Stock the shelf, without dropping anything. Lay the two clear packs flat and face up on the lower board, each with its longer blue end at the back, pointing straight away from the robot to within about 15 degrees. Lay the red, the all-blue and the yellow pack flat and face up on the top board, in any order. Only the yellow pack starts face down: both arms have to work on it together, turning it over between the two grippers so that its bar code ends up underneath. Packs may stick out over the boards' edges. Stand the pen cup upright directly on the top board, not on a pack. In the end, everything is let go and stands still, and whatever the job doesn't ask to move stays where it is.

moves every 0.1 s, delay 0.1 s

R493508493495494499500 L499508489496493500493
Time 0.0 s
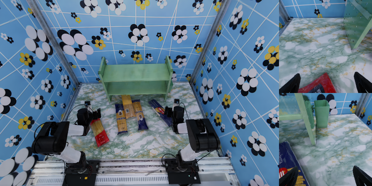C549 R564701382511541591599500488093 L408702382498543590600498503093

R487515487490488499500 L499516477491486501493
R484514482489483499500 L509511470492483502500
R483507480491481499500 L518501469495482503500
R486503483493483500500 L513495475498483503500
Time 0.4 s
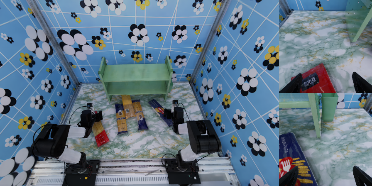C549 R561704379502548588600500498093 L413705377493548587600499509086

R486500484494484500500 L512493477499483503500
R487500484494484500500 L512493477499484503500
R488499483494484500500 L516490479500486503500
R488495485495483500500 L521486482502489502500
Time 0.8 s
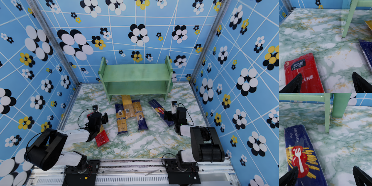C549 R558703375489552585599500513093 L424703370486549586599500516086

R487492486496483500500 L520485483502489502500
R488489489497484500500 L517488483502489502500
R488484490499483500500 L519489482502490502500
R488483490499482500500 L520491481502490502500
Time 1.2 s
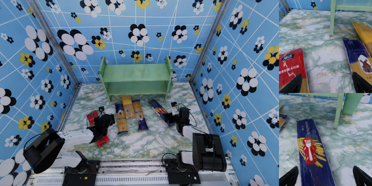C549 R556703371479556580597501525093 L435699365485548586598499517086

R489485490499484500500 L514494484501491502500
R489488490501484499500 L514499484500492503500
R489491489502484499500 L516501483500492503500
R492493492502487499500 L510502487501493504500
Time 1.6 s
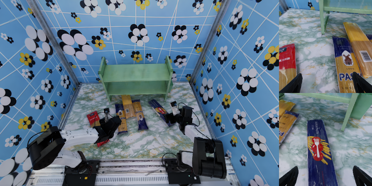C549 R554699368467556576592501539093 L446697360485548586598496520086

R492498493501489499500 L512503487501494504500
R493503493500490499500 L510505487501493504500
R495502495500492500500 L506503491502494504500
R496507493499493500500 L508504490502496504500
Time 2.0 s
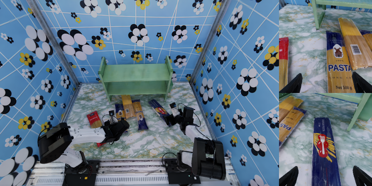C549 R552699365461557573588499548093 L455699356484550585598495521086

R495511492498494501500 L504504491502495505500
R495511492497495501500 L504503493502495506500
R496511493497497501500 L504503493502497506500
R498509494498498501500 L500502494502496506500
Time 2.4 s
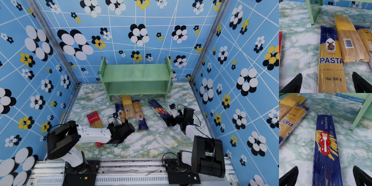C549 R552701364459558570586499551093 L461701354484551585598494521086

R499508495 L499502495503497507500
R499507496 L498500496503497507500
R499504497 L496500496503498507500
R498502498 L495500497502498507500
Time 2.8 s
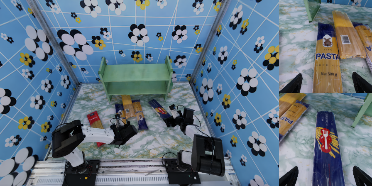C549 R552703363458559569586500551093 L464703352484551585597494522086

R498502498 L496501497502499508500
R498502498 L497502497502499508500
R498502498 L496502497502500508500
R498501498 L494500498502499508500
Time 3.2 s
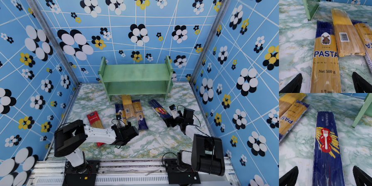C549 R552704363458559569586500552093 L465704351484551584598495521086

R498500499 L493498499502499507500
L493498500502499507500
L492498500502499507500
L492498500502499507500
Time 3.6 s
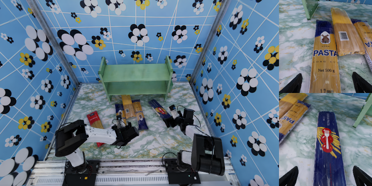C549 R551704363457558569585501553093 L465705351485552584598495521086

L492498499503499507500
L493498499502499506500
L494498500502499505500
L496498500501499503500
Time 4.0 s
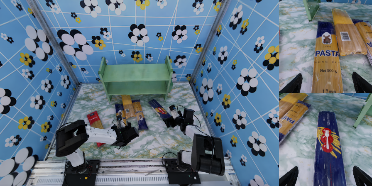C549 R551704363457558569585501553093 L464705351482550585598499521086

L498499501
hold
hold
hold
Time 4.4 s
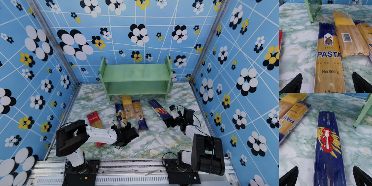C549 R551704363457558569585501553093 L464704351481549585598500522086

hold
R503503509504500499500 L504507503501501498500
R506505518508500498500 L506514507502502496500
R504513520507500499500 L505522509501502496500
R502515519506501499500 L501526509501502497500
R501507515506501499500 L500519508
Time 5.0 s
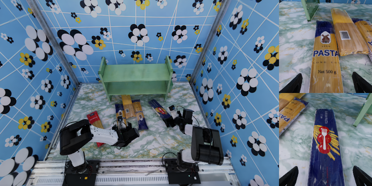C549 R552709366457558569585500553093 L465708352483548586598499520086

R499505512505501499500 L500516506
R499505510504502499500 L501513505499501497500
R498509507501502500500 L499515504
R500509505 L497514503
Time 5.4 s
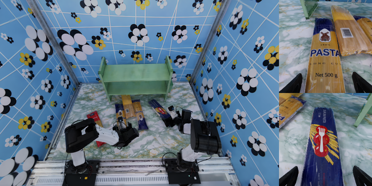C549 R552712368457556571585498553093 L465713354483547587598498520086

R500506504500502500500 L497513501497501500500
R500505504499501500500 L497511501
R499507502 L497512501497501501500
R499509502497501500500 L496512501497500501500
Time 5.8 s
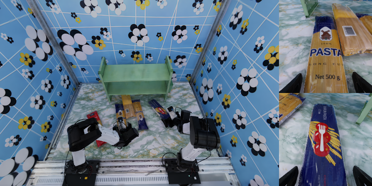C549 R551715369457556570585499553093 L464715355482546587598499521086

R498509502497500500500 L496512500497500501500
R499506503 L497509500
R500502504 L498506500
R500499505 L498505501
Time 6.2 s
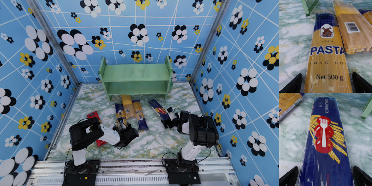C549 R550718368456559568585502553093 L464717355481547586598501521086

R500498505 L498505501
R500498505 L498505501
R501498506 L498505500
R502498506 L499505499
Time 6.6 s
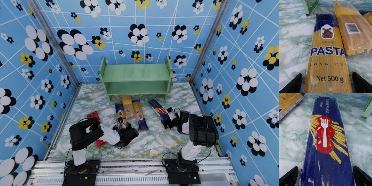C549 R550718368456559568584502554093 L463717356481547586598500522086

R502498505 L499505498
R501499503 L500504498
L500503499
hold
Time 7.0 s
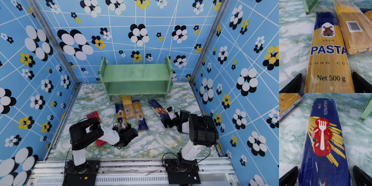C549 R550718369456559568585501553093 L463718355481548586598500521086

hold
hold
hold
R500500500500500500460 L500499500500500500460
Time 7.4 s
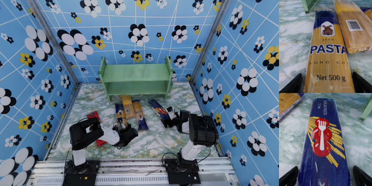C549 R551718369457559569585501553093 L463718355482549585598500521086

R500500500500500500460 L500500500500500500460
R500500500500500500460 L500500500500500500460
R501501500500501500460 L499500500500500500460
R501501500500501500460 L499500500500500500460
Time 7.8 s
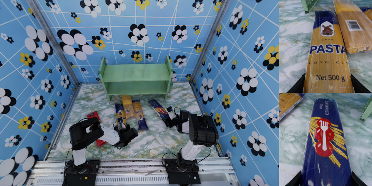C549 R550717369456558568585501553062 L463718355482549585598500521068

R501501500500501500460 L499500500500500500460
R501501500500501500460
R499499485494498501490 L497494497500498501490
R496497469488494503490 L495488494501497502490
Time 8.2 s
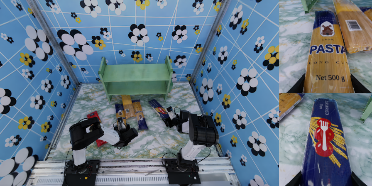C549 R550717369456558568585501553062 L463718355482549585598500521067

R495497467487493504490 L495487494501496502490
R497492460485496504490 L493481490501498504490
R499487456484500504490 L493476488502499505490
R501482450482503503490 L494471486503500506490
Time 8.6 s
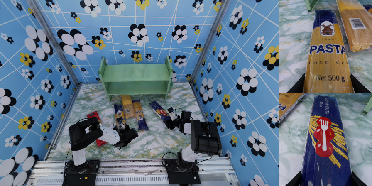C549 R551715362456565562585507553062 L462718353479551584597503522067

R500471464490509501490 L505458487507505500490
R498462480498514500490 L516445489512509493490
R495453492506518500490 L513444492512514495490
R491446500512518500490 L507448496512516499490
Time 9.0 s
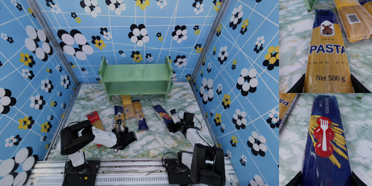C549 R553708351466573560591509541062 L461713347485553583599507514067

R493454504513515501490 L503459500510512502490
R493453506513515501490 L503461503509511502490
R492449508514515500490 L506457507509510499490
R489438510517514499490 L505452508509511496490
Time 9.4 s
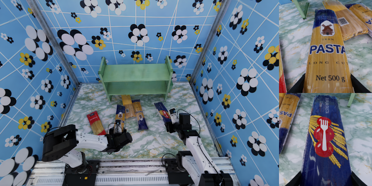C549 R550700348477572566596505528062 L460707343495554584599513497067

R492434516520512501490 L506454509510508494490
R488417520523514501490 L510441515513507488490
R492428520521512502490 L513448515512504488490
R485417517522514501490 L515434519514505482490
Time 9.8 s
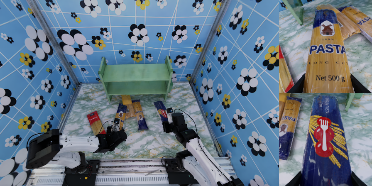C549 R544692346485570570597499522062 L458701343505554584598515485067

R479411516521515502490 L512429521514504482490
R488423515519515502490 L512436518513502482490
R485416515520515504490 L510432518514502483490
R492422513519517505490 L507440516512499486490
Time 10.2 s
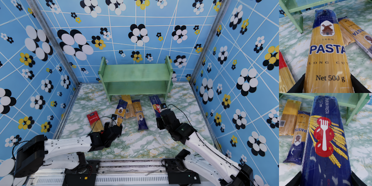C549 R534677347489566574598493521062 L458693346512552585597511480067

R490422512518517503490 L504441516512497486490
R486423511518514505490 L502440517513494485490
R495434510517514506490 L505442516514494484490
R494438511516512507490 L508445515514495484490
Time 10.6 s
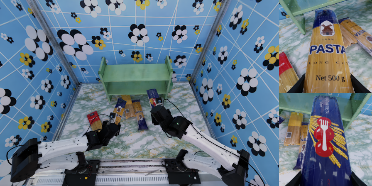C549 R526663348494562578598490515062 L455690347511553584597512479067

R493442510515510507490 L511447514514496483490
R489443510514509507490 L512447514514496483490
R489444510514507508490 L513447515514496483490
R495449509514508508490 L513447515514496483490
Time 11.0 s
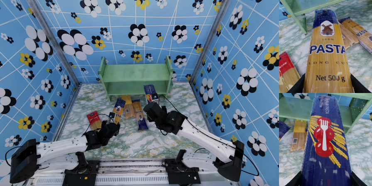C549 R520655349495560580599491513062 L454689347511553584597513480067

R500453509514508508490 L512450514513496484490
R502455508514508507490 L509461511511496486490
R502456508513507507490 L505475509509496490490
R502456509514507507490 L503487506506497494490
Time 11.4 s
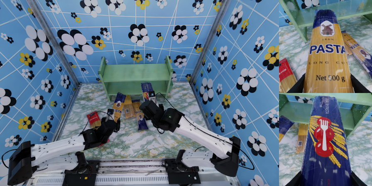C549 R516651349494560580599493512062 L456679349514545588598504482067

R503457509514507507490 L503494503503499496490
R504457509514507507490 L503497502502500497490
R503457508513507507490 L503500500
R504457508513507507490 L502502500
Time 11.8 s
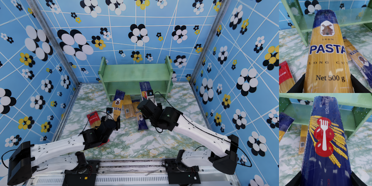C549 R513649349493559580599494513062 L457676351514540591599501485067

R506459508513507507490 L501504499
R509462508514507506490 L500505499
R510464508513507506490 L500505498
R510464508513507506490 L500506498
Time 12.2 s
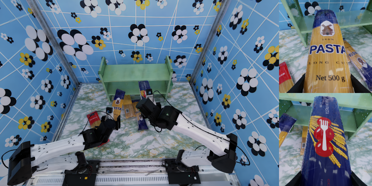C549 R512648349493559580599495513062 L457675351514539591599499485067

R510464508513507506490 L500506498
R510464508513507506490 L499505499
R510466507513507505490 L500505499
R509471506511506505490 L500504499
R507479504508505504490 L501503499
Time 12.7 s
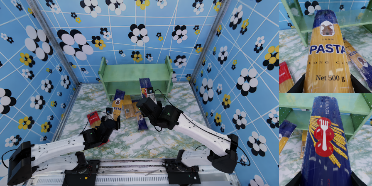C549 R513643351494555584599496510062 L457676351514539591599500485067

R505487503505503502490
R502495502503502500490
hold
R499504500
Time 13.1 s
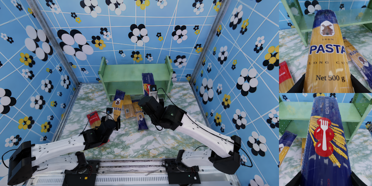C549 R515638352496548588600499506062 L457676351514540591599500485067

R499505500
R499505500
R499505499
R499505499
R499505500
R499505500
R499505500
R490498510500496503490 L508492509501503497490
R482490520502492506490 L517483519503505493490
R477486523503490508490 L520478522504506491490
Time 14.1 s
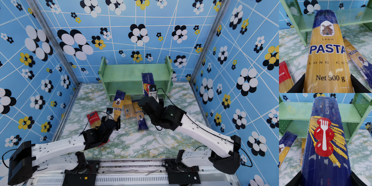C549 R514637352495548588600499507062 L457677351515541590599501483067

R479488532502492506490 L518475532505504491490
R481490538502493505490 L516472540506502491490
R484490536501493505490 L513473539506501492490
R486487539502494505490 L511476540505500493490
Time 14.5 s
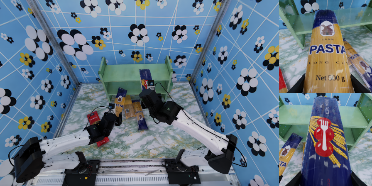C549 R512638362493548588600499508062 L459678360515542589599499483067

R487482540503494506490 L510477541505500494490
R486479541504495507490 L509477542505499494490
R487481544504496507490 L508478544505498495490
R488483545503496507490 L507478544505498495490
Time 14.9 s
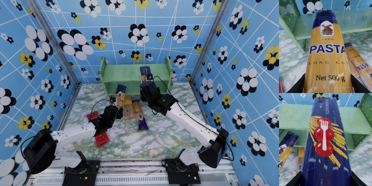C549 R513640374495550587600497507062 L458680372511545589599500488067

R488483540504495507490 L508478541505499495490
R489483542504496507490 L507478542505499494490
R489482543504495507490 L506477544505498494490
R488479536504495508490 L507476537506499494490
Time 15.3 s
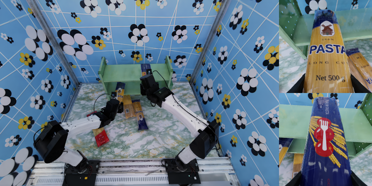C549 R513642387498552585600496505062 L458681383506547588600501492067

R489481537504495507490 L506478537505499495490
R489482537503496507490 L505481537504499496490
R489482541503496507490 L505484541503498497490
R491485541503496507490 L503487540501498497490
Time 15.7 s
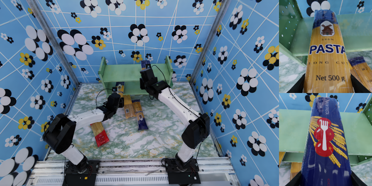C549 R513642399499552585600496503062 L457681394503548588600500496067

R492493533501496506490 L502495531499498498490
R492499527499496506490 L502502524497499498490
R490496516500495506490 L503499515498500497490
R491498508499495506490 L503500508498501497490
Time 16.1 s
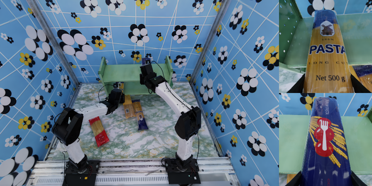C549 R513645409501554584600497501062 L457685403499551586600502500067

R492499503499495506490 L503498505499501497490
R493500502499495506490 L502502504498500497490
R493501503499496506490 L502504503497500498490
R495504502498497505490 L501506503498500498490
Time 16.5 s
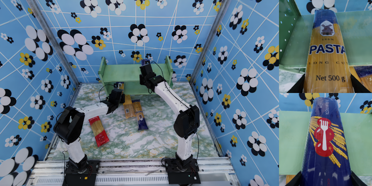C549 R513647410501556583600496502062 L457686403499552585600501500067

R496507502497497504490 L499507503
R496509501497498504490 L498508502
R497511501497498504490 L497509502498500500490
R498512501496498503490 L497510502
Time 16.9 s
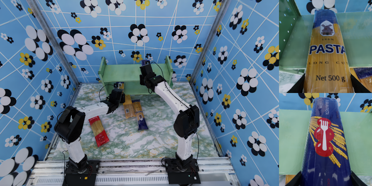C549 R513648410501556583600496502062 L457686404499552585600500500067

R498514501496498503490 L497510501
R499513500496498502490 L496510501
R498513500496498502490 L496509500
R498513500496498502490 L496510499
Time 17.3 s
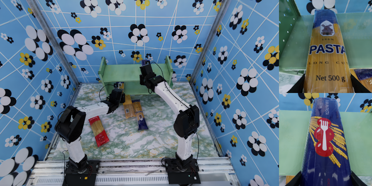C549 R513648410501556583600497501062 L457687405499551586600500501067

R499513500496498502490 L496509499
R499513500496498502490 L496509499
R499513500496498502490 L497509499
R498513499495498501490 L497509498497499501490
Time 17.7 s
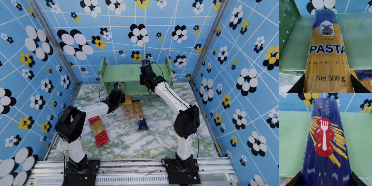C549 R513648411500556583600498501062 L457687405500551586600499501067

R498512498495498500490 L498509497497499501490
R499512497495498499490 L498508497497499501490
R499512497495498499490 L498508497497500501490
R499511497496498499490 L498508497497500501490
R499511497496499499490 L498508497497500501490
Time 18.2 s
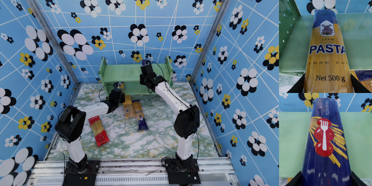C549 R513648411499556583600500501062 L457687405500551586600499501067

R499511497496499499490 L498508497497500501490
R499511497496499499490 L498508497497500501490
R499510497496499499490 L498508497
R499510497496499499490 L498508497
R499510497496499499490 L498508497
R500510497496500499490 L498507497
R500510497497500499490 L498507497
R500509497497500499490 L498507497
R500510497496500499490 L499507497
R500510497496500498490 L498507497
R500509497496500499490 L498507497
R500509497497500499490 L498507497
R500509497497500499490 L499507497
R500509497497500499490 L498507498
R500509497497500499490 L499507498
R500509498497500499490 L499506498
R500509497497500499490 L499506498
R500509497497500499490 L499506498
R500509498497500499490 L499505498
R500509497497500499490 L499505498
R500509497497500499490 L499505498
R500509497497500499490 L499505498
R500509497497500499490 L499505498
R500509498497500499490 L499505498
R500509498497500499490 L499505498
R500509497497500499490 L499505498
R500509497497500499490 L499505498
R500509497497500499490 L499505498
R500509497497500499532 L499505498498500501526
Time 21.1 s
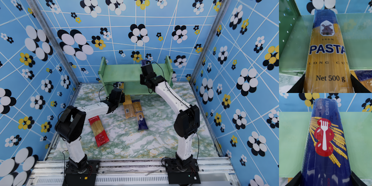C549 R513648411498556583600500502062 L457687405500551586600499501067

R500509497497500499532 L499505498498500501526
R500508498497500499526 L499505498499500502522
R500500500500500500500 L500500500500500500500
L500500500500500500500
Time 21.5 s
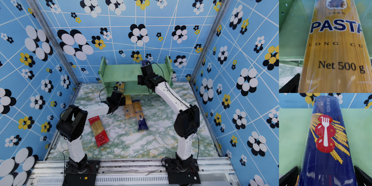C549 R513650410497558582600500503092 L454696402496561580600503502092

hold
L501498501
L503496502
L504495503503501499500
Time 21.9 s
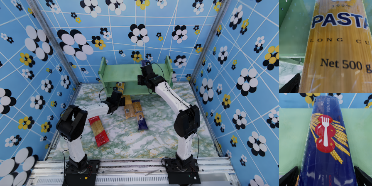C549 R513650410497558582600500503092 L453697401495562578600505503092

L504494504503501499500
L504494504503501499500
R504491493499501498500 L504487502504500499500
R508481485498503497500 L504480500504500499500
R507465474503502498500 L505466498506500498500
R507450466509502499500 L507453496509500498500
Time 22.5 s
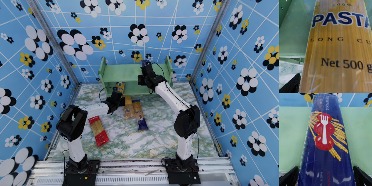C549 R514650409499560580600499502092 L453697401495563578600505503092

R505445459514499501500 L506448494510499497500
R503434456521497504500 L506449494511499496500
R504433472522498506500 L506455498511499496500
R503433477524498507500 L504457497511498496500
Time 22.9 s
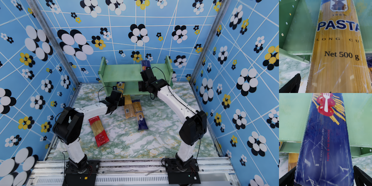C549 R515651394498565576600495507092 L453692398495562578600505503092

R500439489523499507500 L504462498510498496500
R508454483520497506500 L504461487510498496500
R517457481520495506500 L503458479512497496500
R523458479519494507500 L503457474512497495500
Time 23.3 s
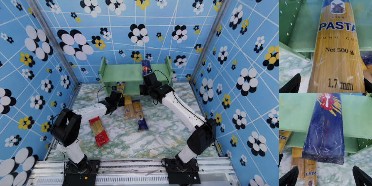C549 R516649386494562578599496511092 L453690395494562579600505503092

R526457494518495508460 L503459472512496495500
R528460510517496508460 L501465472511496495500
R530470519515497507460 L499471468510495496500
R519471517514496505479 L499474478509496496500
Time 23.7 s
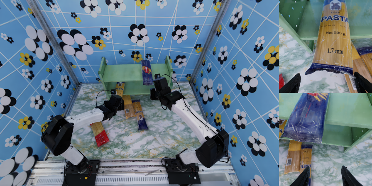C549 R526651380491562578599498513053 L453686386494559580600505504092

R517468516515496504489 L497475479509495496500
R520463519517497504500 L495476478509493495500
R527468522516498503500 L493479471509493496500
R525466521517499502500 L495478477509494496500
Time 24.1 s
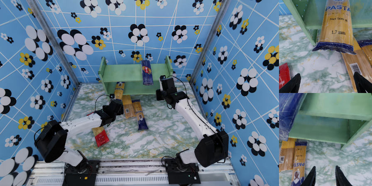C549 R536659383490567574599501513032 L451687375491559580600505507092

R523467522517499501500 L492480479509492495500
R524470524516498500500 L489483479509490495500
R529474526515499500500 L487487475509490496500
R525473525515499499500 L489485480509491496500
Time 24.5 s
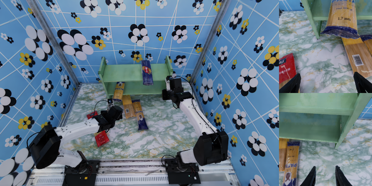C549 R546662386490568573599503511032 L449688366487558580599505512092

R525471527515499498500 L488486483508490496500
R527468530516499497500 L487488484508490495500
R534466534517500497500 L484491481508489496500
R530461533519500496500 L486490484508491496500
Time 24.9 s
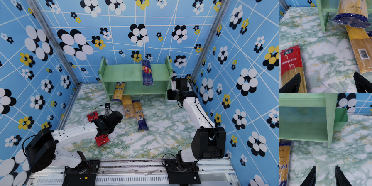C549 R556668389492571570600504507032 L445690359482558580598505519092

R527459537519500495500 L487490486508491496500
R526459541520500495500 L487491486508491496500
R531462546519501494500 L486493483507490496500
R528462540518501494500 L488491487507492497500
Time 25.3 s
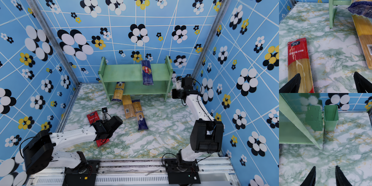C549 R566673394494573569600505504032 L441693353476558578596505526092

R525463544518501494500 L488491487507492497500
R521464549518500494500 L487492487507491497500
R522467555518501494500 L486494484507491497500
R518465546518501494500 L489492489507493497500
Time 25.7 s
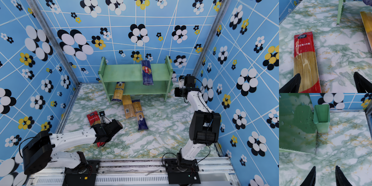C549 R573678402496574567600505501032 L437695348471558576594504533092

R514465547517501494500 L488494488507493498500
R511464552518500494500 L488495487507493498500
R511462553518500494500 L490494488507494498500
R508468555517501494500 L488497487507494498500
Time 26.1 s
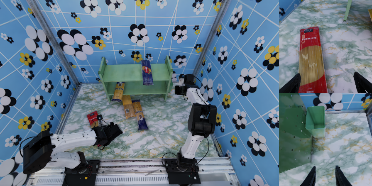C549 R576683410496575566600505500032 L434698343467558574592502539092

R505470556516501494500 L488499486507493498500
R505463549517501494500 L491497490506495499500
R504464548517501494500 L491498491506495499500
R501464548516501494500 L490498491506495500500
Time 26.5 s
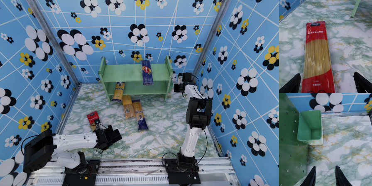C549 R577689420497576565600505499032 L431701339464558573590501544092

R501461545517501494500 L492497492505497501500
R501465542515501494500 L493498493505497501500
R501467538514502495500 L493497493505498500500
R503463538514502495500 L494497494505499501500
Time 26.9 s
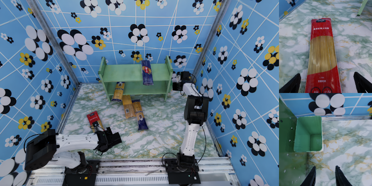C549 R577691427497575566600505499032 L429703335461558571588500548092

R502464535514501495500 L495497495504499501500
R501465531513501495500 L496497496504499501500
R501464530513501495500 L496497496504500501500
R501463528513501495500 L497496497503500501500
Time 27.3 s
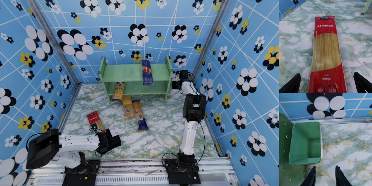C549 R577693432498576565600505498032 L427705333459558571586500550092

R500463527514500495500 L500494499503501501500
R500463526514500495500 L503494500503502501500
R500464527515500495500 L505494500503503500500
R500466528514500495500 L506494501503503500500
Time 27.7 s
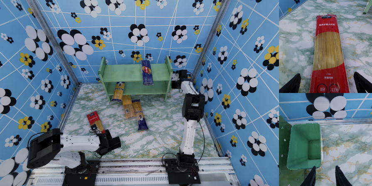C549 R576694434498576565600505498032 L427706332459558571586500551092

R500466527514500495500 L505493501503503500500
R500465525514500495500 L504493501503502500500
R500462523514500495500 L504493502503502500500
R501458522515500495500 L504493502503502500500
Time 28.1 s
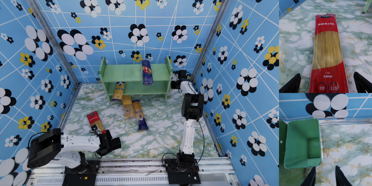C549 R576697436497576564600505499032 L427706332459558571587499550092

R501457522515500495500 L504493502503502500500
R501457522515500495500 L503493502503502500500
R501457522515500495500 L502493502
R501460521514500495500 L501493502
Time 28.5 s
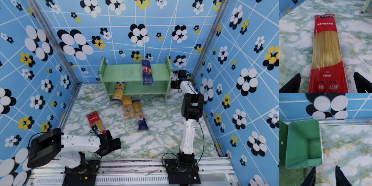C549 R576695437498576565600504499032 L428706332460557572587499549092

R502468517512500496500 L501495502
R502477511509500497500 L501496502
R502485506506500498500 L501498501
R502489503504500499500
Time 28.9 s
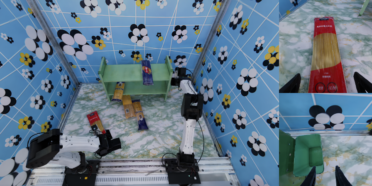C549 R576689441500570572600501499032 L428704332460556573587498549092

R501491500
R500493499
R500495498
R500496498
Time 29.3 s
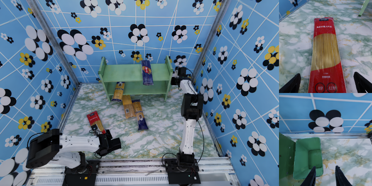C549 R576688442501568574600500499032 L428704333460555573587498548092

R500497498
R500499498
R500503498
R500505498
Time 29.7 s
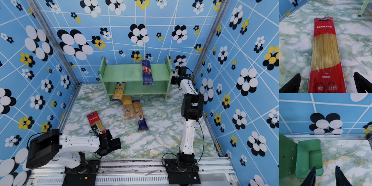C549 R576686442501567574600500499032 L428704333460555573587498548092

R500505498
R500502499
hold
hold
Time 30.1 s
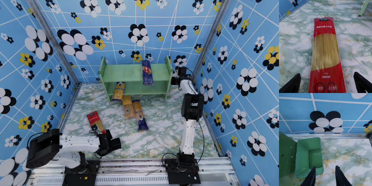C549 R576687441501567574600500499032 L428704333460555573587498548092

hold
R495502505498494500500 L503509503500501499500
R489504509497488501500 L505517505500502497500
R491507520498487501500 L503524507499501497500
R494521527497489501500 L499527507
R496537518493493501500 L499521505
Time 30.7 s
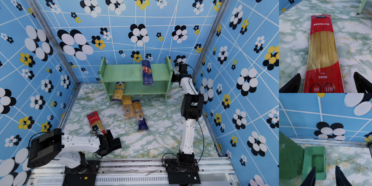C549 R574679446495563578600499507032 L429708334463556574588496547092

R498548512491496501500 L500520504498500499500
R498546509492498501500 L499519504
R499533510495499501500 L496518503498499501500
R499530510496499501500 L495517502
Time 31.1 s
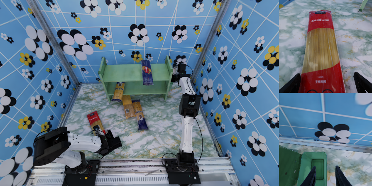C549 R573686451492565576599499511032 L429712335462556574588496548092

R499530508496499501500 L496516501
R498532508496499501500 L495516501498499500500
R498534506495499501500 L496513501
R499534506495500501500 L497511501498498499500
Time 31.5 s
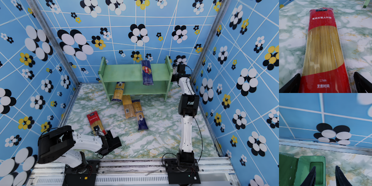C549 R573688454492565576599499511032 L427715336460556573588500548092

R499532505495500501500 L497510501
R499532505495500501500 L497510500498498499500
R500530504495501501500 L497509500
R500529502495501501500 L498508499
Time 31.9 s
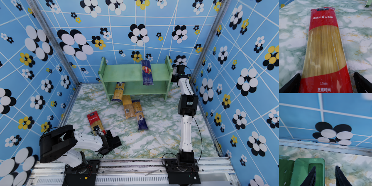C549 R574690455492565576599499511032 L426716336459556572587500549092

R501528500495501501500 L498507499
R501526500495501501500 L498507499
R501526500495501501500 L498507499
R501526500495501501500 L498507498
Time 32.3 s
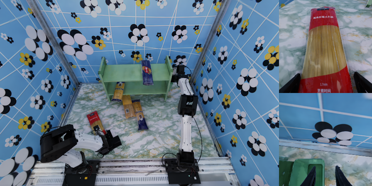C549 R574691456492565576599499511032 L426716337459556572587500550092

R501524500496501501500 L499506498
R500516499497500501500 L499504498
R500505499 L499502498
L498501499
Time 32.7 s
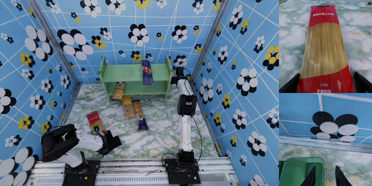C549 R574698456492568573599500511032 L426718336460557572587499550092

L498500499
hold
hold
hold
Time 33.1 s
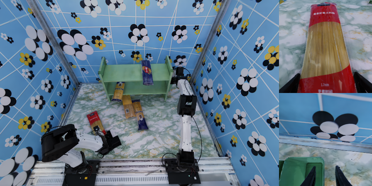C549 R574698456492568573599500511032 L426718336459557571587500550092

hold
hold
hold
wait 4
R499499500500500500468 L501499500501500500460
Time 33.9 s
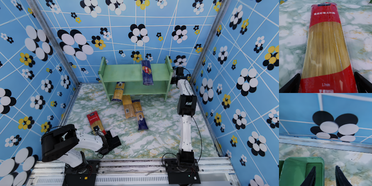C549 R574698456492568573599500511032 L426718336459557571587500550092

R500499500500500500468 L501499500501500500460
R500499500500500500489 L501499501501500500460
L501499501501500500460
L501499501501500500460
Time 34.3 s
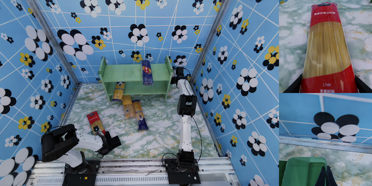C549 R573697456490567573599502512003 L426718336459557571587501550076

L501499501501500500460
R507494498501499499498 L498491498500498502490
R514487496502497499498 L495482496499497504490
R520472482505497499498 L495467494499500507490
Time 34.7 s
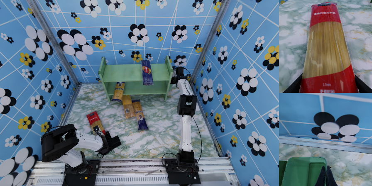C549 R573697456490567573599502512003 L426718336458558570586501551076

R529456468509499499498 L494453493501503510490
R526452458509501499498 L498448497505507510490
R518446463512501499498 L500448501507509510490
R506446471515499499498 L501451503509510510490
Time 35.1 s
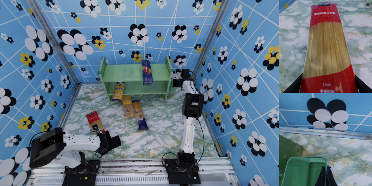C549 R581695443491570571599503510003 L427709333460561568587503548076

R499456481513498499498 L500458505509508510490
R496462478511497500498 L503458507510510510490
R498466474510498501498 L507455508511512510490
R498468465508498501498 L511451509513515509490
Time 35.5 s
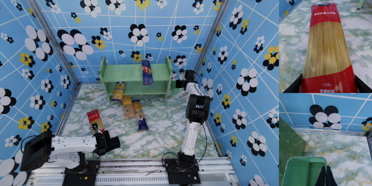C549 R582687433492566574600502509003 L429701331464561570591505542076

R500467473508498501498 L510454511514513508490
R503463474510499500498 L510453513514513507490
R502466471509499501498 L511452514514512507490
R501471463507499501498 L515448514514514506490
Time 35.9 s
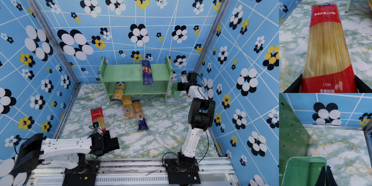C549 R582682421491565575600504509003 L432695330472561574595506531076

R501472472507499501498 L514452514515512505490
R499473471506500501498 L514452516515511504490
R497476467504501502498 L515450518515510504490
R495479460501501503498 L518446519515510502490
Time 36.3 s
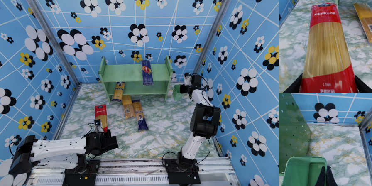C549 R583677410492564577600504507003 L436688331480561577598507519076

R496481467501501503498 L517449519515508500490
R492471462502504504498 L524443523516508496490
R488465453501506504498 L531436527516509491490
R481450457503507503498 L537427531515509488490
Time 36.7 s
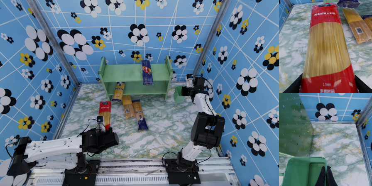C549 R582670399493564577600505504003 L441680333488560579599509508076

R486457473504506502498 L530438525514507488490
R483453484505506501498 L531438524513508488490
R476452491504506501498 L528439523511509491490
R467440492505507500498 L529430526511509490490
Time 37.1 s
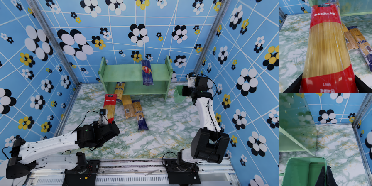C549 R577656390497561579600506499003 L448669338498557582600505499076

R475449494506505500498 L526436523512506489490
R475447494506506500498 L526436522512506490490
R472451495504507500498 L525436522511507491490
R471451497504506500498 L524436523511506490490
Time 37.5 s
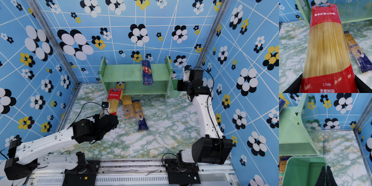C549 R566640388499557582600505498003 L454658342505557582599506490076

R469456501505504501498 L520436521512505488490
R481470502502505501498 L517442518512503488490
R487480503500505501498 L516447517512502488490
R489484505501503501498 L512453515511500488490
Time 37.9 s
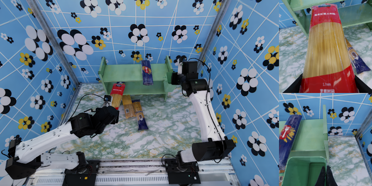C549 R554625388499553585600505499003 L457650345509557581599507484076

R488485505503501501498 L508457514511498488490
R489485506504500501498 L505459513511497488490
R491485507505500501498 L505459513512496488490
R492485507505500501498 L506459513512496487490
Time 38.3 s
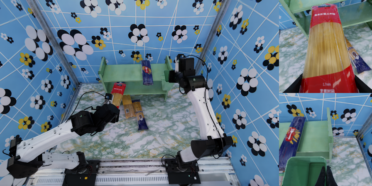C549 R550622388498553585600504499003 L457649346508559581598509483076

R493486507505500501498 L506459513513496487490
R493486507505500502498 L506458514513496486490
R492486507505499502498 L505458514513496486490
R492486507505499502498 L505458514513496486490
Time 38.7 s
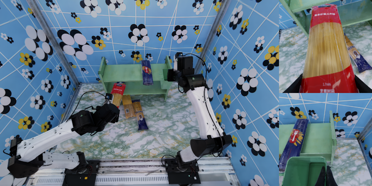C549 R548620389497551586600504501003 L457650346507560580598511483076

R493487507505499501498 L506458514513496486490
R495489506504500501498 L507458513514496486490
R497491505504500501498 L508458513514496486490
R498492505504501501498 L508457513514496486490
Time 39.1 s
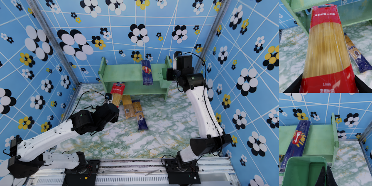C549 R547618390496551586600505502003 L456650346506560580598511484076

R498492505504501501498 L508458513514496486490
R498492505504501501498 L507460513513496486490
R499492505504501501498 L506469512512497488490
R500493505504501501498 L505477509509497490490
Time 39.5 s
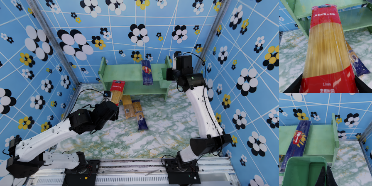C549 R547618390496550586600505502003 L457644348508556583599507486076

R500493504503500501498 L505482507507498492490
R499495503 L504486505505499493490
R500497502 L504489503504500494490
L504492502502500495490
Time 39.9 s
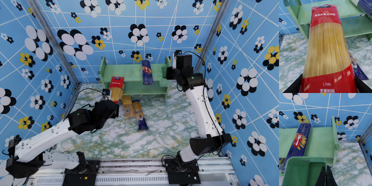C549 R546617391496548588600505502003 L458641349508551586599504488076

L503496501501501497490
L503500500
L502502500
L501503499
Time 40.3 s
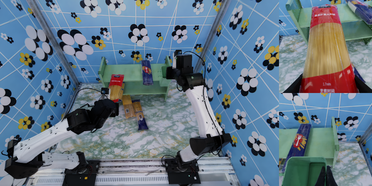C549 R546616391496548588600505502003 L458639350510548587599500488076

L501503499
L501503499
L501503499
L501503499
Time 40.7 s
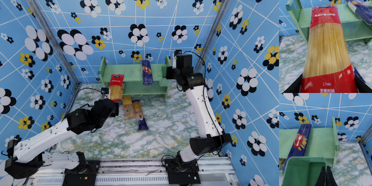C549 R546616391495548588600506502003 L458638350510548587599501488076

L502503499
L502503498
L502503498
L501503499
L501503499
L501502499
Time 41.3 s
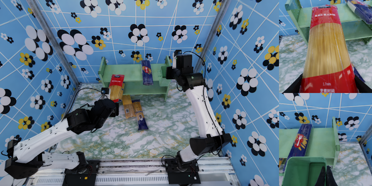C549 R546616391495548588600506503003 L458639350511548587599500488076

L500502499
L500502499
R499496506502500500498 L508495510502503497490
R498491513504499501498 L517488521504505494490
R497489515505498501498 L519485524505506492490
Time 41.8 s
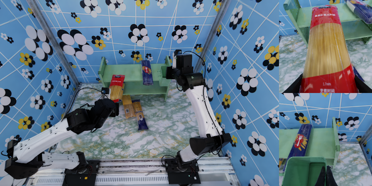C549 R546616391495547588600506503003 L459639350511549587599500487076

R498492521504498501498 L518486533505504494490
R500496526503499500498 L517489540504504496490
R502497526 L514491539504503497490
R502501526 L512488542504502496490
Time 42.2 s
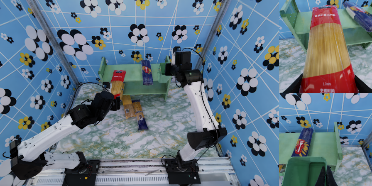C549 R545615398493545589600507504003 L460638361513547587599498487076

R502502524 L512484543505502495490
R503499523 L511481545506501494490
R502498523 L510482548506500494490
R503499524502500500498 L509484548506500495490
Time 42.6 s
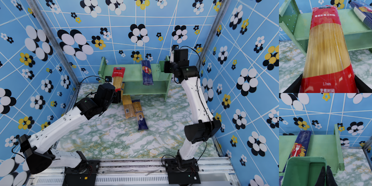C549 R545617406493546589600506504003 L459640373509548587599500490076

R502499521 L510483545506500495490
R503502521500500499498 L509484546506500495490
R503504521 L509483547506500494490
R503504516 L509482540507501494490
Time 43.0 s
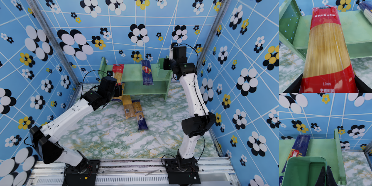C549 R545617414493545589600507504003 L458642386505549587600501494076

R504511514496500499498 L508482541507500494490
R503514514494500499498 L508483543506500495490
R503515514494500499498 L508482547506500494490
R503521513492500499498 L507485547506500494490
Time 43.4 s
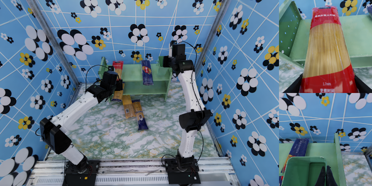C549 R546617420494545589600506504003 L458642398501549587600501498076

R504524507490500499498 L506493539504500495490
R504522504491500499498 L508497533504501494490
R504521502492501499498 L509502523502502495490
R503518501493501500498 L509503515502502495490
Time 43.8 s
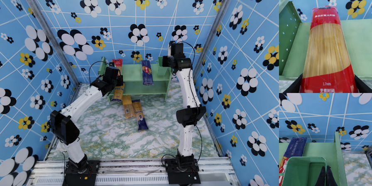C549 R546622424494550587600506504003 L457646408498551586600502501076

R503514502495501500498 L509500511502502494490
R503511501497501500498 L507497508502502495490
R503509500497501500498 L505500507502501496490
R503508499 L504503506501501496490
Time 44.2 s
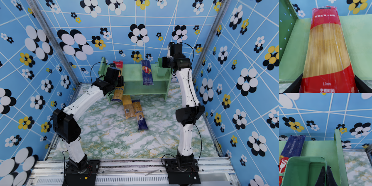C549 R546625425494552585600506503003 L457649409498553585600502501076

R503504499 L503505506500500497490
R503504499 L502508505499500498490
R504504499 L501511504
R503504499 L500513504498500499490
R503503499 L500513504
R501501498 L500513504
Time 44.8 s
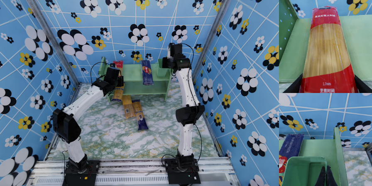C549 R547626425495553584600506503003 L457649409499553585600501501076

L500513504
L500513503
R500498498 L500512503
R500498498 L501512502497500500490
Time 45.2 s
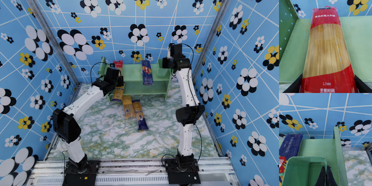C549 R547627425495554584600506503003 L457649410499552585600500502076

R500498498 L501512501497500501490
R500498498 L501512501497501501490
R500498498 L501511501497501501490
R500498498 L501512500496501501490
R500498498 L501511500496500501490
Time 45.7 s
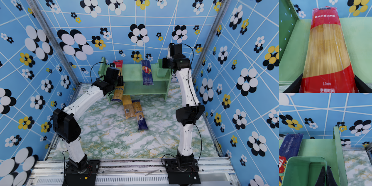C549 R547627425495554584600506502003 L457649410499552586600500502076

R500498498 L501511499496500501490
R500498498 L501511499496500501490
R500499498 L501511499496501501490
R500498498 L501511499496501501490
R500499498 L501510498496501501490
L501510498496501501490
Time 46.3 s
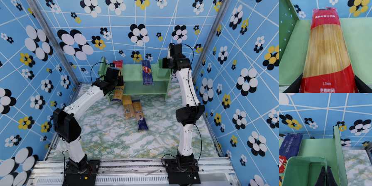C549 R547627425495554584600506502003 L457649411498551586600500502076

L501510498496501501490
L501510497496501501490
L501510497496501501490
R500499502 L501510497496501501490
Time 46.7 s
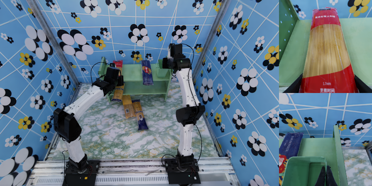C549 R547627424495555584600506502003 L457649411498551586600500502076

R500498502501500500524 L501510497496501501517
R500498502501500500524 L501510497496501501517
R500498502501500500517 L501510497496501501515
R500499502 L500507494497501501500
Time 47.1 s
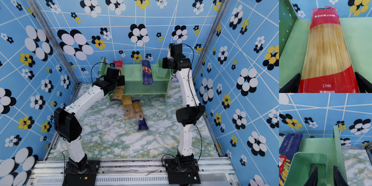C549 R547627424495555584600506502025 L457650412499552586600499502091

L500507494497501501500
L500507494497501502500
R500493497502500500500 L499497489497500502500
R501488493503500499500 L498488483496500502500
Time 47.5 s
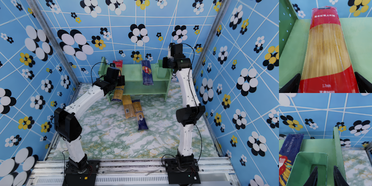C549 R547625424495553584600506502026 L457650412499552586600499502091

R501478478505500500500 L497476467496499502500
R503468464507501500500 L496464453497498502500
R503470456507500500500 L496465443499498502500
R502472458508499500500 L494465442504497501500
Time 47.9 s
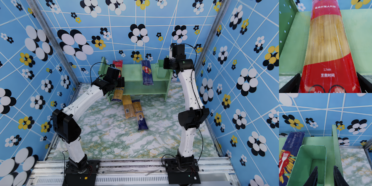C549 R548623419495553584600506502026 L457650407498558582600500503091

R499484463506498500500 L489462447509494499500
R497497479503498499500 L487461464512493497500
R493507481501494498500 L492464469514491496500
R490512478501490498500 L496471468515490495500
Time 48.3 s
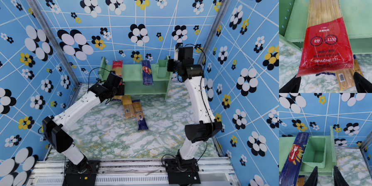C549 R549613403494546589600507503026 L457651388496564577600505501091

R488514470501487498500 L500475463515490495500
R487512469504483498540 L507479469517490493496
R487513472506481498540 L511482479518489491500
R487520477505479498540 L516488486518489489500
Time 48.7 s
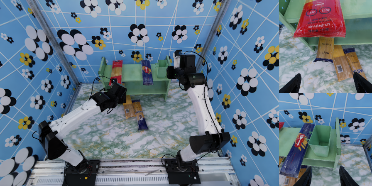C549 R547618392485546588599506514056 L461656375493563577600506505089

R490528481503479497528 L520491493517490489500
R490532482502479497517 L523494497516490489500
R490535480501479497500 L524498500515491491500
R490526484502482498500 L519495502514492492500
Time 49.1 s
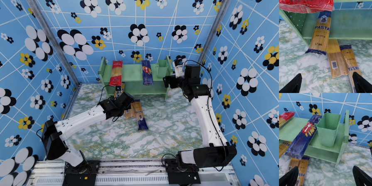C549 R546627384472545585596503529092 L468664370491560579600503509088

R491525484502483498500 L519496500513492493500
R492527483501483498500 L520497499512492492500
R493534480500483498500 L524503497512493493500
R493526485499486498500 L517495500511494494500
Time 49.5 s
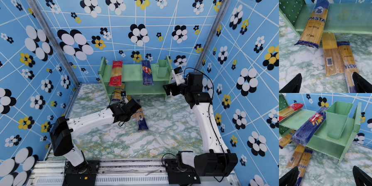C549 R546635378462545581591502542092 L474673367488560579599502513088

R493528484499485499500 L520494501512494493500
R494531482499484499500 L524493501512494492500
R495536480498485499500 L527493501512495492500
R494537478498484499500 L531495500512495493500
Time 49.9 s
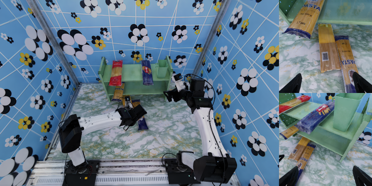C549 R546642373455546576586500551092 L480682365486561578599503516088

R493535477498483499500 L532494501512495492500
R493530480498486500500 L527487503513495492500
R493533479497485500500 L526492501512495494500
R492537475495484501500 L526495500511495495500
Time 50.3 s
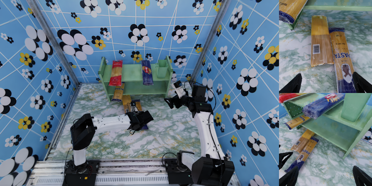C549 R547650368448547571580497560092 L487691362485561578598503517088

R493533479494487502500 L522489502511496495500
R492534477493487502500 L520492500510497496500
R491534475493487503500 L519493500510497497500
R493536473493487503500 L523495500510497497500
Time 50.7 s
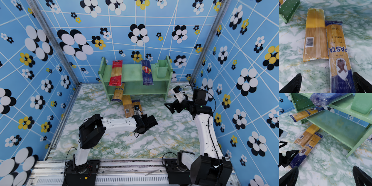C549 R547657364443548566574496567092 L493698360483561577598502520088

R493535474492488503500 L524496499510498497500
R492526479493490504500 L518489501510498497500
R491523481494491504500 L517484503510498496500
R491522482493492505500 L516481505510498496500
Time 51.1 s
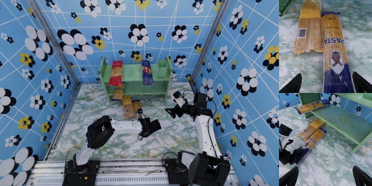C549 R547663360439550561569496572092 L497706358481562576598504521088

R492522483493492505500 L517481505510499496500
R492519485493494506500 L514480504510500497500
R494516487493495506500 L512480504510500498500
R494515489493496506500 L512480505510500498500
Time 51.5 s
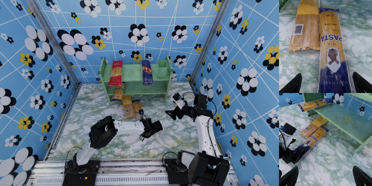C549 R547665358437551559566494575092 L499708357481562576597503522088

R495513491493497505500 L513481505510501498500
R495513492493497506500 L512482504509501498500
R496513492493498506500 L513482504509501498500
R496513492492498506500 L513480505510501497500
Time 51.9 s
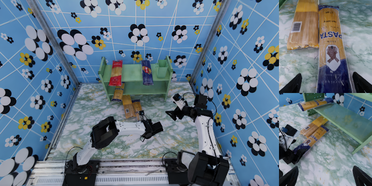C549 R548665358437550560566494575092 L500710357480562576597505522088

R495513492492497506500 L512478506510501497500
R494513492492497506500 L512475506510501497500
R494513492493497506500 L511474506510501496500
R493512491493497506500 L511474506510501496500
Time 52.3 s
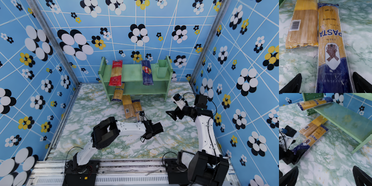C549 R548666358438551560566494575092 L500712357480562576597506522088

R493512491493497506500 L511474506510501496500
R494511492493498505500 L510475506509501497500
R496509494494498504500 L508478506508500497500
R497505496497499502500 L504482505505500498500
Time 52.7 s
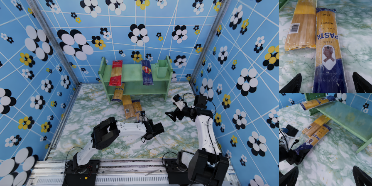C549 R547667357435551557565498576092 L502710357481559578598503521088

R499502498 L501488503503500499500
L500492501
L500493501
L500496500
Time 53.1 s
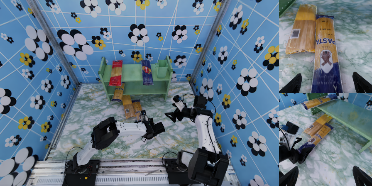C549 R546669356434551554564502577092 L503706358482555581598501521088

hold
hold
L500502500
L500502500
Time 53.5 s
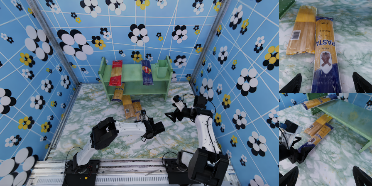C549 R546669356434551554564502577092 L503705358482555581598500521088

L500502500
L500502500
L500502500
L500502500
L500502500
hold
L502511503500501499500
L503520507500501497500
L502527509
L498533508
L496534508
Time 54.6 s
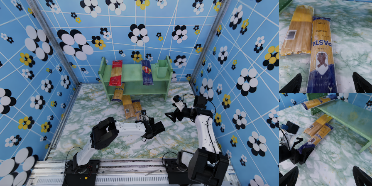C549 R546669356434551555564502577092 L505706360485554583598496520088

L494535507498500503500
L494534504497500504500
L494532503497501504500
L493531502497500503500
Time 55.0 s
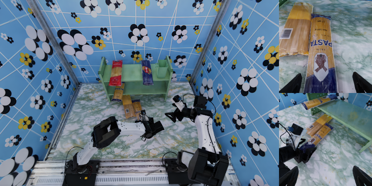C549 R546669356434551555564502577092 L504710362485554583598496520088

L493528501497500503500
L492528501496499504500
L491528501496499505500
L490528502496499505500
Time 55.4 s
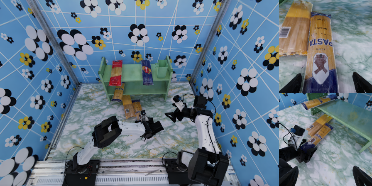C549 R547669356434551555564502577092 L504712363485554583598496520088

L491525501496499504500
L493522500497500503500
L494520499497500503500
L494520498497500503500
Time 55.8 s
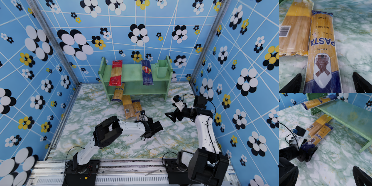C549 R547669356434551555564502577092 L503714364484554583598498521088

L494521498497500503500
L493521498497500503500
L494519498497500503500
L495513498497500502500
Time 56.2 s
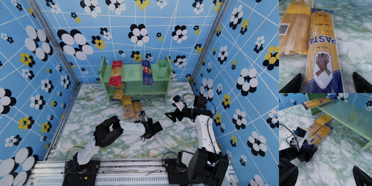C549 R547669356434551555564502577092 L502717363483554582598499521088

L499505500
L499503500
L499502500
L499502500
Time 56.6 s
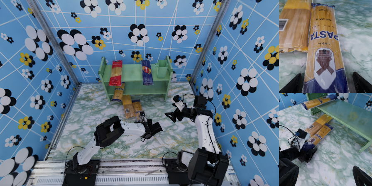C549 R547669356434551555564502577092 L502718363483556581598500521088

L499502500
L499502500
L499502500
L499502500
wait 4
L499501500500500501460
L499501500500500501460
L500502499499500501460
L501502499499500500460
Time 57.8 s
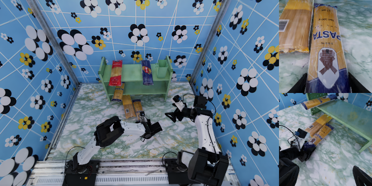C549 R547669356434551555564502576092 L502718363482555581598500521066

L501502499499500500460
L501502499499500500460
L501502499499500500460
R495497503501498499500 L497490495503499502490
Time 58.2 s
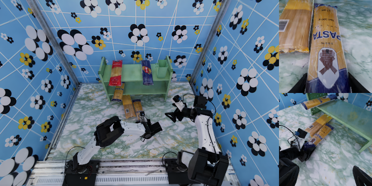C549 R547669356434551555564502576092 L502718363482555581598500521065

R490494507502496498500 L494477490507498504490
R482495508502493498500 L504467486509501501490
R475499508500490499500 L514457484510505498490
R473504506498489499500 L525448481511509494490
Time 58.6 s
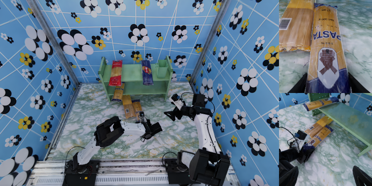C549 R543666358432551553560497580092 L501718362481555581597499523065

R481504505497493500500 L525447484511509493490
R475505504498490500500 L524442488512514490490
R466506503499486500500 L523436495513519487490
R458508501499482500500 L516434498513524487490
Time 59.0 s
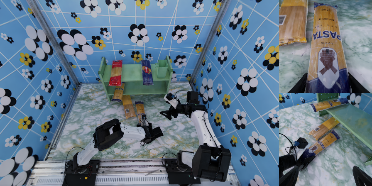C549 R536667359427552544551498586092 L504718356489556582599502511065

R458510499500481500500 L517431499513526485490
R462510497501482500500 L516431501513528484490
R463510494501482501500 L516431501513528483490
R466510492501483502500 L513432503513528483490
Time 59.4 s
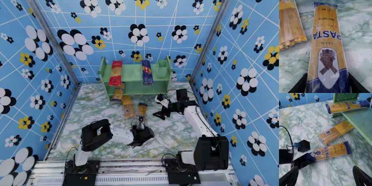C549 R523670358420553529533498594092 L499717351511559580599504484065

R467510490501483503500 L513434503513528482490
R470510489501484504500 L514435501513529482490
R471509489500485505500 L515437500513530482490
R475509489500486505500 L515439498512531482490
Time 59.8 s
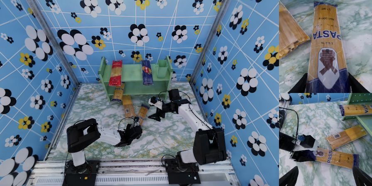C549 R515674356417553518520497598092 L492716349528561574592505462065

R477509488499487504500 L514441497511532482490
R480509487499489504500 L514442496511533483490
R481509487498490504500 L514443494511535483490
R484511487496492503500 L513448492509535484490
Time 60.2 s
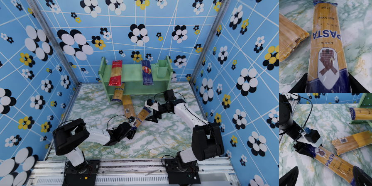C549 R508676354415552509508496600092 L484715347547565560578501438065

R487515485492493501500 L511452489508535486490
R491514486492495501500 L510451491508536486490
R495511488493496501500 L509450491508537486490
R497508489494497501500 L508449491508538486490
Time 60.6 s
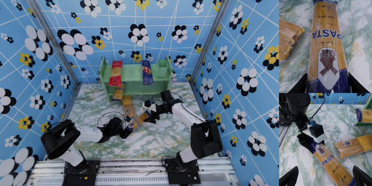C549 R505678353415552505503497600092 L479714346559567544563495422065

R497508489494497502500 L507448491509539485490
R497508490494498502500 L507445491510541484490
R497508490494498501500 L506443493511541483490
R497507490494498501500 L505440497512541482490
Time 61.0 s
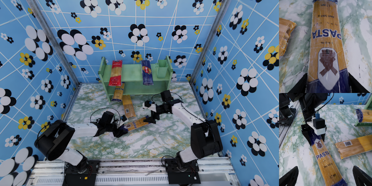C549 R505678352414551504503497600092 L471713343570569518538486409065

R498505493495498501500 L506439501514538480490
R499503495497499501500 L509442503514534480490
R500502497 L513449504515526481490
L516454505514519482490
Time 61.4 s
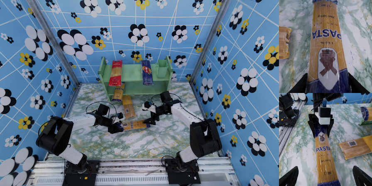C549 R504680350414551500501502600092 L466707345574567500514484402065

L518457507514514483490
L518457512514510483490
L519455516514508482490
L519455518514507482490
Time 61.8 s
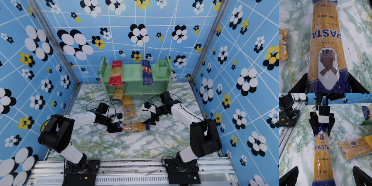C549 R504680350414551500501502600092 L465707345574568495507485401065

L520455519514507483490
L520456517514507483490
L520456514513507483490
L520457512513507483490
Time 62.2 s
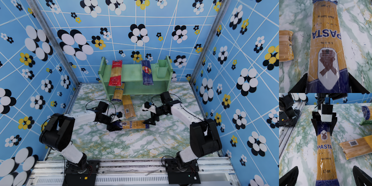C549 R504680350414551500501502600092 L464707347574567497507488401065

L520457511512507483490
L521457511512507483490
L521457511512507483490
L521456511512507483490
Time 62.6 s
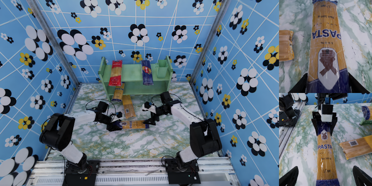C549 R504680350414551500501502600092 L464707348574567497507488401064

L520458509511507483490
L517464504509506485490
L513472499506506487490
L510481496503505491490
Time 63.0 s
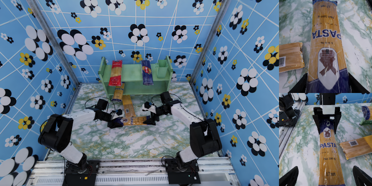C549 R504680350414551500501502600092 L467700351579561501503497400064

L506490496500503494490
L504496497499502497490
L501498498
hold
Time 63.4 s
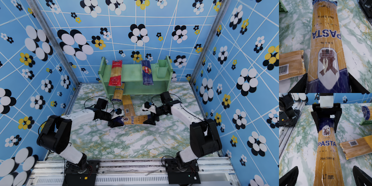C549 R504680350414551500501502600092 L469696351583556499500498400064

hold
hold
hold
R498508504502501499500
R495516508503502498500
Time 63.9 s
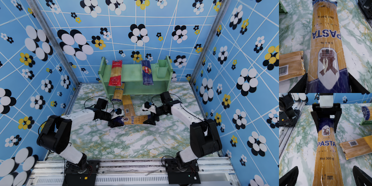C549 R504680350414550500501502600092 L469696350583556499500498400064

R493524507502502497500
R491529506501503496500
R494525507500503497500
R495525506499503496500
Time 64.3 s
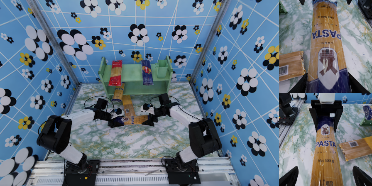C549 R501684350414551501500498600092 L469696350583556499500498400064

R496523507499502496500
R496523505498502496500
R497523503497502496500
R498521502497502497500
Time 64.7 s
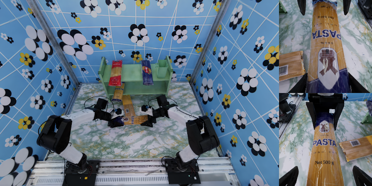C549 R500689351415552502501498600092 L469696350583556499500498400064

R498520502498502497500
R498518502498502497500
R498518501497501497500
R497517500496500497500
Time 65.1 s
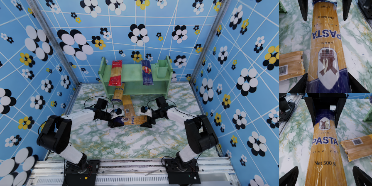C549 R499691350415552501501498600092 L469696350583556498500498400064

R498516500496500497500
R499514500497500497500
R500511501498501497500
R500510501498501497500
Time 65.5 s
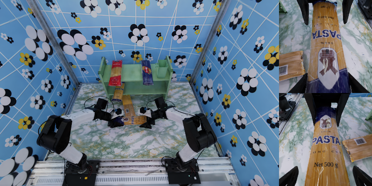C549 R498693350415553500500500600092 L469696350583556498500498400064

R500510502498501497500
R500509502498501497500
R501508502
R501504502
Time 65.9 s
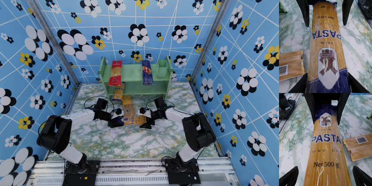C549 R498695350416554499500501600092 L469696350583556498500498400064

hold
hold
hold
hold
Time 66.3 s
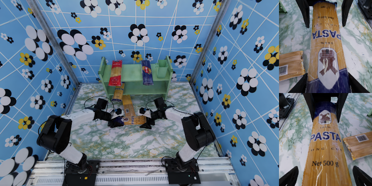C549 R498696350417555499500502600092 L469696350583556498500498400064

hold
R499499500500500501460
R499499501500500501460
R499499500500500501460
R499499500500500501460
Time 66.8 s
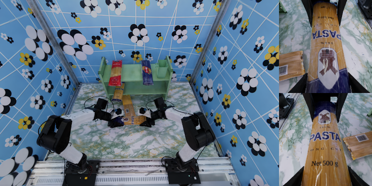C549 R498696350417555499501502600066 L469696350583556498500498400064

R500499500500500501460
R500499500500500501460
R500499500500500501460
hold
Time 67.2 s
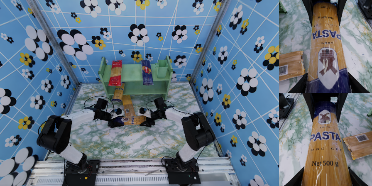C549 R498696350417555499501502600064 L469696350583556498500498400064

L500501501500499500529
L500501501500499500529
L500501501500499500524
R497493499502498503490 L496512497496498504500
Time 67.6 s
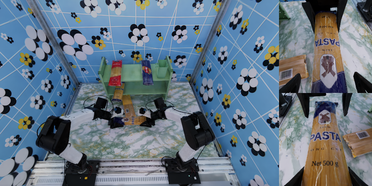C549 R499698350419558500502504600064 L470692352585552500498503400091

R495487499503497505490 L494521494493498506500
R495487500503497505490 L494521494493498506500
R495487500503497505490 L486510488489499507500
R495487500503497505490 L479498482487500507500
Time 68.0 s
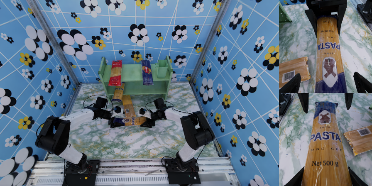C549 R500699350419559500503505600064 L470692351585552499498502400092

R495488500503498505490 L472484490491495506500
R496489501503498504490 L468471503497489504500
R497490502503499503490 L471470507501487503500
R498493502502499502490 L476478512502483502500
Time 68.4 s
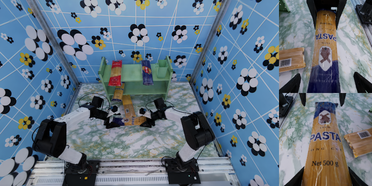C549 R499698350418557499502504600064 L464690349583556498503492400092

R499496502 L480487515502479502500
R503497508503506500490 L480494516502474502500
R508497514505512500490 L478497516502472502500
R516495513504519500490 L476497518503470502500
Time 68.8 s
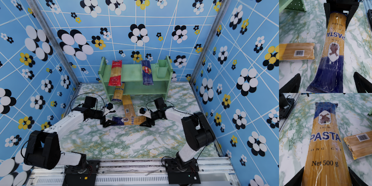C549 R498695350416555500502502600064 L457684352581556517524494403092

R525498508501524499490 L475496520503469501500
R532501507499528498490 L474496519503468501500
R535501508499530497490 L473495520504468501500
R535502510499531497490 L474494522505467501500
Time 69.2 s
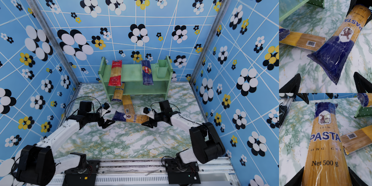C549 R503691349415551513515499599064 L452684353574557535546494412092

R536502511499532497490 L475494523505467501500
R536503513499533497490 L479494524506467501500
R537503514499534496490 L483493524507467500500
R537503516499535496490 L489491525508466499500
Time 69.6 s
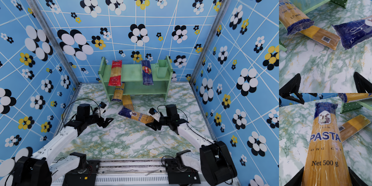C549 R511688347419550532537502593064 L445684356560558555570495429092

R538504516499535496490 L491488528510465498500
R540507515497536495490 L498486530511464496500
R541511514496538495490 L502486532511463495500
R542512514496539493490 L509494532509462495500
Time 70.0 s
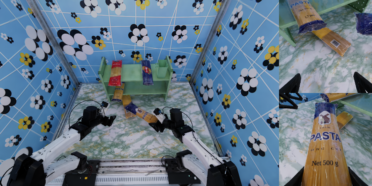C549 R519686346429549551560503580064 L448685360542556571587497450092

R544513514496540493490 L513497532509461495500
R542507516499538493490 L516495532510461496500
R541501518502538493490 L518491532511462496500
R536498520504533494490 L511486528512467496500
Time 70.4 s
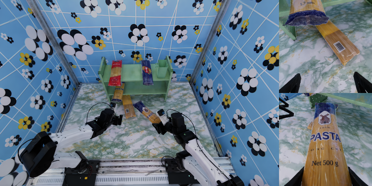C549 R526688344445555563578506563064 L457694365521560577597499475092

R534494522506532494490 L511491526510470497500
R534490523508532495490 L513498523508471499500
R534486523510533495490 L519505522506472501500
R535479524512534496490 L518510519505475502500
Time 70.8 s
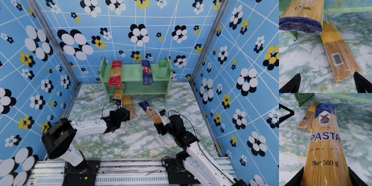C549 R530688344457558569587504550064 L466696372503557582600498498092

R535474525514534497490 L510509517505478503500
R535472525514533497490 L504505515505481503500
R533468525515532498490 L501502513505484503500
R531464524516531499490 L500500511505487504500
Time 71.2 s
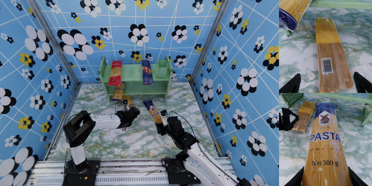C549 R532688344468559575593502537064 L474702377490558581599498514092

R528460524517529499490 L499500509505489504500
R527459525517527500490 L497499507505492505500
R524461525517523500490 L497498505504494505500
R520464524517520500490 L497498505504495505500
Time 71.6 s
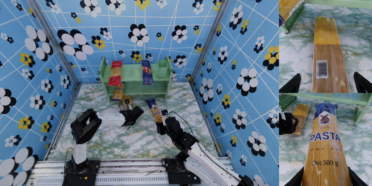C549 R534686344475557578596502529064 L477704379484558580598498521092

R516467523516518500490 L499498506504496505500
R513466522516516501490 L500499506504496505500
R512465524517516502490 L500500506504496505500
R514464525517517502490 L499498505505496505500
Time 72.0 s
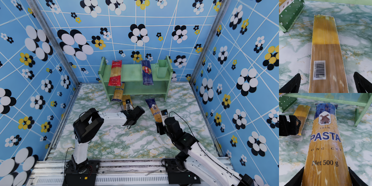C549 R533686344475557578595502530064 L478706380484559579598498522092

R515464525517517502490 L496496504505497505500
R517464525517517501490 L495494503505497505500
R517464525517518501490 L494493503505497505500
R517464525517518501490 L495492503505497504500
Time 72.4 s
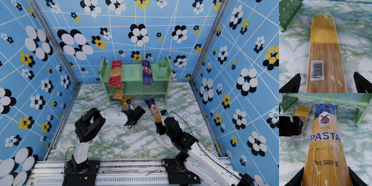C549 R532686344474557578595502530064 L479707380483559579598498522092

R517464525517518501490 L494492503505496504500
R518465525517517502490 L495493503505497504500
R519467522516517501490 L496495502504497503500
R518473519514515500490 L497497502502498503500
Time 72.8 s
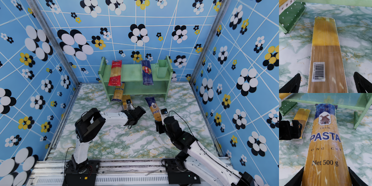C549 R532683346475554581596502528064 L478705381481556581597500524092

R517479515511513499490 L499499501
R516486512509512499490
R514491508506510498490
R512495505504508498490 L499502499
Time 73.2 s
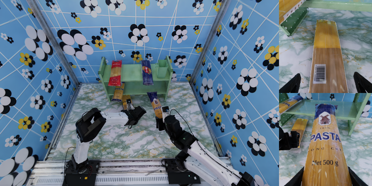C549 R533678349480546586598502522064 L478704381478554581597501525092

R511499503502506497490
R507502501500504498490
R504503500
R502503499
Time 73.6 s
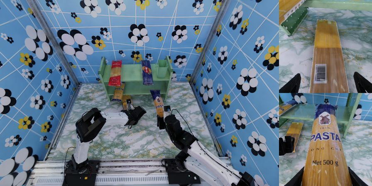C549 R536676350486543589599500516064 L477705381478554581597502525092

R501503499
R500503499
R499503499
R500503499
R500503499
R500503499
R499503498
R499503499
R500503499
R500502499
R500502499
R494491508504497502490 L502504502500501498500
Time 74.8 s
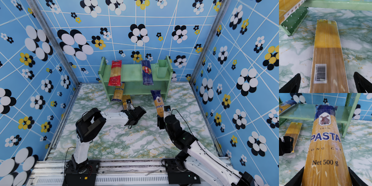C549 R536677351486544589599500515064 L477705381478554581597502525092

R489480518508496505490 L503507505501502498500
R483468527512495508490 L504509507502502497500
R483466524513495508490 L504508506501502498500
R486465532513497507490 L503511507
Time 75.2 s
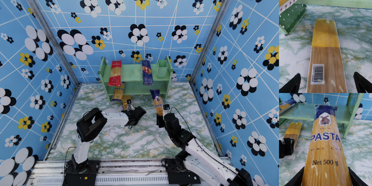C549 R535677354485544589599501516064 L479706382480554582597500524092

R490467540513499506490 L501513509
R494471540512500505490 L499514509
R495477541510501504490 L497515509
R494478542509501503490 L496514508
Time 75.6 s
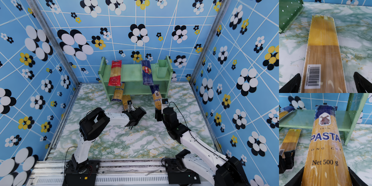C549 R534676364486541590599502514064 L479711383481554582597499523092

R494477543509501503490 L496513508
R495478546509502503490 L497512507
R497479546509502503490 L497514508499501500500
R497480541509502502490 L497513507
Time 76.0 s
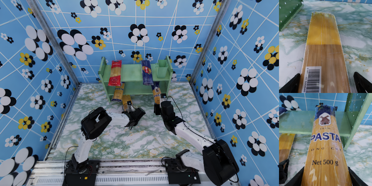C549 R534677376491543590600502509064 L478714385481554582597499523092

R497481542508502502490 L496510507499500500500
R497482544508502502490 L496507507500499500500
R497481536508501502490 L497505506
R498482536508502502490 L498502506
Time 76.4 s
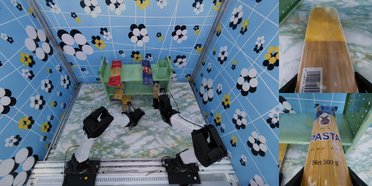C549 R534679387495544590600501505064 L477718385480555581597501524092

R497483536507502502490 L499501505
R497484542506502502490 L498501505
R498485542506502502490 L498501504
R499491534505502502490 L498501504
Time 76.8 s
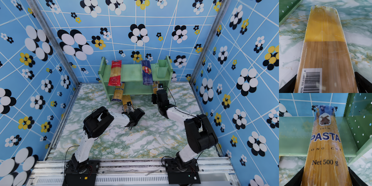C549 R534680399498544590600501502064 L477718386480554581597500524092

R498498528503501502490 L499501504
R498505518502500502490 L499501503
R498507511501500502490
R499501507502500503490
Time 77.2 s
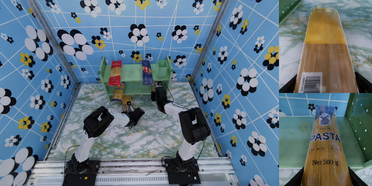C549 R534684406500547588600500500064 L477718387479554582597500525092

R499498504502500502490
R500498503502500502490
R501500502501500501490
R502503501
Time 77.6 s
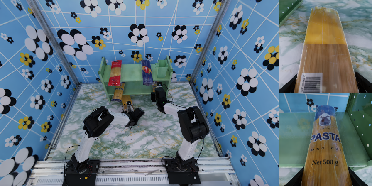C549 R534687406501549587600500499064 L477718387479554582597500524092

R503505500500500500490
R503508499499501500490
R504510498498501499490
R504512497497501499490
R504511497497501499490
R504511497497501499490
R504511497497501499490
R504511497497501499490
R504511497497501499490
R504511497497501499490
R504511496497500499490
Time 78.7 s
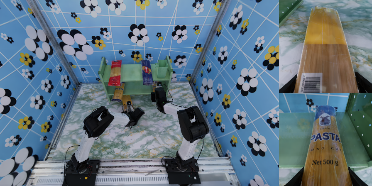C549 R534687407501548588600500499064 L477718387479554582597500524092

R504510496497500499490
R504510496497500499490
R503510496497500499490
R502509496497500499490
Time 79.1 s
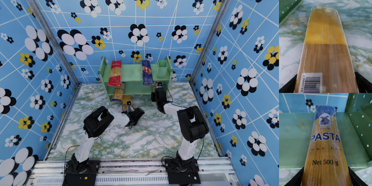C549 R535687407501548588600500498064 L477718387479554582597500524092

R502509496497500499490
R502509496497500499490
R501508496497500499490
R501508496496500499490
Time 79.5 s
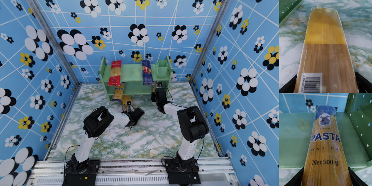C549 R535687407501547588600501498064 L477718387479554582597500524092

R501508496496500499490
R501508496496500499490
R501507496497500499490
R501507496497500499490
R501507496497500499490
R501507497497500499490
R501507497497500499490
R501507497497500499490
R501507497497500499490
R501507497497500499490
R501507497497500499490
R501506497497500499490
R501506497497500499490
R501506497497500499490
R501506497
R501506497
R501506497
R501506497
R501506497
R501505497
R501504498
R500504498
R500504498
R500503498
R501503498
R501504498499500500530 L500500499500500500460
R500503498499500500530 L500500499500500500460
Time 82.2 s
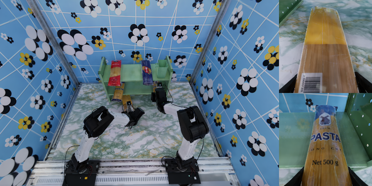C549 R535688407501548588600500499066 L477718387480554582597500524084

R500502499499500500525 L499499499500500501460
R495482511508499503500 L499500499500499501460
R490468519514499504500 L499499499500499501460
R490468520515499504500 L499499499500499500460
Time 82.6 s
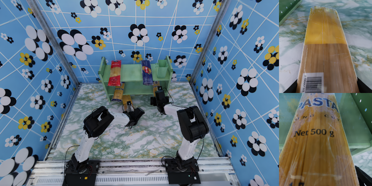C549 R538697401505561579600496497092 L477718387480554582597500524075

R491460514514499504500 L494491492505496502490
R492454507513499503500 L489483485510493504490
R493447495513497503500 L488479473511493504490
R493440484513495503500 L490474463512493505490
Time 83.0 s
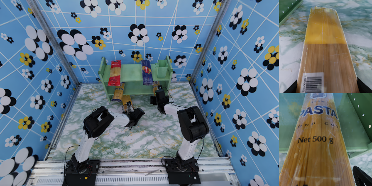C549 R538694401505559581600496497092 L477718385479553582597500525075

R491441478513493502500 L494470461512494504490
R489460470512489500500 L499469460511496503490
R487479466511485498500 L501468460511496500490
R485490464511483497500 L503467461511496498490
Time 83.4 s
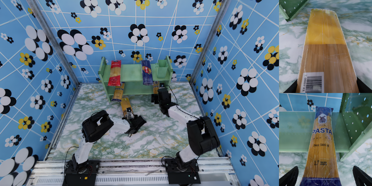C549 R537680394500551586600497501092 L476718372476552582597504525074

R481483474514481497500 L509465464511498495490
R477473484518480497500 L515463467513500492490
R476468490520479498500 L520461470513501489490
R474468489521477497500 L527455474514503482490
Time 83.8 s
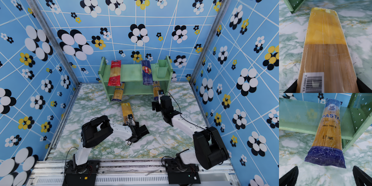C549 R535682383491550586598491516092 L479718357478553582597506521074

R472468487521475495500 L532448478514506476490
R476468491519479497500 L527448490514503476490
R475467490520478497500 L526440496514506473490
R473468487521476496500 L527432501515508470490
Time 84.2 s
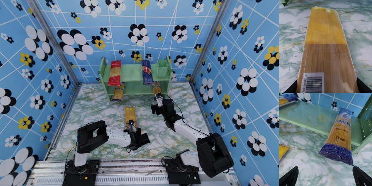C549 R531680379477543587593484533092 L484716345491557581599499511074

R473470483522473494500 L521423500516512468490
R478471488520479496500 L522426506517507471490
R477469488520478496500 L524422505517508469490
R482472492517484499500 L525432509516503473490
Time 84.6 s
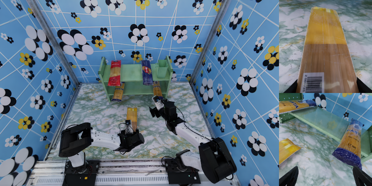C549 R525678374462537585584475549092 L484709341510559580599486498074

R481471488519481498500 L517430505513506470490
R480470485521478497500 L514425504511508467490
R483472488519482498500 L514428507512505468490
R487474492516487499500 L519432513513500471490
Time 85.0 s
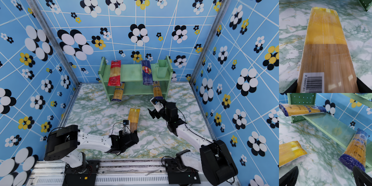C549 R522676371451533581574467559092 L483705337526560575596477485074

R485473489518485498500 L520431514511501469490
R483472485521481497500 L514430510506504466490
R485473487520483498500 L513429511508502467490
R488475491517487500500 L518430515511499469490
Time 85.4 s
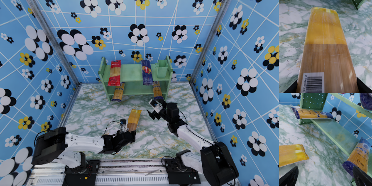C549 R519674369442529576565460564092 L482702335537562569592467480074

R487474489519485499500 L520432514508501469490
R485472485522482498500 L516431511504505465490
R487475486520484498500 L515429514506503466490
R489477489517488500500 L519429515510500469490
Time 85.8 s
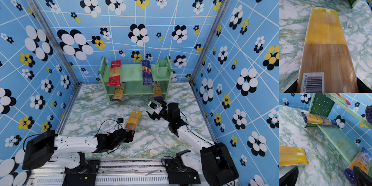C549 R516672367435525572556452568092 L480699333547563562587457478074

R488476487520486499500 L522430514508503469490
R487475483523483498500 L518429512503506466490
R489476485521485499500 L517428515505504467490
R491478488518488500500 L520428516510501470490
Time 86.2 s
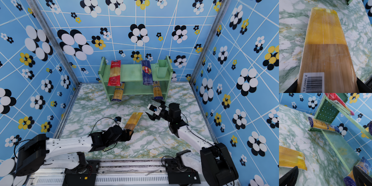C549 R514670364428520566547444568092 L478698332555564553582447479074

R493481491514492501500 L525432515514500473490
R495483493512494501500 L525434516515499474490
R496485494510496502500 L524433519516497475490
R497485495510496502500 L524431521517496475490
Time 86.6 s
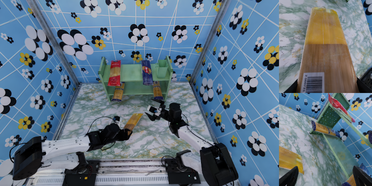C549 R513668363424517563543440568092 L478697331559565548580443479074

R498486496509497502500 L524431521517496475490
R495484493514493500500 L520431519511500471490
R493485490518488498500 L517433516504505468490
R492487487521485496500 L514437511498510467490
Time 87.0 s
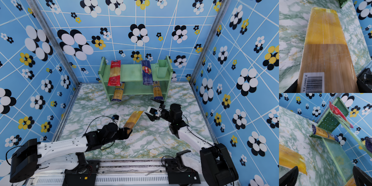C549 R512665361421511560540434564092 L478691332563559550575438478074

R491490486522484495500 L513443506495513468490
R490494486523483495500 L515445499496518468490
R490496486523483495500 L516444496497521467490
R491498487523483495500 L514441496499522467490
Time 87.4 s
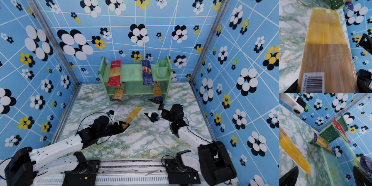C549 R510662358414503550529422555092 L475684336573551544563424485074

R492497487524483495500 L513438496501523466490
R493497488524483495500 L511438495503524467490
R493497488524483494500 L510439493504525468490
R492496490524483495500 L507444491503526470490
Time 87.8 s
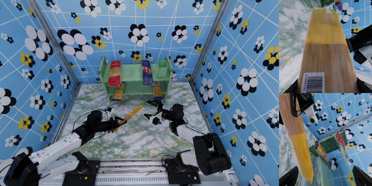C549 R507662354405498532515409538092 L473677337588537530541409493074

R492494492524484495500 L505448490503526472490
R493496494523484495500 L502449489503526473490
R493499494521485495500 L500450488504526473490
R494502495518485495500 L497454487505525475490
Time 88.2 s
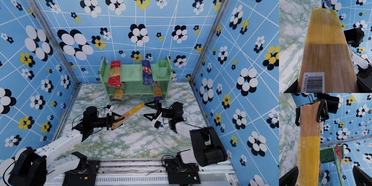C549 R505661350401497515506402517092 L472671339596521517521402501074

R494505495514486495500 L495459486506524478490
R495506498508491496500 L495471486507520484490
R496507501502495497500 L497483487507515490490
R497508503497498498500 L498492488507511494490
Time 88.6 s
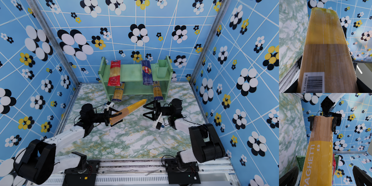C549 R504660348400499502501400498092 L471662340600504505504400505074

R498507505495500499500 L498497492506507496490
R498506507494501499500 L497501496505504498490
R498506507494501499500 L497504499504503498490
R498504506495501499500 L497504499504503498490
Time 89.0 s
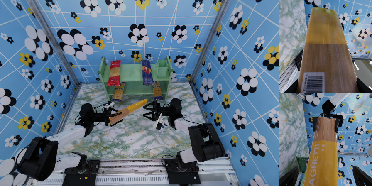C549 R504661348400499501501400498092 L471661340600502502502400506074

R499502505497501499500 L498504497504503498490
R499502503 L498501495506504498490
R499502502 L498498494508504498490
R500501502 L498498494508504498490
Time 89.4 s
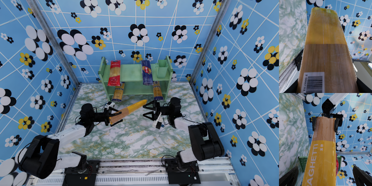C549 R504662349400500501500400502092 L471663341600502502502401510074

L498498494508504498490
L498498494508504498490
L499497496508503498490
L500496497508502498490
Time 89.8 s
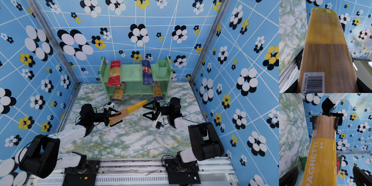C549 R504662349400501502500400502092 L470663340600502500502400509074

L500495499507501498490
L500496500504500499490
L500498501
hold
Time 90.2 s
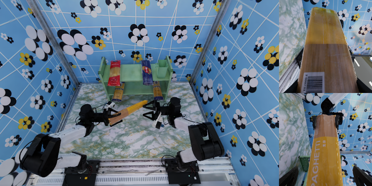C549 R504662350400501502500400502092 L470662339600500498500400503074

hold
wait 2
R494494509502503502500
R489488518504506503500
R489488517503506503500
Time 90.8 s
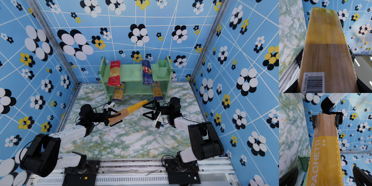C549 R503662351400500503500400501092 L470662339600500498500400502074

R487490516502505503500
R486493515500504503500
R486497513499503502500
R487497511499503502500
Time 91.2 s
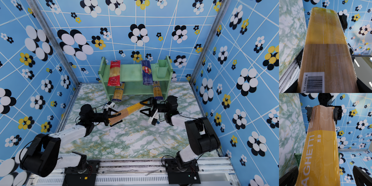C549 R498660356400498506502400500092 L470662339600500499501400503074

R489496509500503502500
R489495509501503502500 L501499498
R492494507501502502500 L501499497
R494496504 L501499496
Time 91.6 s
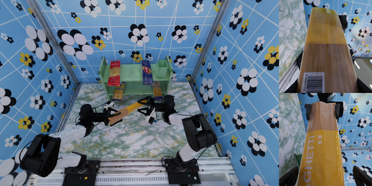C549 R495661358400498508502400502092 L470663341600501502501400503074

R494498502501501501500 L501499496
R493500501500500501500 L501499496
R493501501 L501499496
R494501501500500500500 L501499497
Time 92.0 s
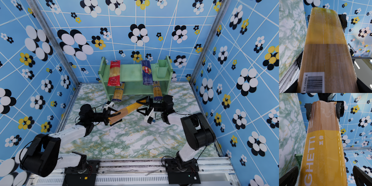C549 R494662359400498507502400504092 L470663340600501501501400503074

R497499500 L501498499
R498497500
R499498500 L500499503
R499498500 L499499503
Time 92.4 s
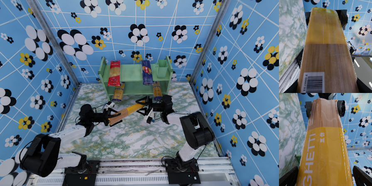C549 R493663359400498507502400504092 L470663339600501498501400503074

R499498499 L500499503
R499498499 L500499502
L500499502
L500499502
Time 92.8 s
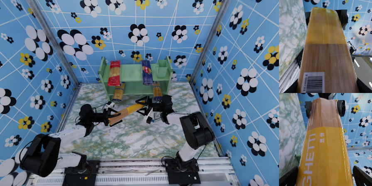C549 R492663359400498507502400504092 L470663339600501498501400503074

L500499502
hold
hold
hold
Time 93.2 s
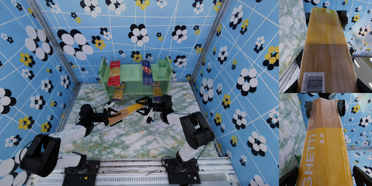C549 R492663359400499507502400504092 L470663339600501499501400504074

hold
hold
R500499499500500501460
R500500500500500501460
R500498499501499501460 L500502500
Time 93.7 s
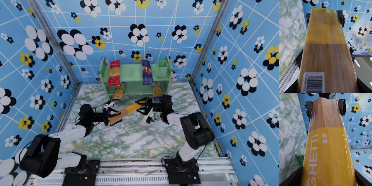C549 R492663359400499508502400505075 L470662340600500499500400502074

R500499499501499501460 L500503500
R500499499501499501460 L500503500
R500499499501499501460 L500503500
L499502500499500500519
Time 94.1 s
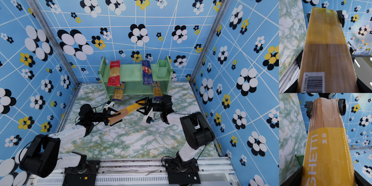C549 R492663359400499508502400505073 L470662340600500499500400502074

L500502500499500500519
L500502500499500500517
R500498499 L500507499496500501500
R500500499 L499508499495500501500
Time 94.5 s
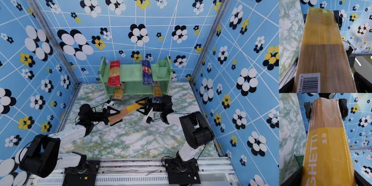C549 R492662359400498508503400503073 L470660340600499499499400498092

L499508499495500501500
L490509502495499502500
L481509505495498502500
L471509514495493501500
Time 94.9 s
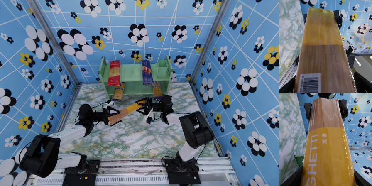C549 R492662359400498507503400504073 L469660340600499500499400499092

L466509519495489501500
L465509521495487501500
L466511522494484501500
L467511524494481500500
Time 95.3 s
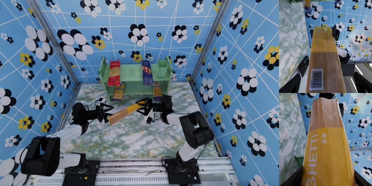C549 R492663358400498506503400504073 L458660349599499515500400499092

L476512517494485500500
R504493505497507503490 L474514519494483500500
R507487508493513507490 L470513522494480500500
R507486507494513507490 L474513519494482500500
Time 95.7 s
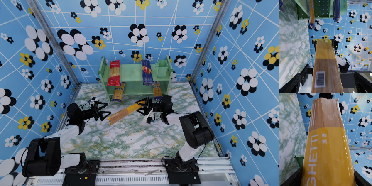C549 R493663359400498508503400507073 L449661355595500531500400500092

R508480506493514509490 L470513517494481500500
R509473503492514510490 L466514516494480499500
R508473501495512509490 L469514514494482499500
R509476500493513509490 L470513511494483499500
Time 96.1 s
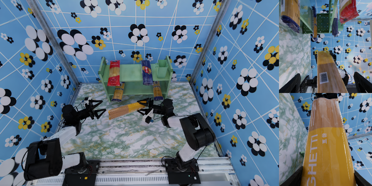C549 R495664360402496522509403521073 L440661361587500549499400501092

R510481501490515509490 L470511508495484499500
R512486500486518508490 L466510506495483499500
R513486501484519508490 L467511504495484499500
R514485502484520508490 L472512502495487499500
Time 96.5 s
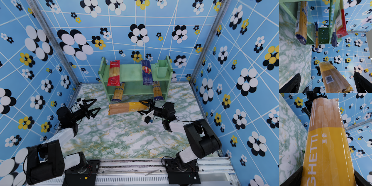C549 R497663359406496535517408534073 L430661364578500563499400500092

R516484503484522509490 L475512502495488499500
R516482503485523510490 L480509501496491499500
R517478503486524510490 L484505501498493500500
R517471503488525512490 L490506500498496500500
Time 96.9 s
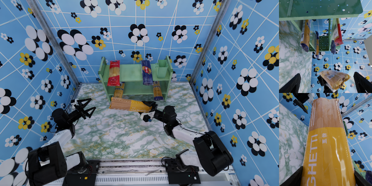C549 R500663358415501553529417548073 L422660365570499571499400500092

R518465503490526513490 L495507499497497499500
R517461502492526514490 L497508499497498499500
R516457502493527515490 L498508499497498499500
R514452503494527517490 L498509500497498499500
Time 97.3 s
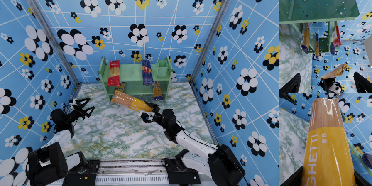C549 R502661356427507568543427554073 L421660365569499573500400499092

R513443504496527519490 L498509500497498499500
R511437504498528522490 L498509499497499499500
R510434504499528524490 L498507499
R507436503499528525490 L499505500
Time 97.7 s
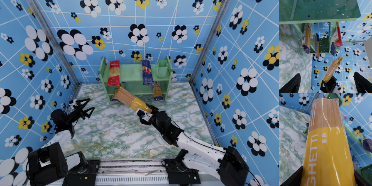C549 R502661354446519582558439553073 L420661365568500573499400500092

R505440504497528526490 L500503500
R502447505495528525490 L501502500
R501454505493528524490
R502459504492528523490
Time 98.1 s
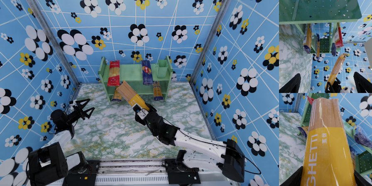C549 R499655352463523590575451544073 L420662365568500574499400501092

R502463503491528523490
R503466502491528522490
R504470501491528520490
R505473500490527518490
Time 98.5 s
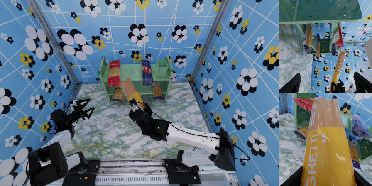C549 R495650352479533592589468532073 L420662365568500574499400502092

R506476499490526516490
R506474500491526515490
R506472502493525513490
R511475503499520508490
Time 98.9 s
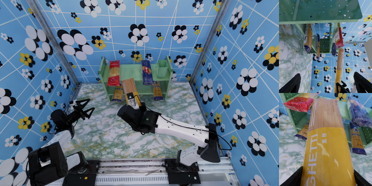C549 R490647351490547588597486518073 L420662365568500574499400502092

R511477503503514505490
R510480504505509502490
R504477506507506502490
R499475508508505503490
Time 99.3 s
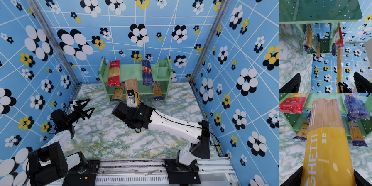C549 R489646351496552585599494508073 L420662365568500574499400502092

R499475507508504502490
R498474508508503503490
R498475507508503502490
R498475507508503503490
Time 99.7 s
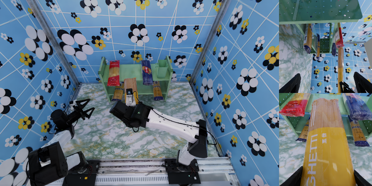C549 R487645351496552585600497507073 L420662365568500574499400502092

R499476507508503502490
R501477506508503502490
R503477505508503501490
R503477505508503501490
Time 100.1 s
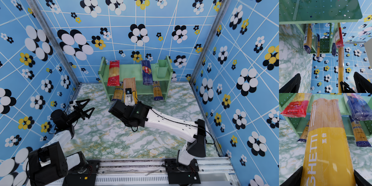C549 R486644352495552585600498507073 L420662365568500574499400502092

R503477505508503501490
R504477506508503501490
R505479505507503501490
R506484505507503499490
R507487505506503499490
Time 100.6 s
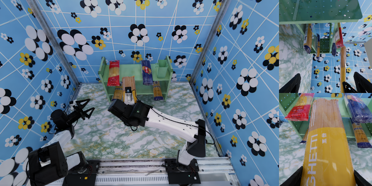C549 R485641352494551586600500507073 L420662365568500574499400502092

R507490504505503499490
R505493503504502500490
R504494502503502500490
R503496501
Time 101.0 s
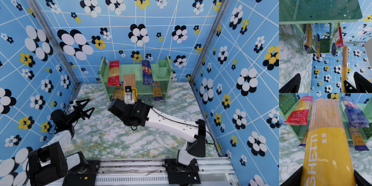C549 R486639353496547588600498506073 L420662365568500574499400502092

R503498500
hold
hold
hold
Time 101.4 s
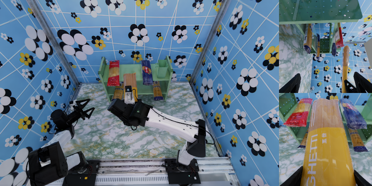C549 R486639353497546589600498505073 L420662365568500574499400502092

R492494510500496504490
R482489520500493508490
R480489519500492508490
R482492528499493507490
R482498534498493505490
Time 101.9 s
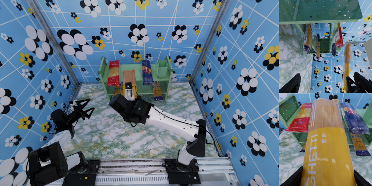C549 R485636358494543590600501506073 L420662365568500574499400502092

R481503532497493503490
R480508537496493502490
R478512539495492501490
R477511538495492502490
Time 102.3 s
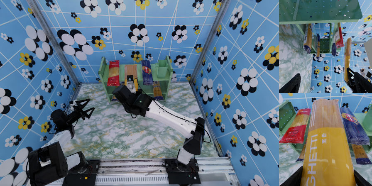C549 R486634369496543590600501504073 L420662365568500574499400502092

R479511541496493503490
R480510542496493503490
R480508537496493504490
R481508539496493504490
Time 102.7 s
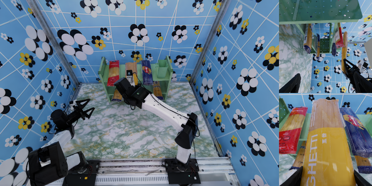C549 R487637382499546589600498502073 L420662365568500574499400502092

R482510540495493504490
R482509531495492504490
R486516529493493501490
R488523527490493498490
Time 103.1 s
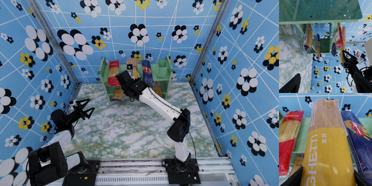C549 R487637393501546589600498500073 L420662365568500574499400502092

R487523531490493499490
R487524533490493501490
R488522521491493502490
R486521518492493504490
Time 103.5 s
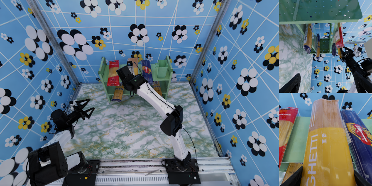C549 R488640403505551586600493498073 L420662365568500574499400502092

R483518515494493506490
R481514515496493508490
R480518510495493507490
R482520506494493506490
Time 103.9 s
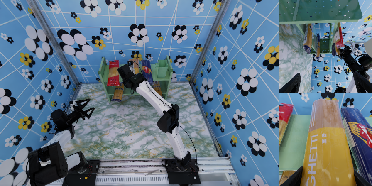C549 R488644407505553584600493498073 L420662365568500574499400502092

R484520506495494506490
R486519505495494507490
R486519505495495507490
R486521507496496507490
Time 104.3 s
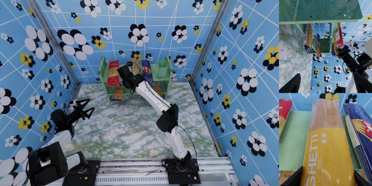C549 R488646407505555583600492499073 L420662365568500574499400502092

R486518509498497508490
R486519509498497507490
R486516509499497507490
R487514508498496507490
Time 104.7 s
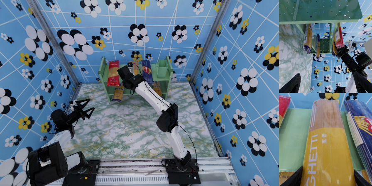C549 R487648408505556583600493498073 L420662365568500574499400502092

R487514507498496506490
R488514506497496506490
R488514506497496506490
R488514505497496505490
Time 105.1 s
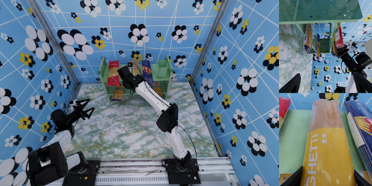C549 R487648409505555583600494498073 L420662365568500574499400502092

R489514504497496504490
R489513502497496502490
R491513500497496501490
R493512498496497500490
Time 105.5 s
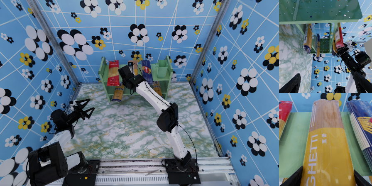C549 R486648410501555584600499499073 L420662365568500574499400502092

R495512497496497499490
R497511496496498498490
R499510497497499497490
R501509497497499497490
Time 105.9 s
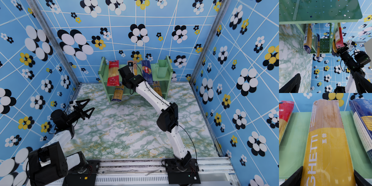C549 R485649411499555584600501500073 L420662365568500574499400502092

R501509497497499497490
R501509498497500497490
R501508498497500497490
R501508498497500497490
R501508498497500498490
R501507498497500498490
R501507498498500498490
R501507498498500498490
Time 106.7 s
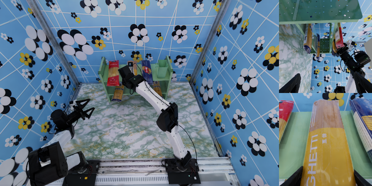C549 R485649411500555583600501500073 L420662365568500574499400502092

R501507498498500498490
R501507498
R501507498
R501507498
R501507498
R501506498
R501506498
R501506498
R501506498
R501506498498499498521
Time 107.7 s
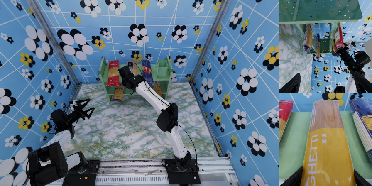C549 R485649411500555584600501500073 L420662365568500574499400502092

R501506498498499498521
R501506498498499498518
R502504498
R502504497497499499500
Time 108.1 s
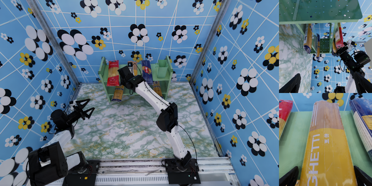C549 R485650411500555584600500499092 L420662365568500574499400502092

R501504497
R502496493499499499500
R503487489500500498500
R503475480502500499500
R503462472505500499500
R504462460505501499500
R506463454507502501500
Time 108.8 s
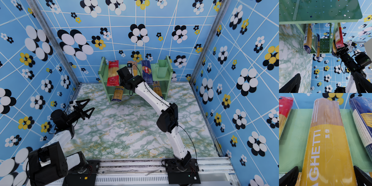C549 R485649408501556583600498500092 L420662365568500574499400502092

R509456457511505505500
R510447462514507510500
R510440470517508513500
R509444473517508514500
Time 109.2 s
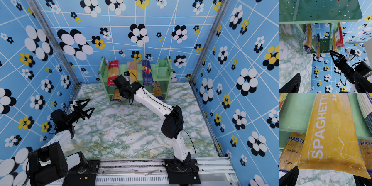C549 R484654390504562578599487505092 L420662365568500574499400502092

R509448477516507513500
R506451481515507513500
R505451489515506513500
R506452492514506512500
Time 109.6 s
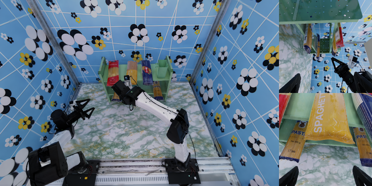C549 R485653381505561579599487504092 L420662365568500574499400502092

R507453493513506512500
R507453493513506512500
R507454496513506512500
R504450495514504513500
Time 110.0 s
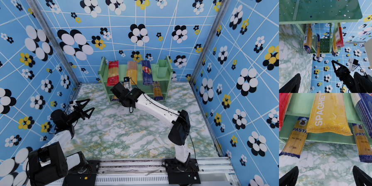C549 R485653377505561579599486504092 L420662365568500574499400502092

R500446495515503515500
R500446497515503515500
R501447500515504515500
R504451504514505514500
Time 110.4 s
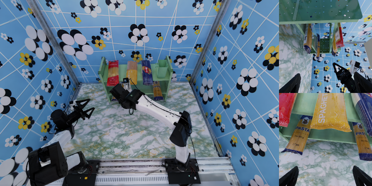C549 R484651374503561579599487506092 L420662365568500574499400502092

R504453505514505514500
R504453505514505514500
R504453505514505514500
R503456505513505513500
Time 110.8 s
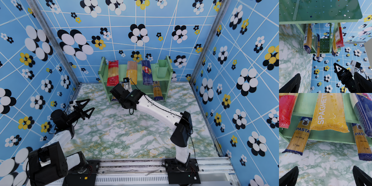C549 R485650374503560580599487505092 L420662365568500574499400502092

R500467505510504511500
R496480505506502507500
R494492504503500504500
R495498502
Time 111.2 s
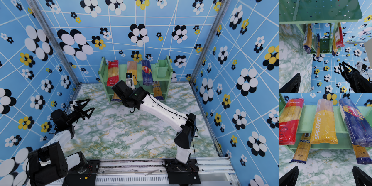C549 R486639375501551586600498500092 L420662365568500574499400502092

R496502501
R498504500
R498504500
R498504500
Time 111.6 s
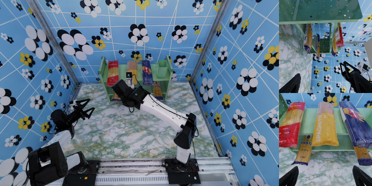C549 R486638375500550587600500500092 L420662365568500574499400502092

R498504500
R498504500
R499504500
R499504500
R499504500
R499504500
R499504500
R499504500
R499504500
R499503500
R499503500
R500502500
hold
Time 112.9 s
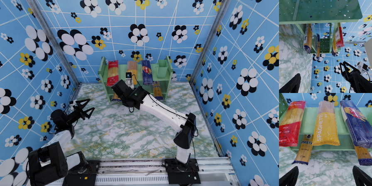C549 R485639376500550586600499501092 L420662365568500574499400502092

hold
hold
hold
hold
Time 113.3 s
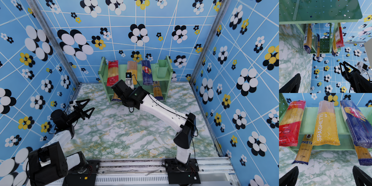C549 R485639376500550586600499501092 L420662365568500574499400502092

done
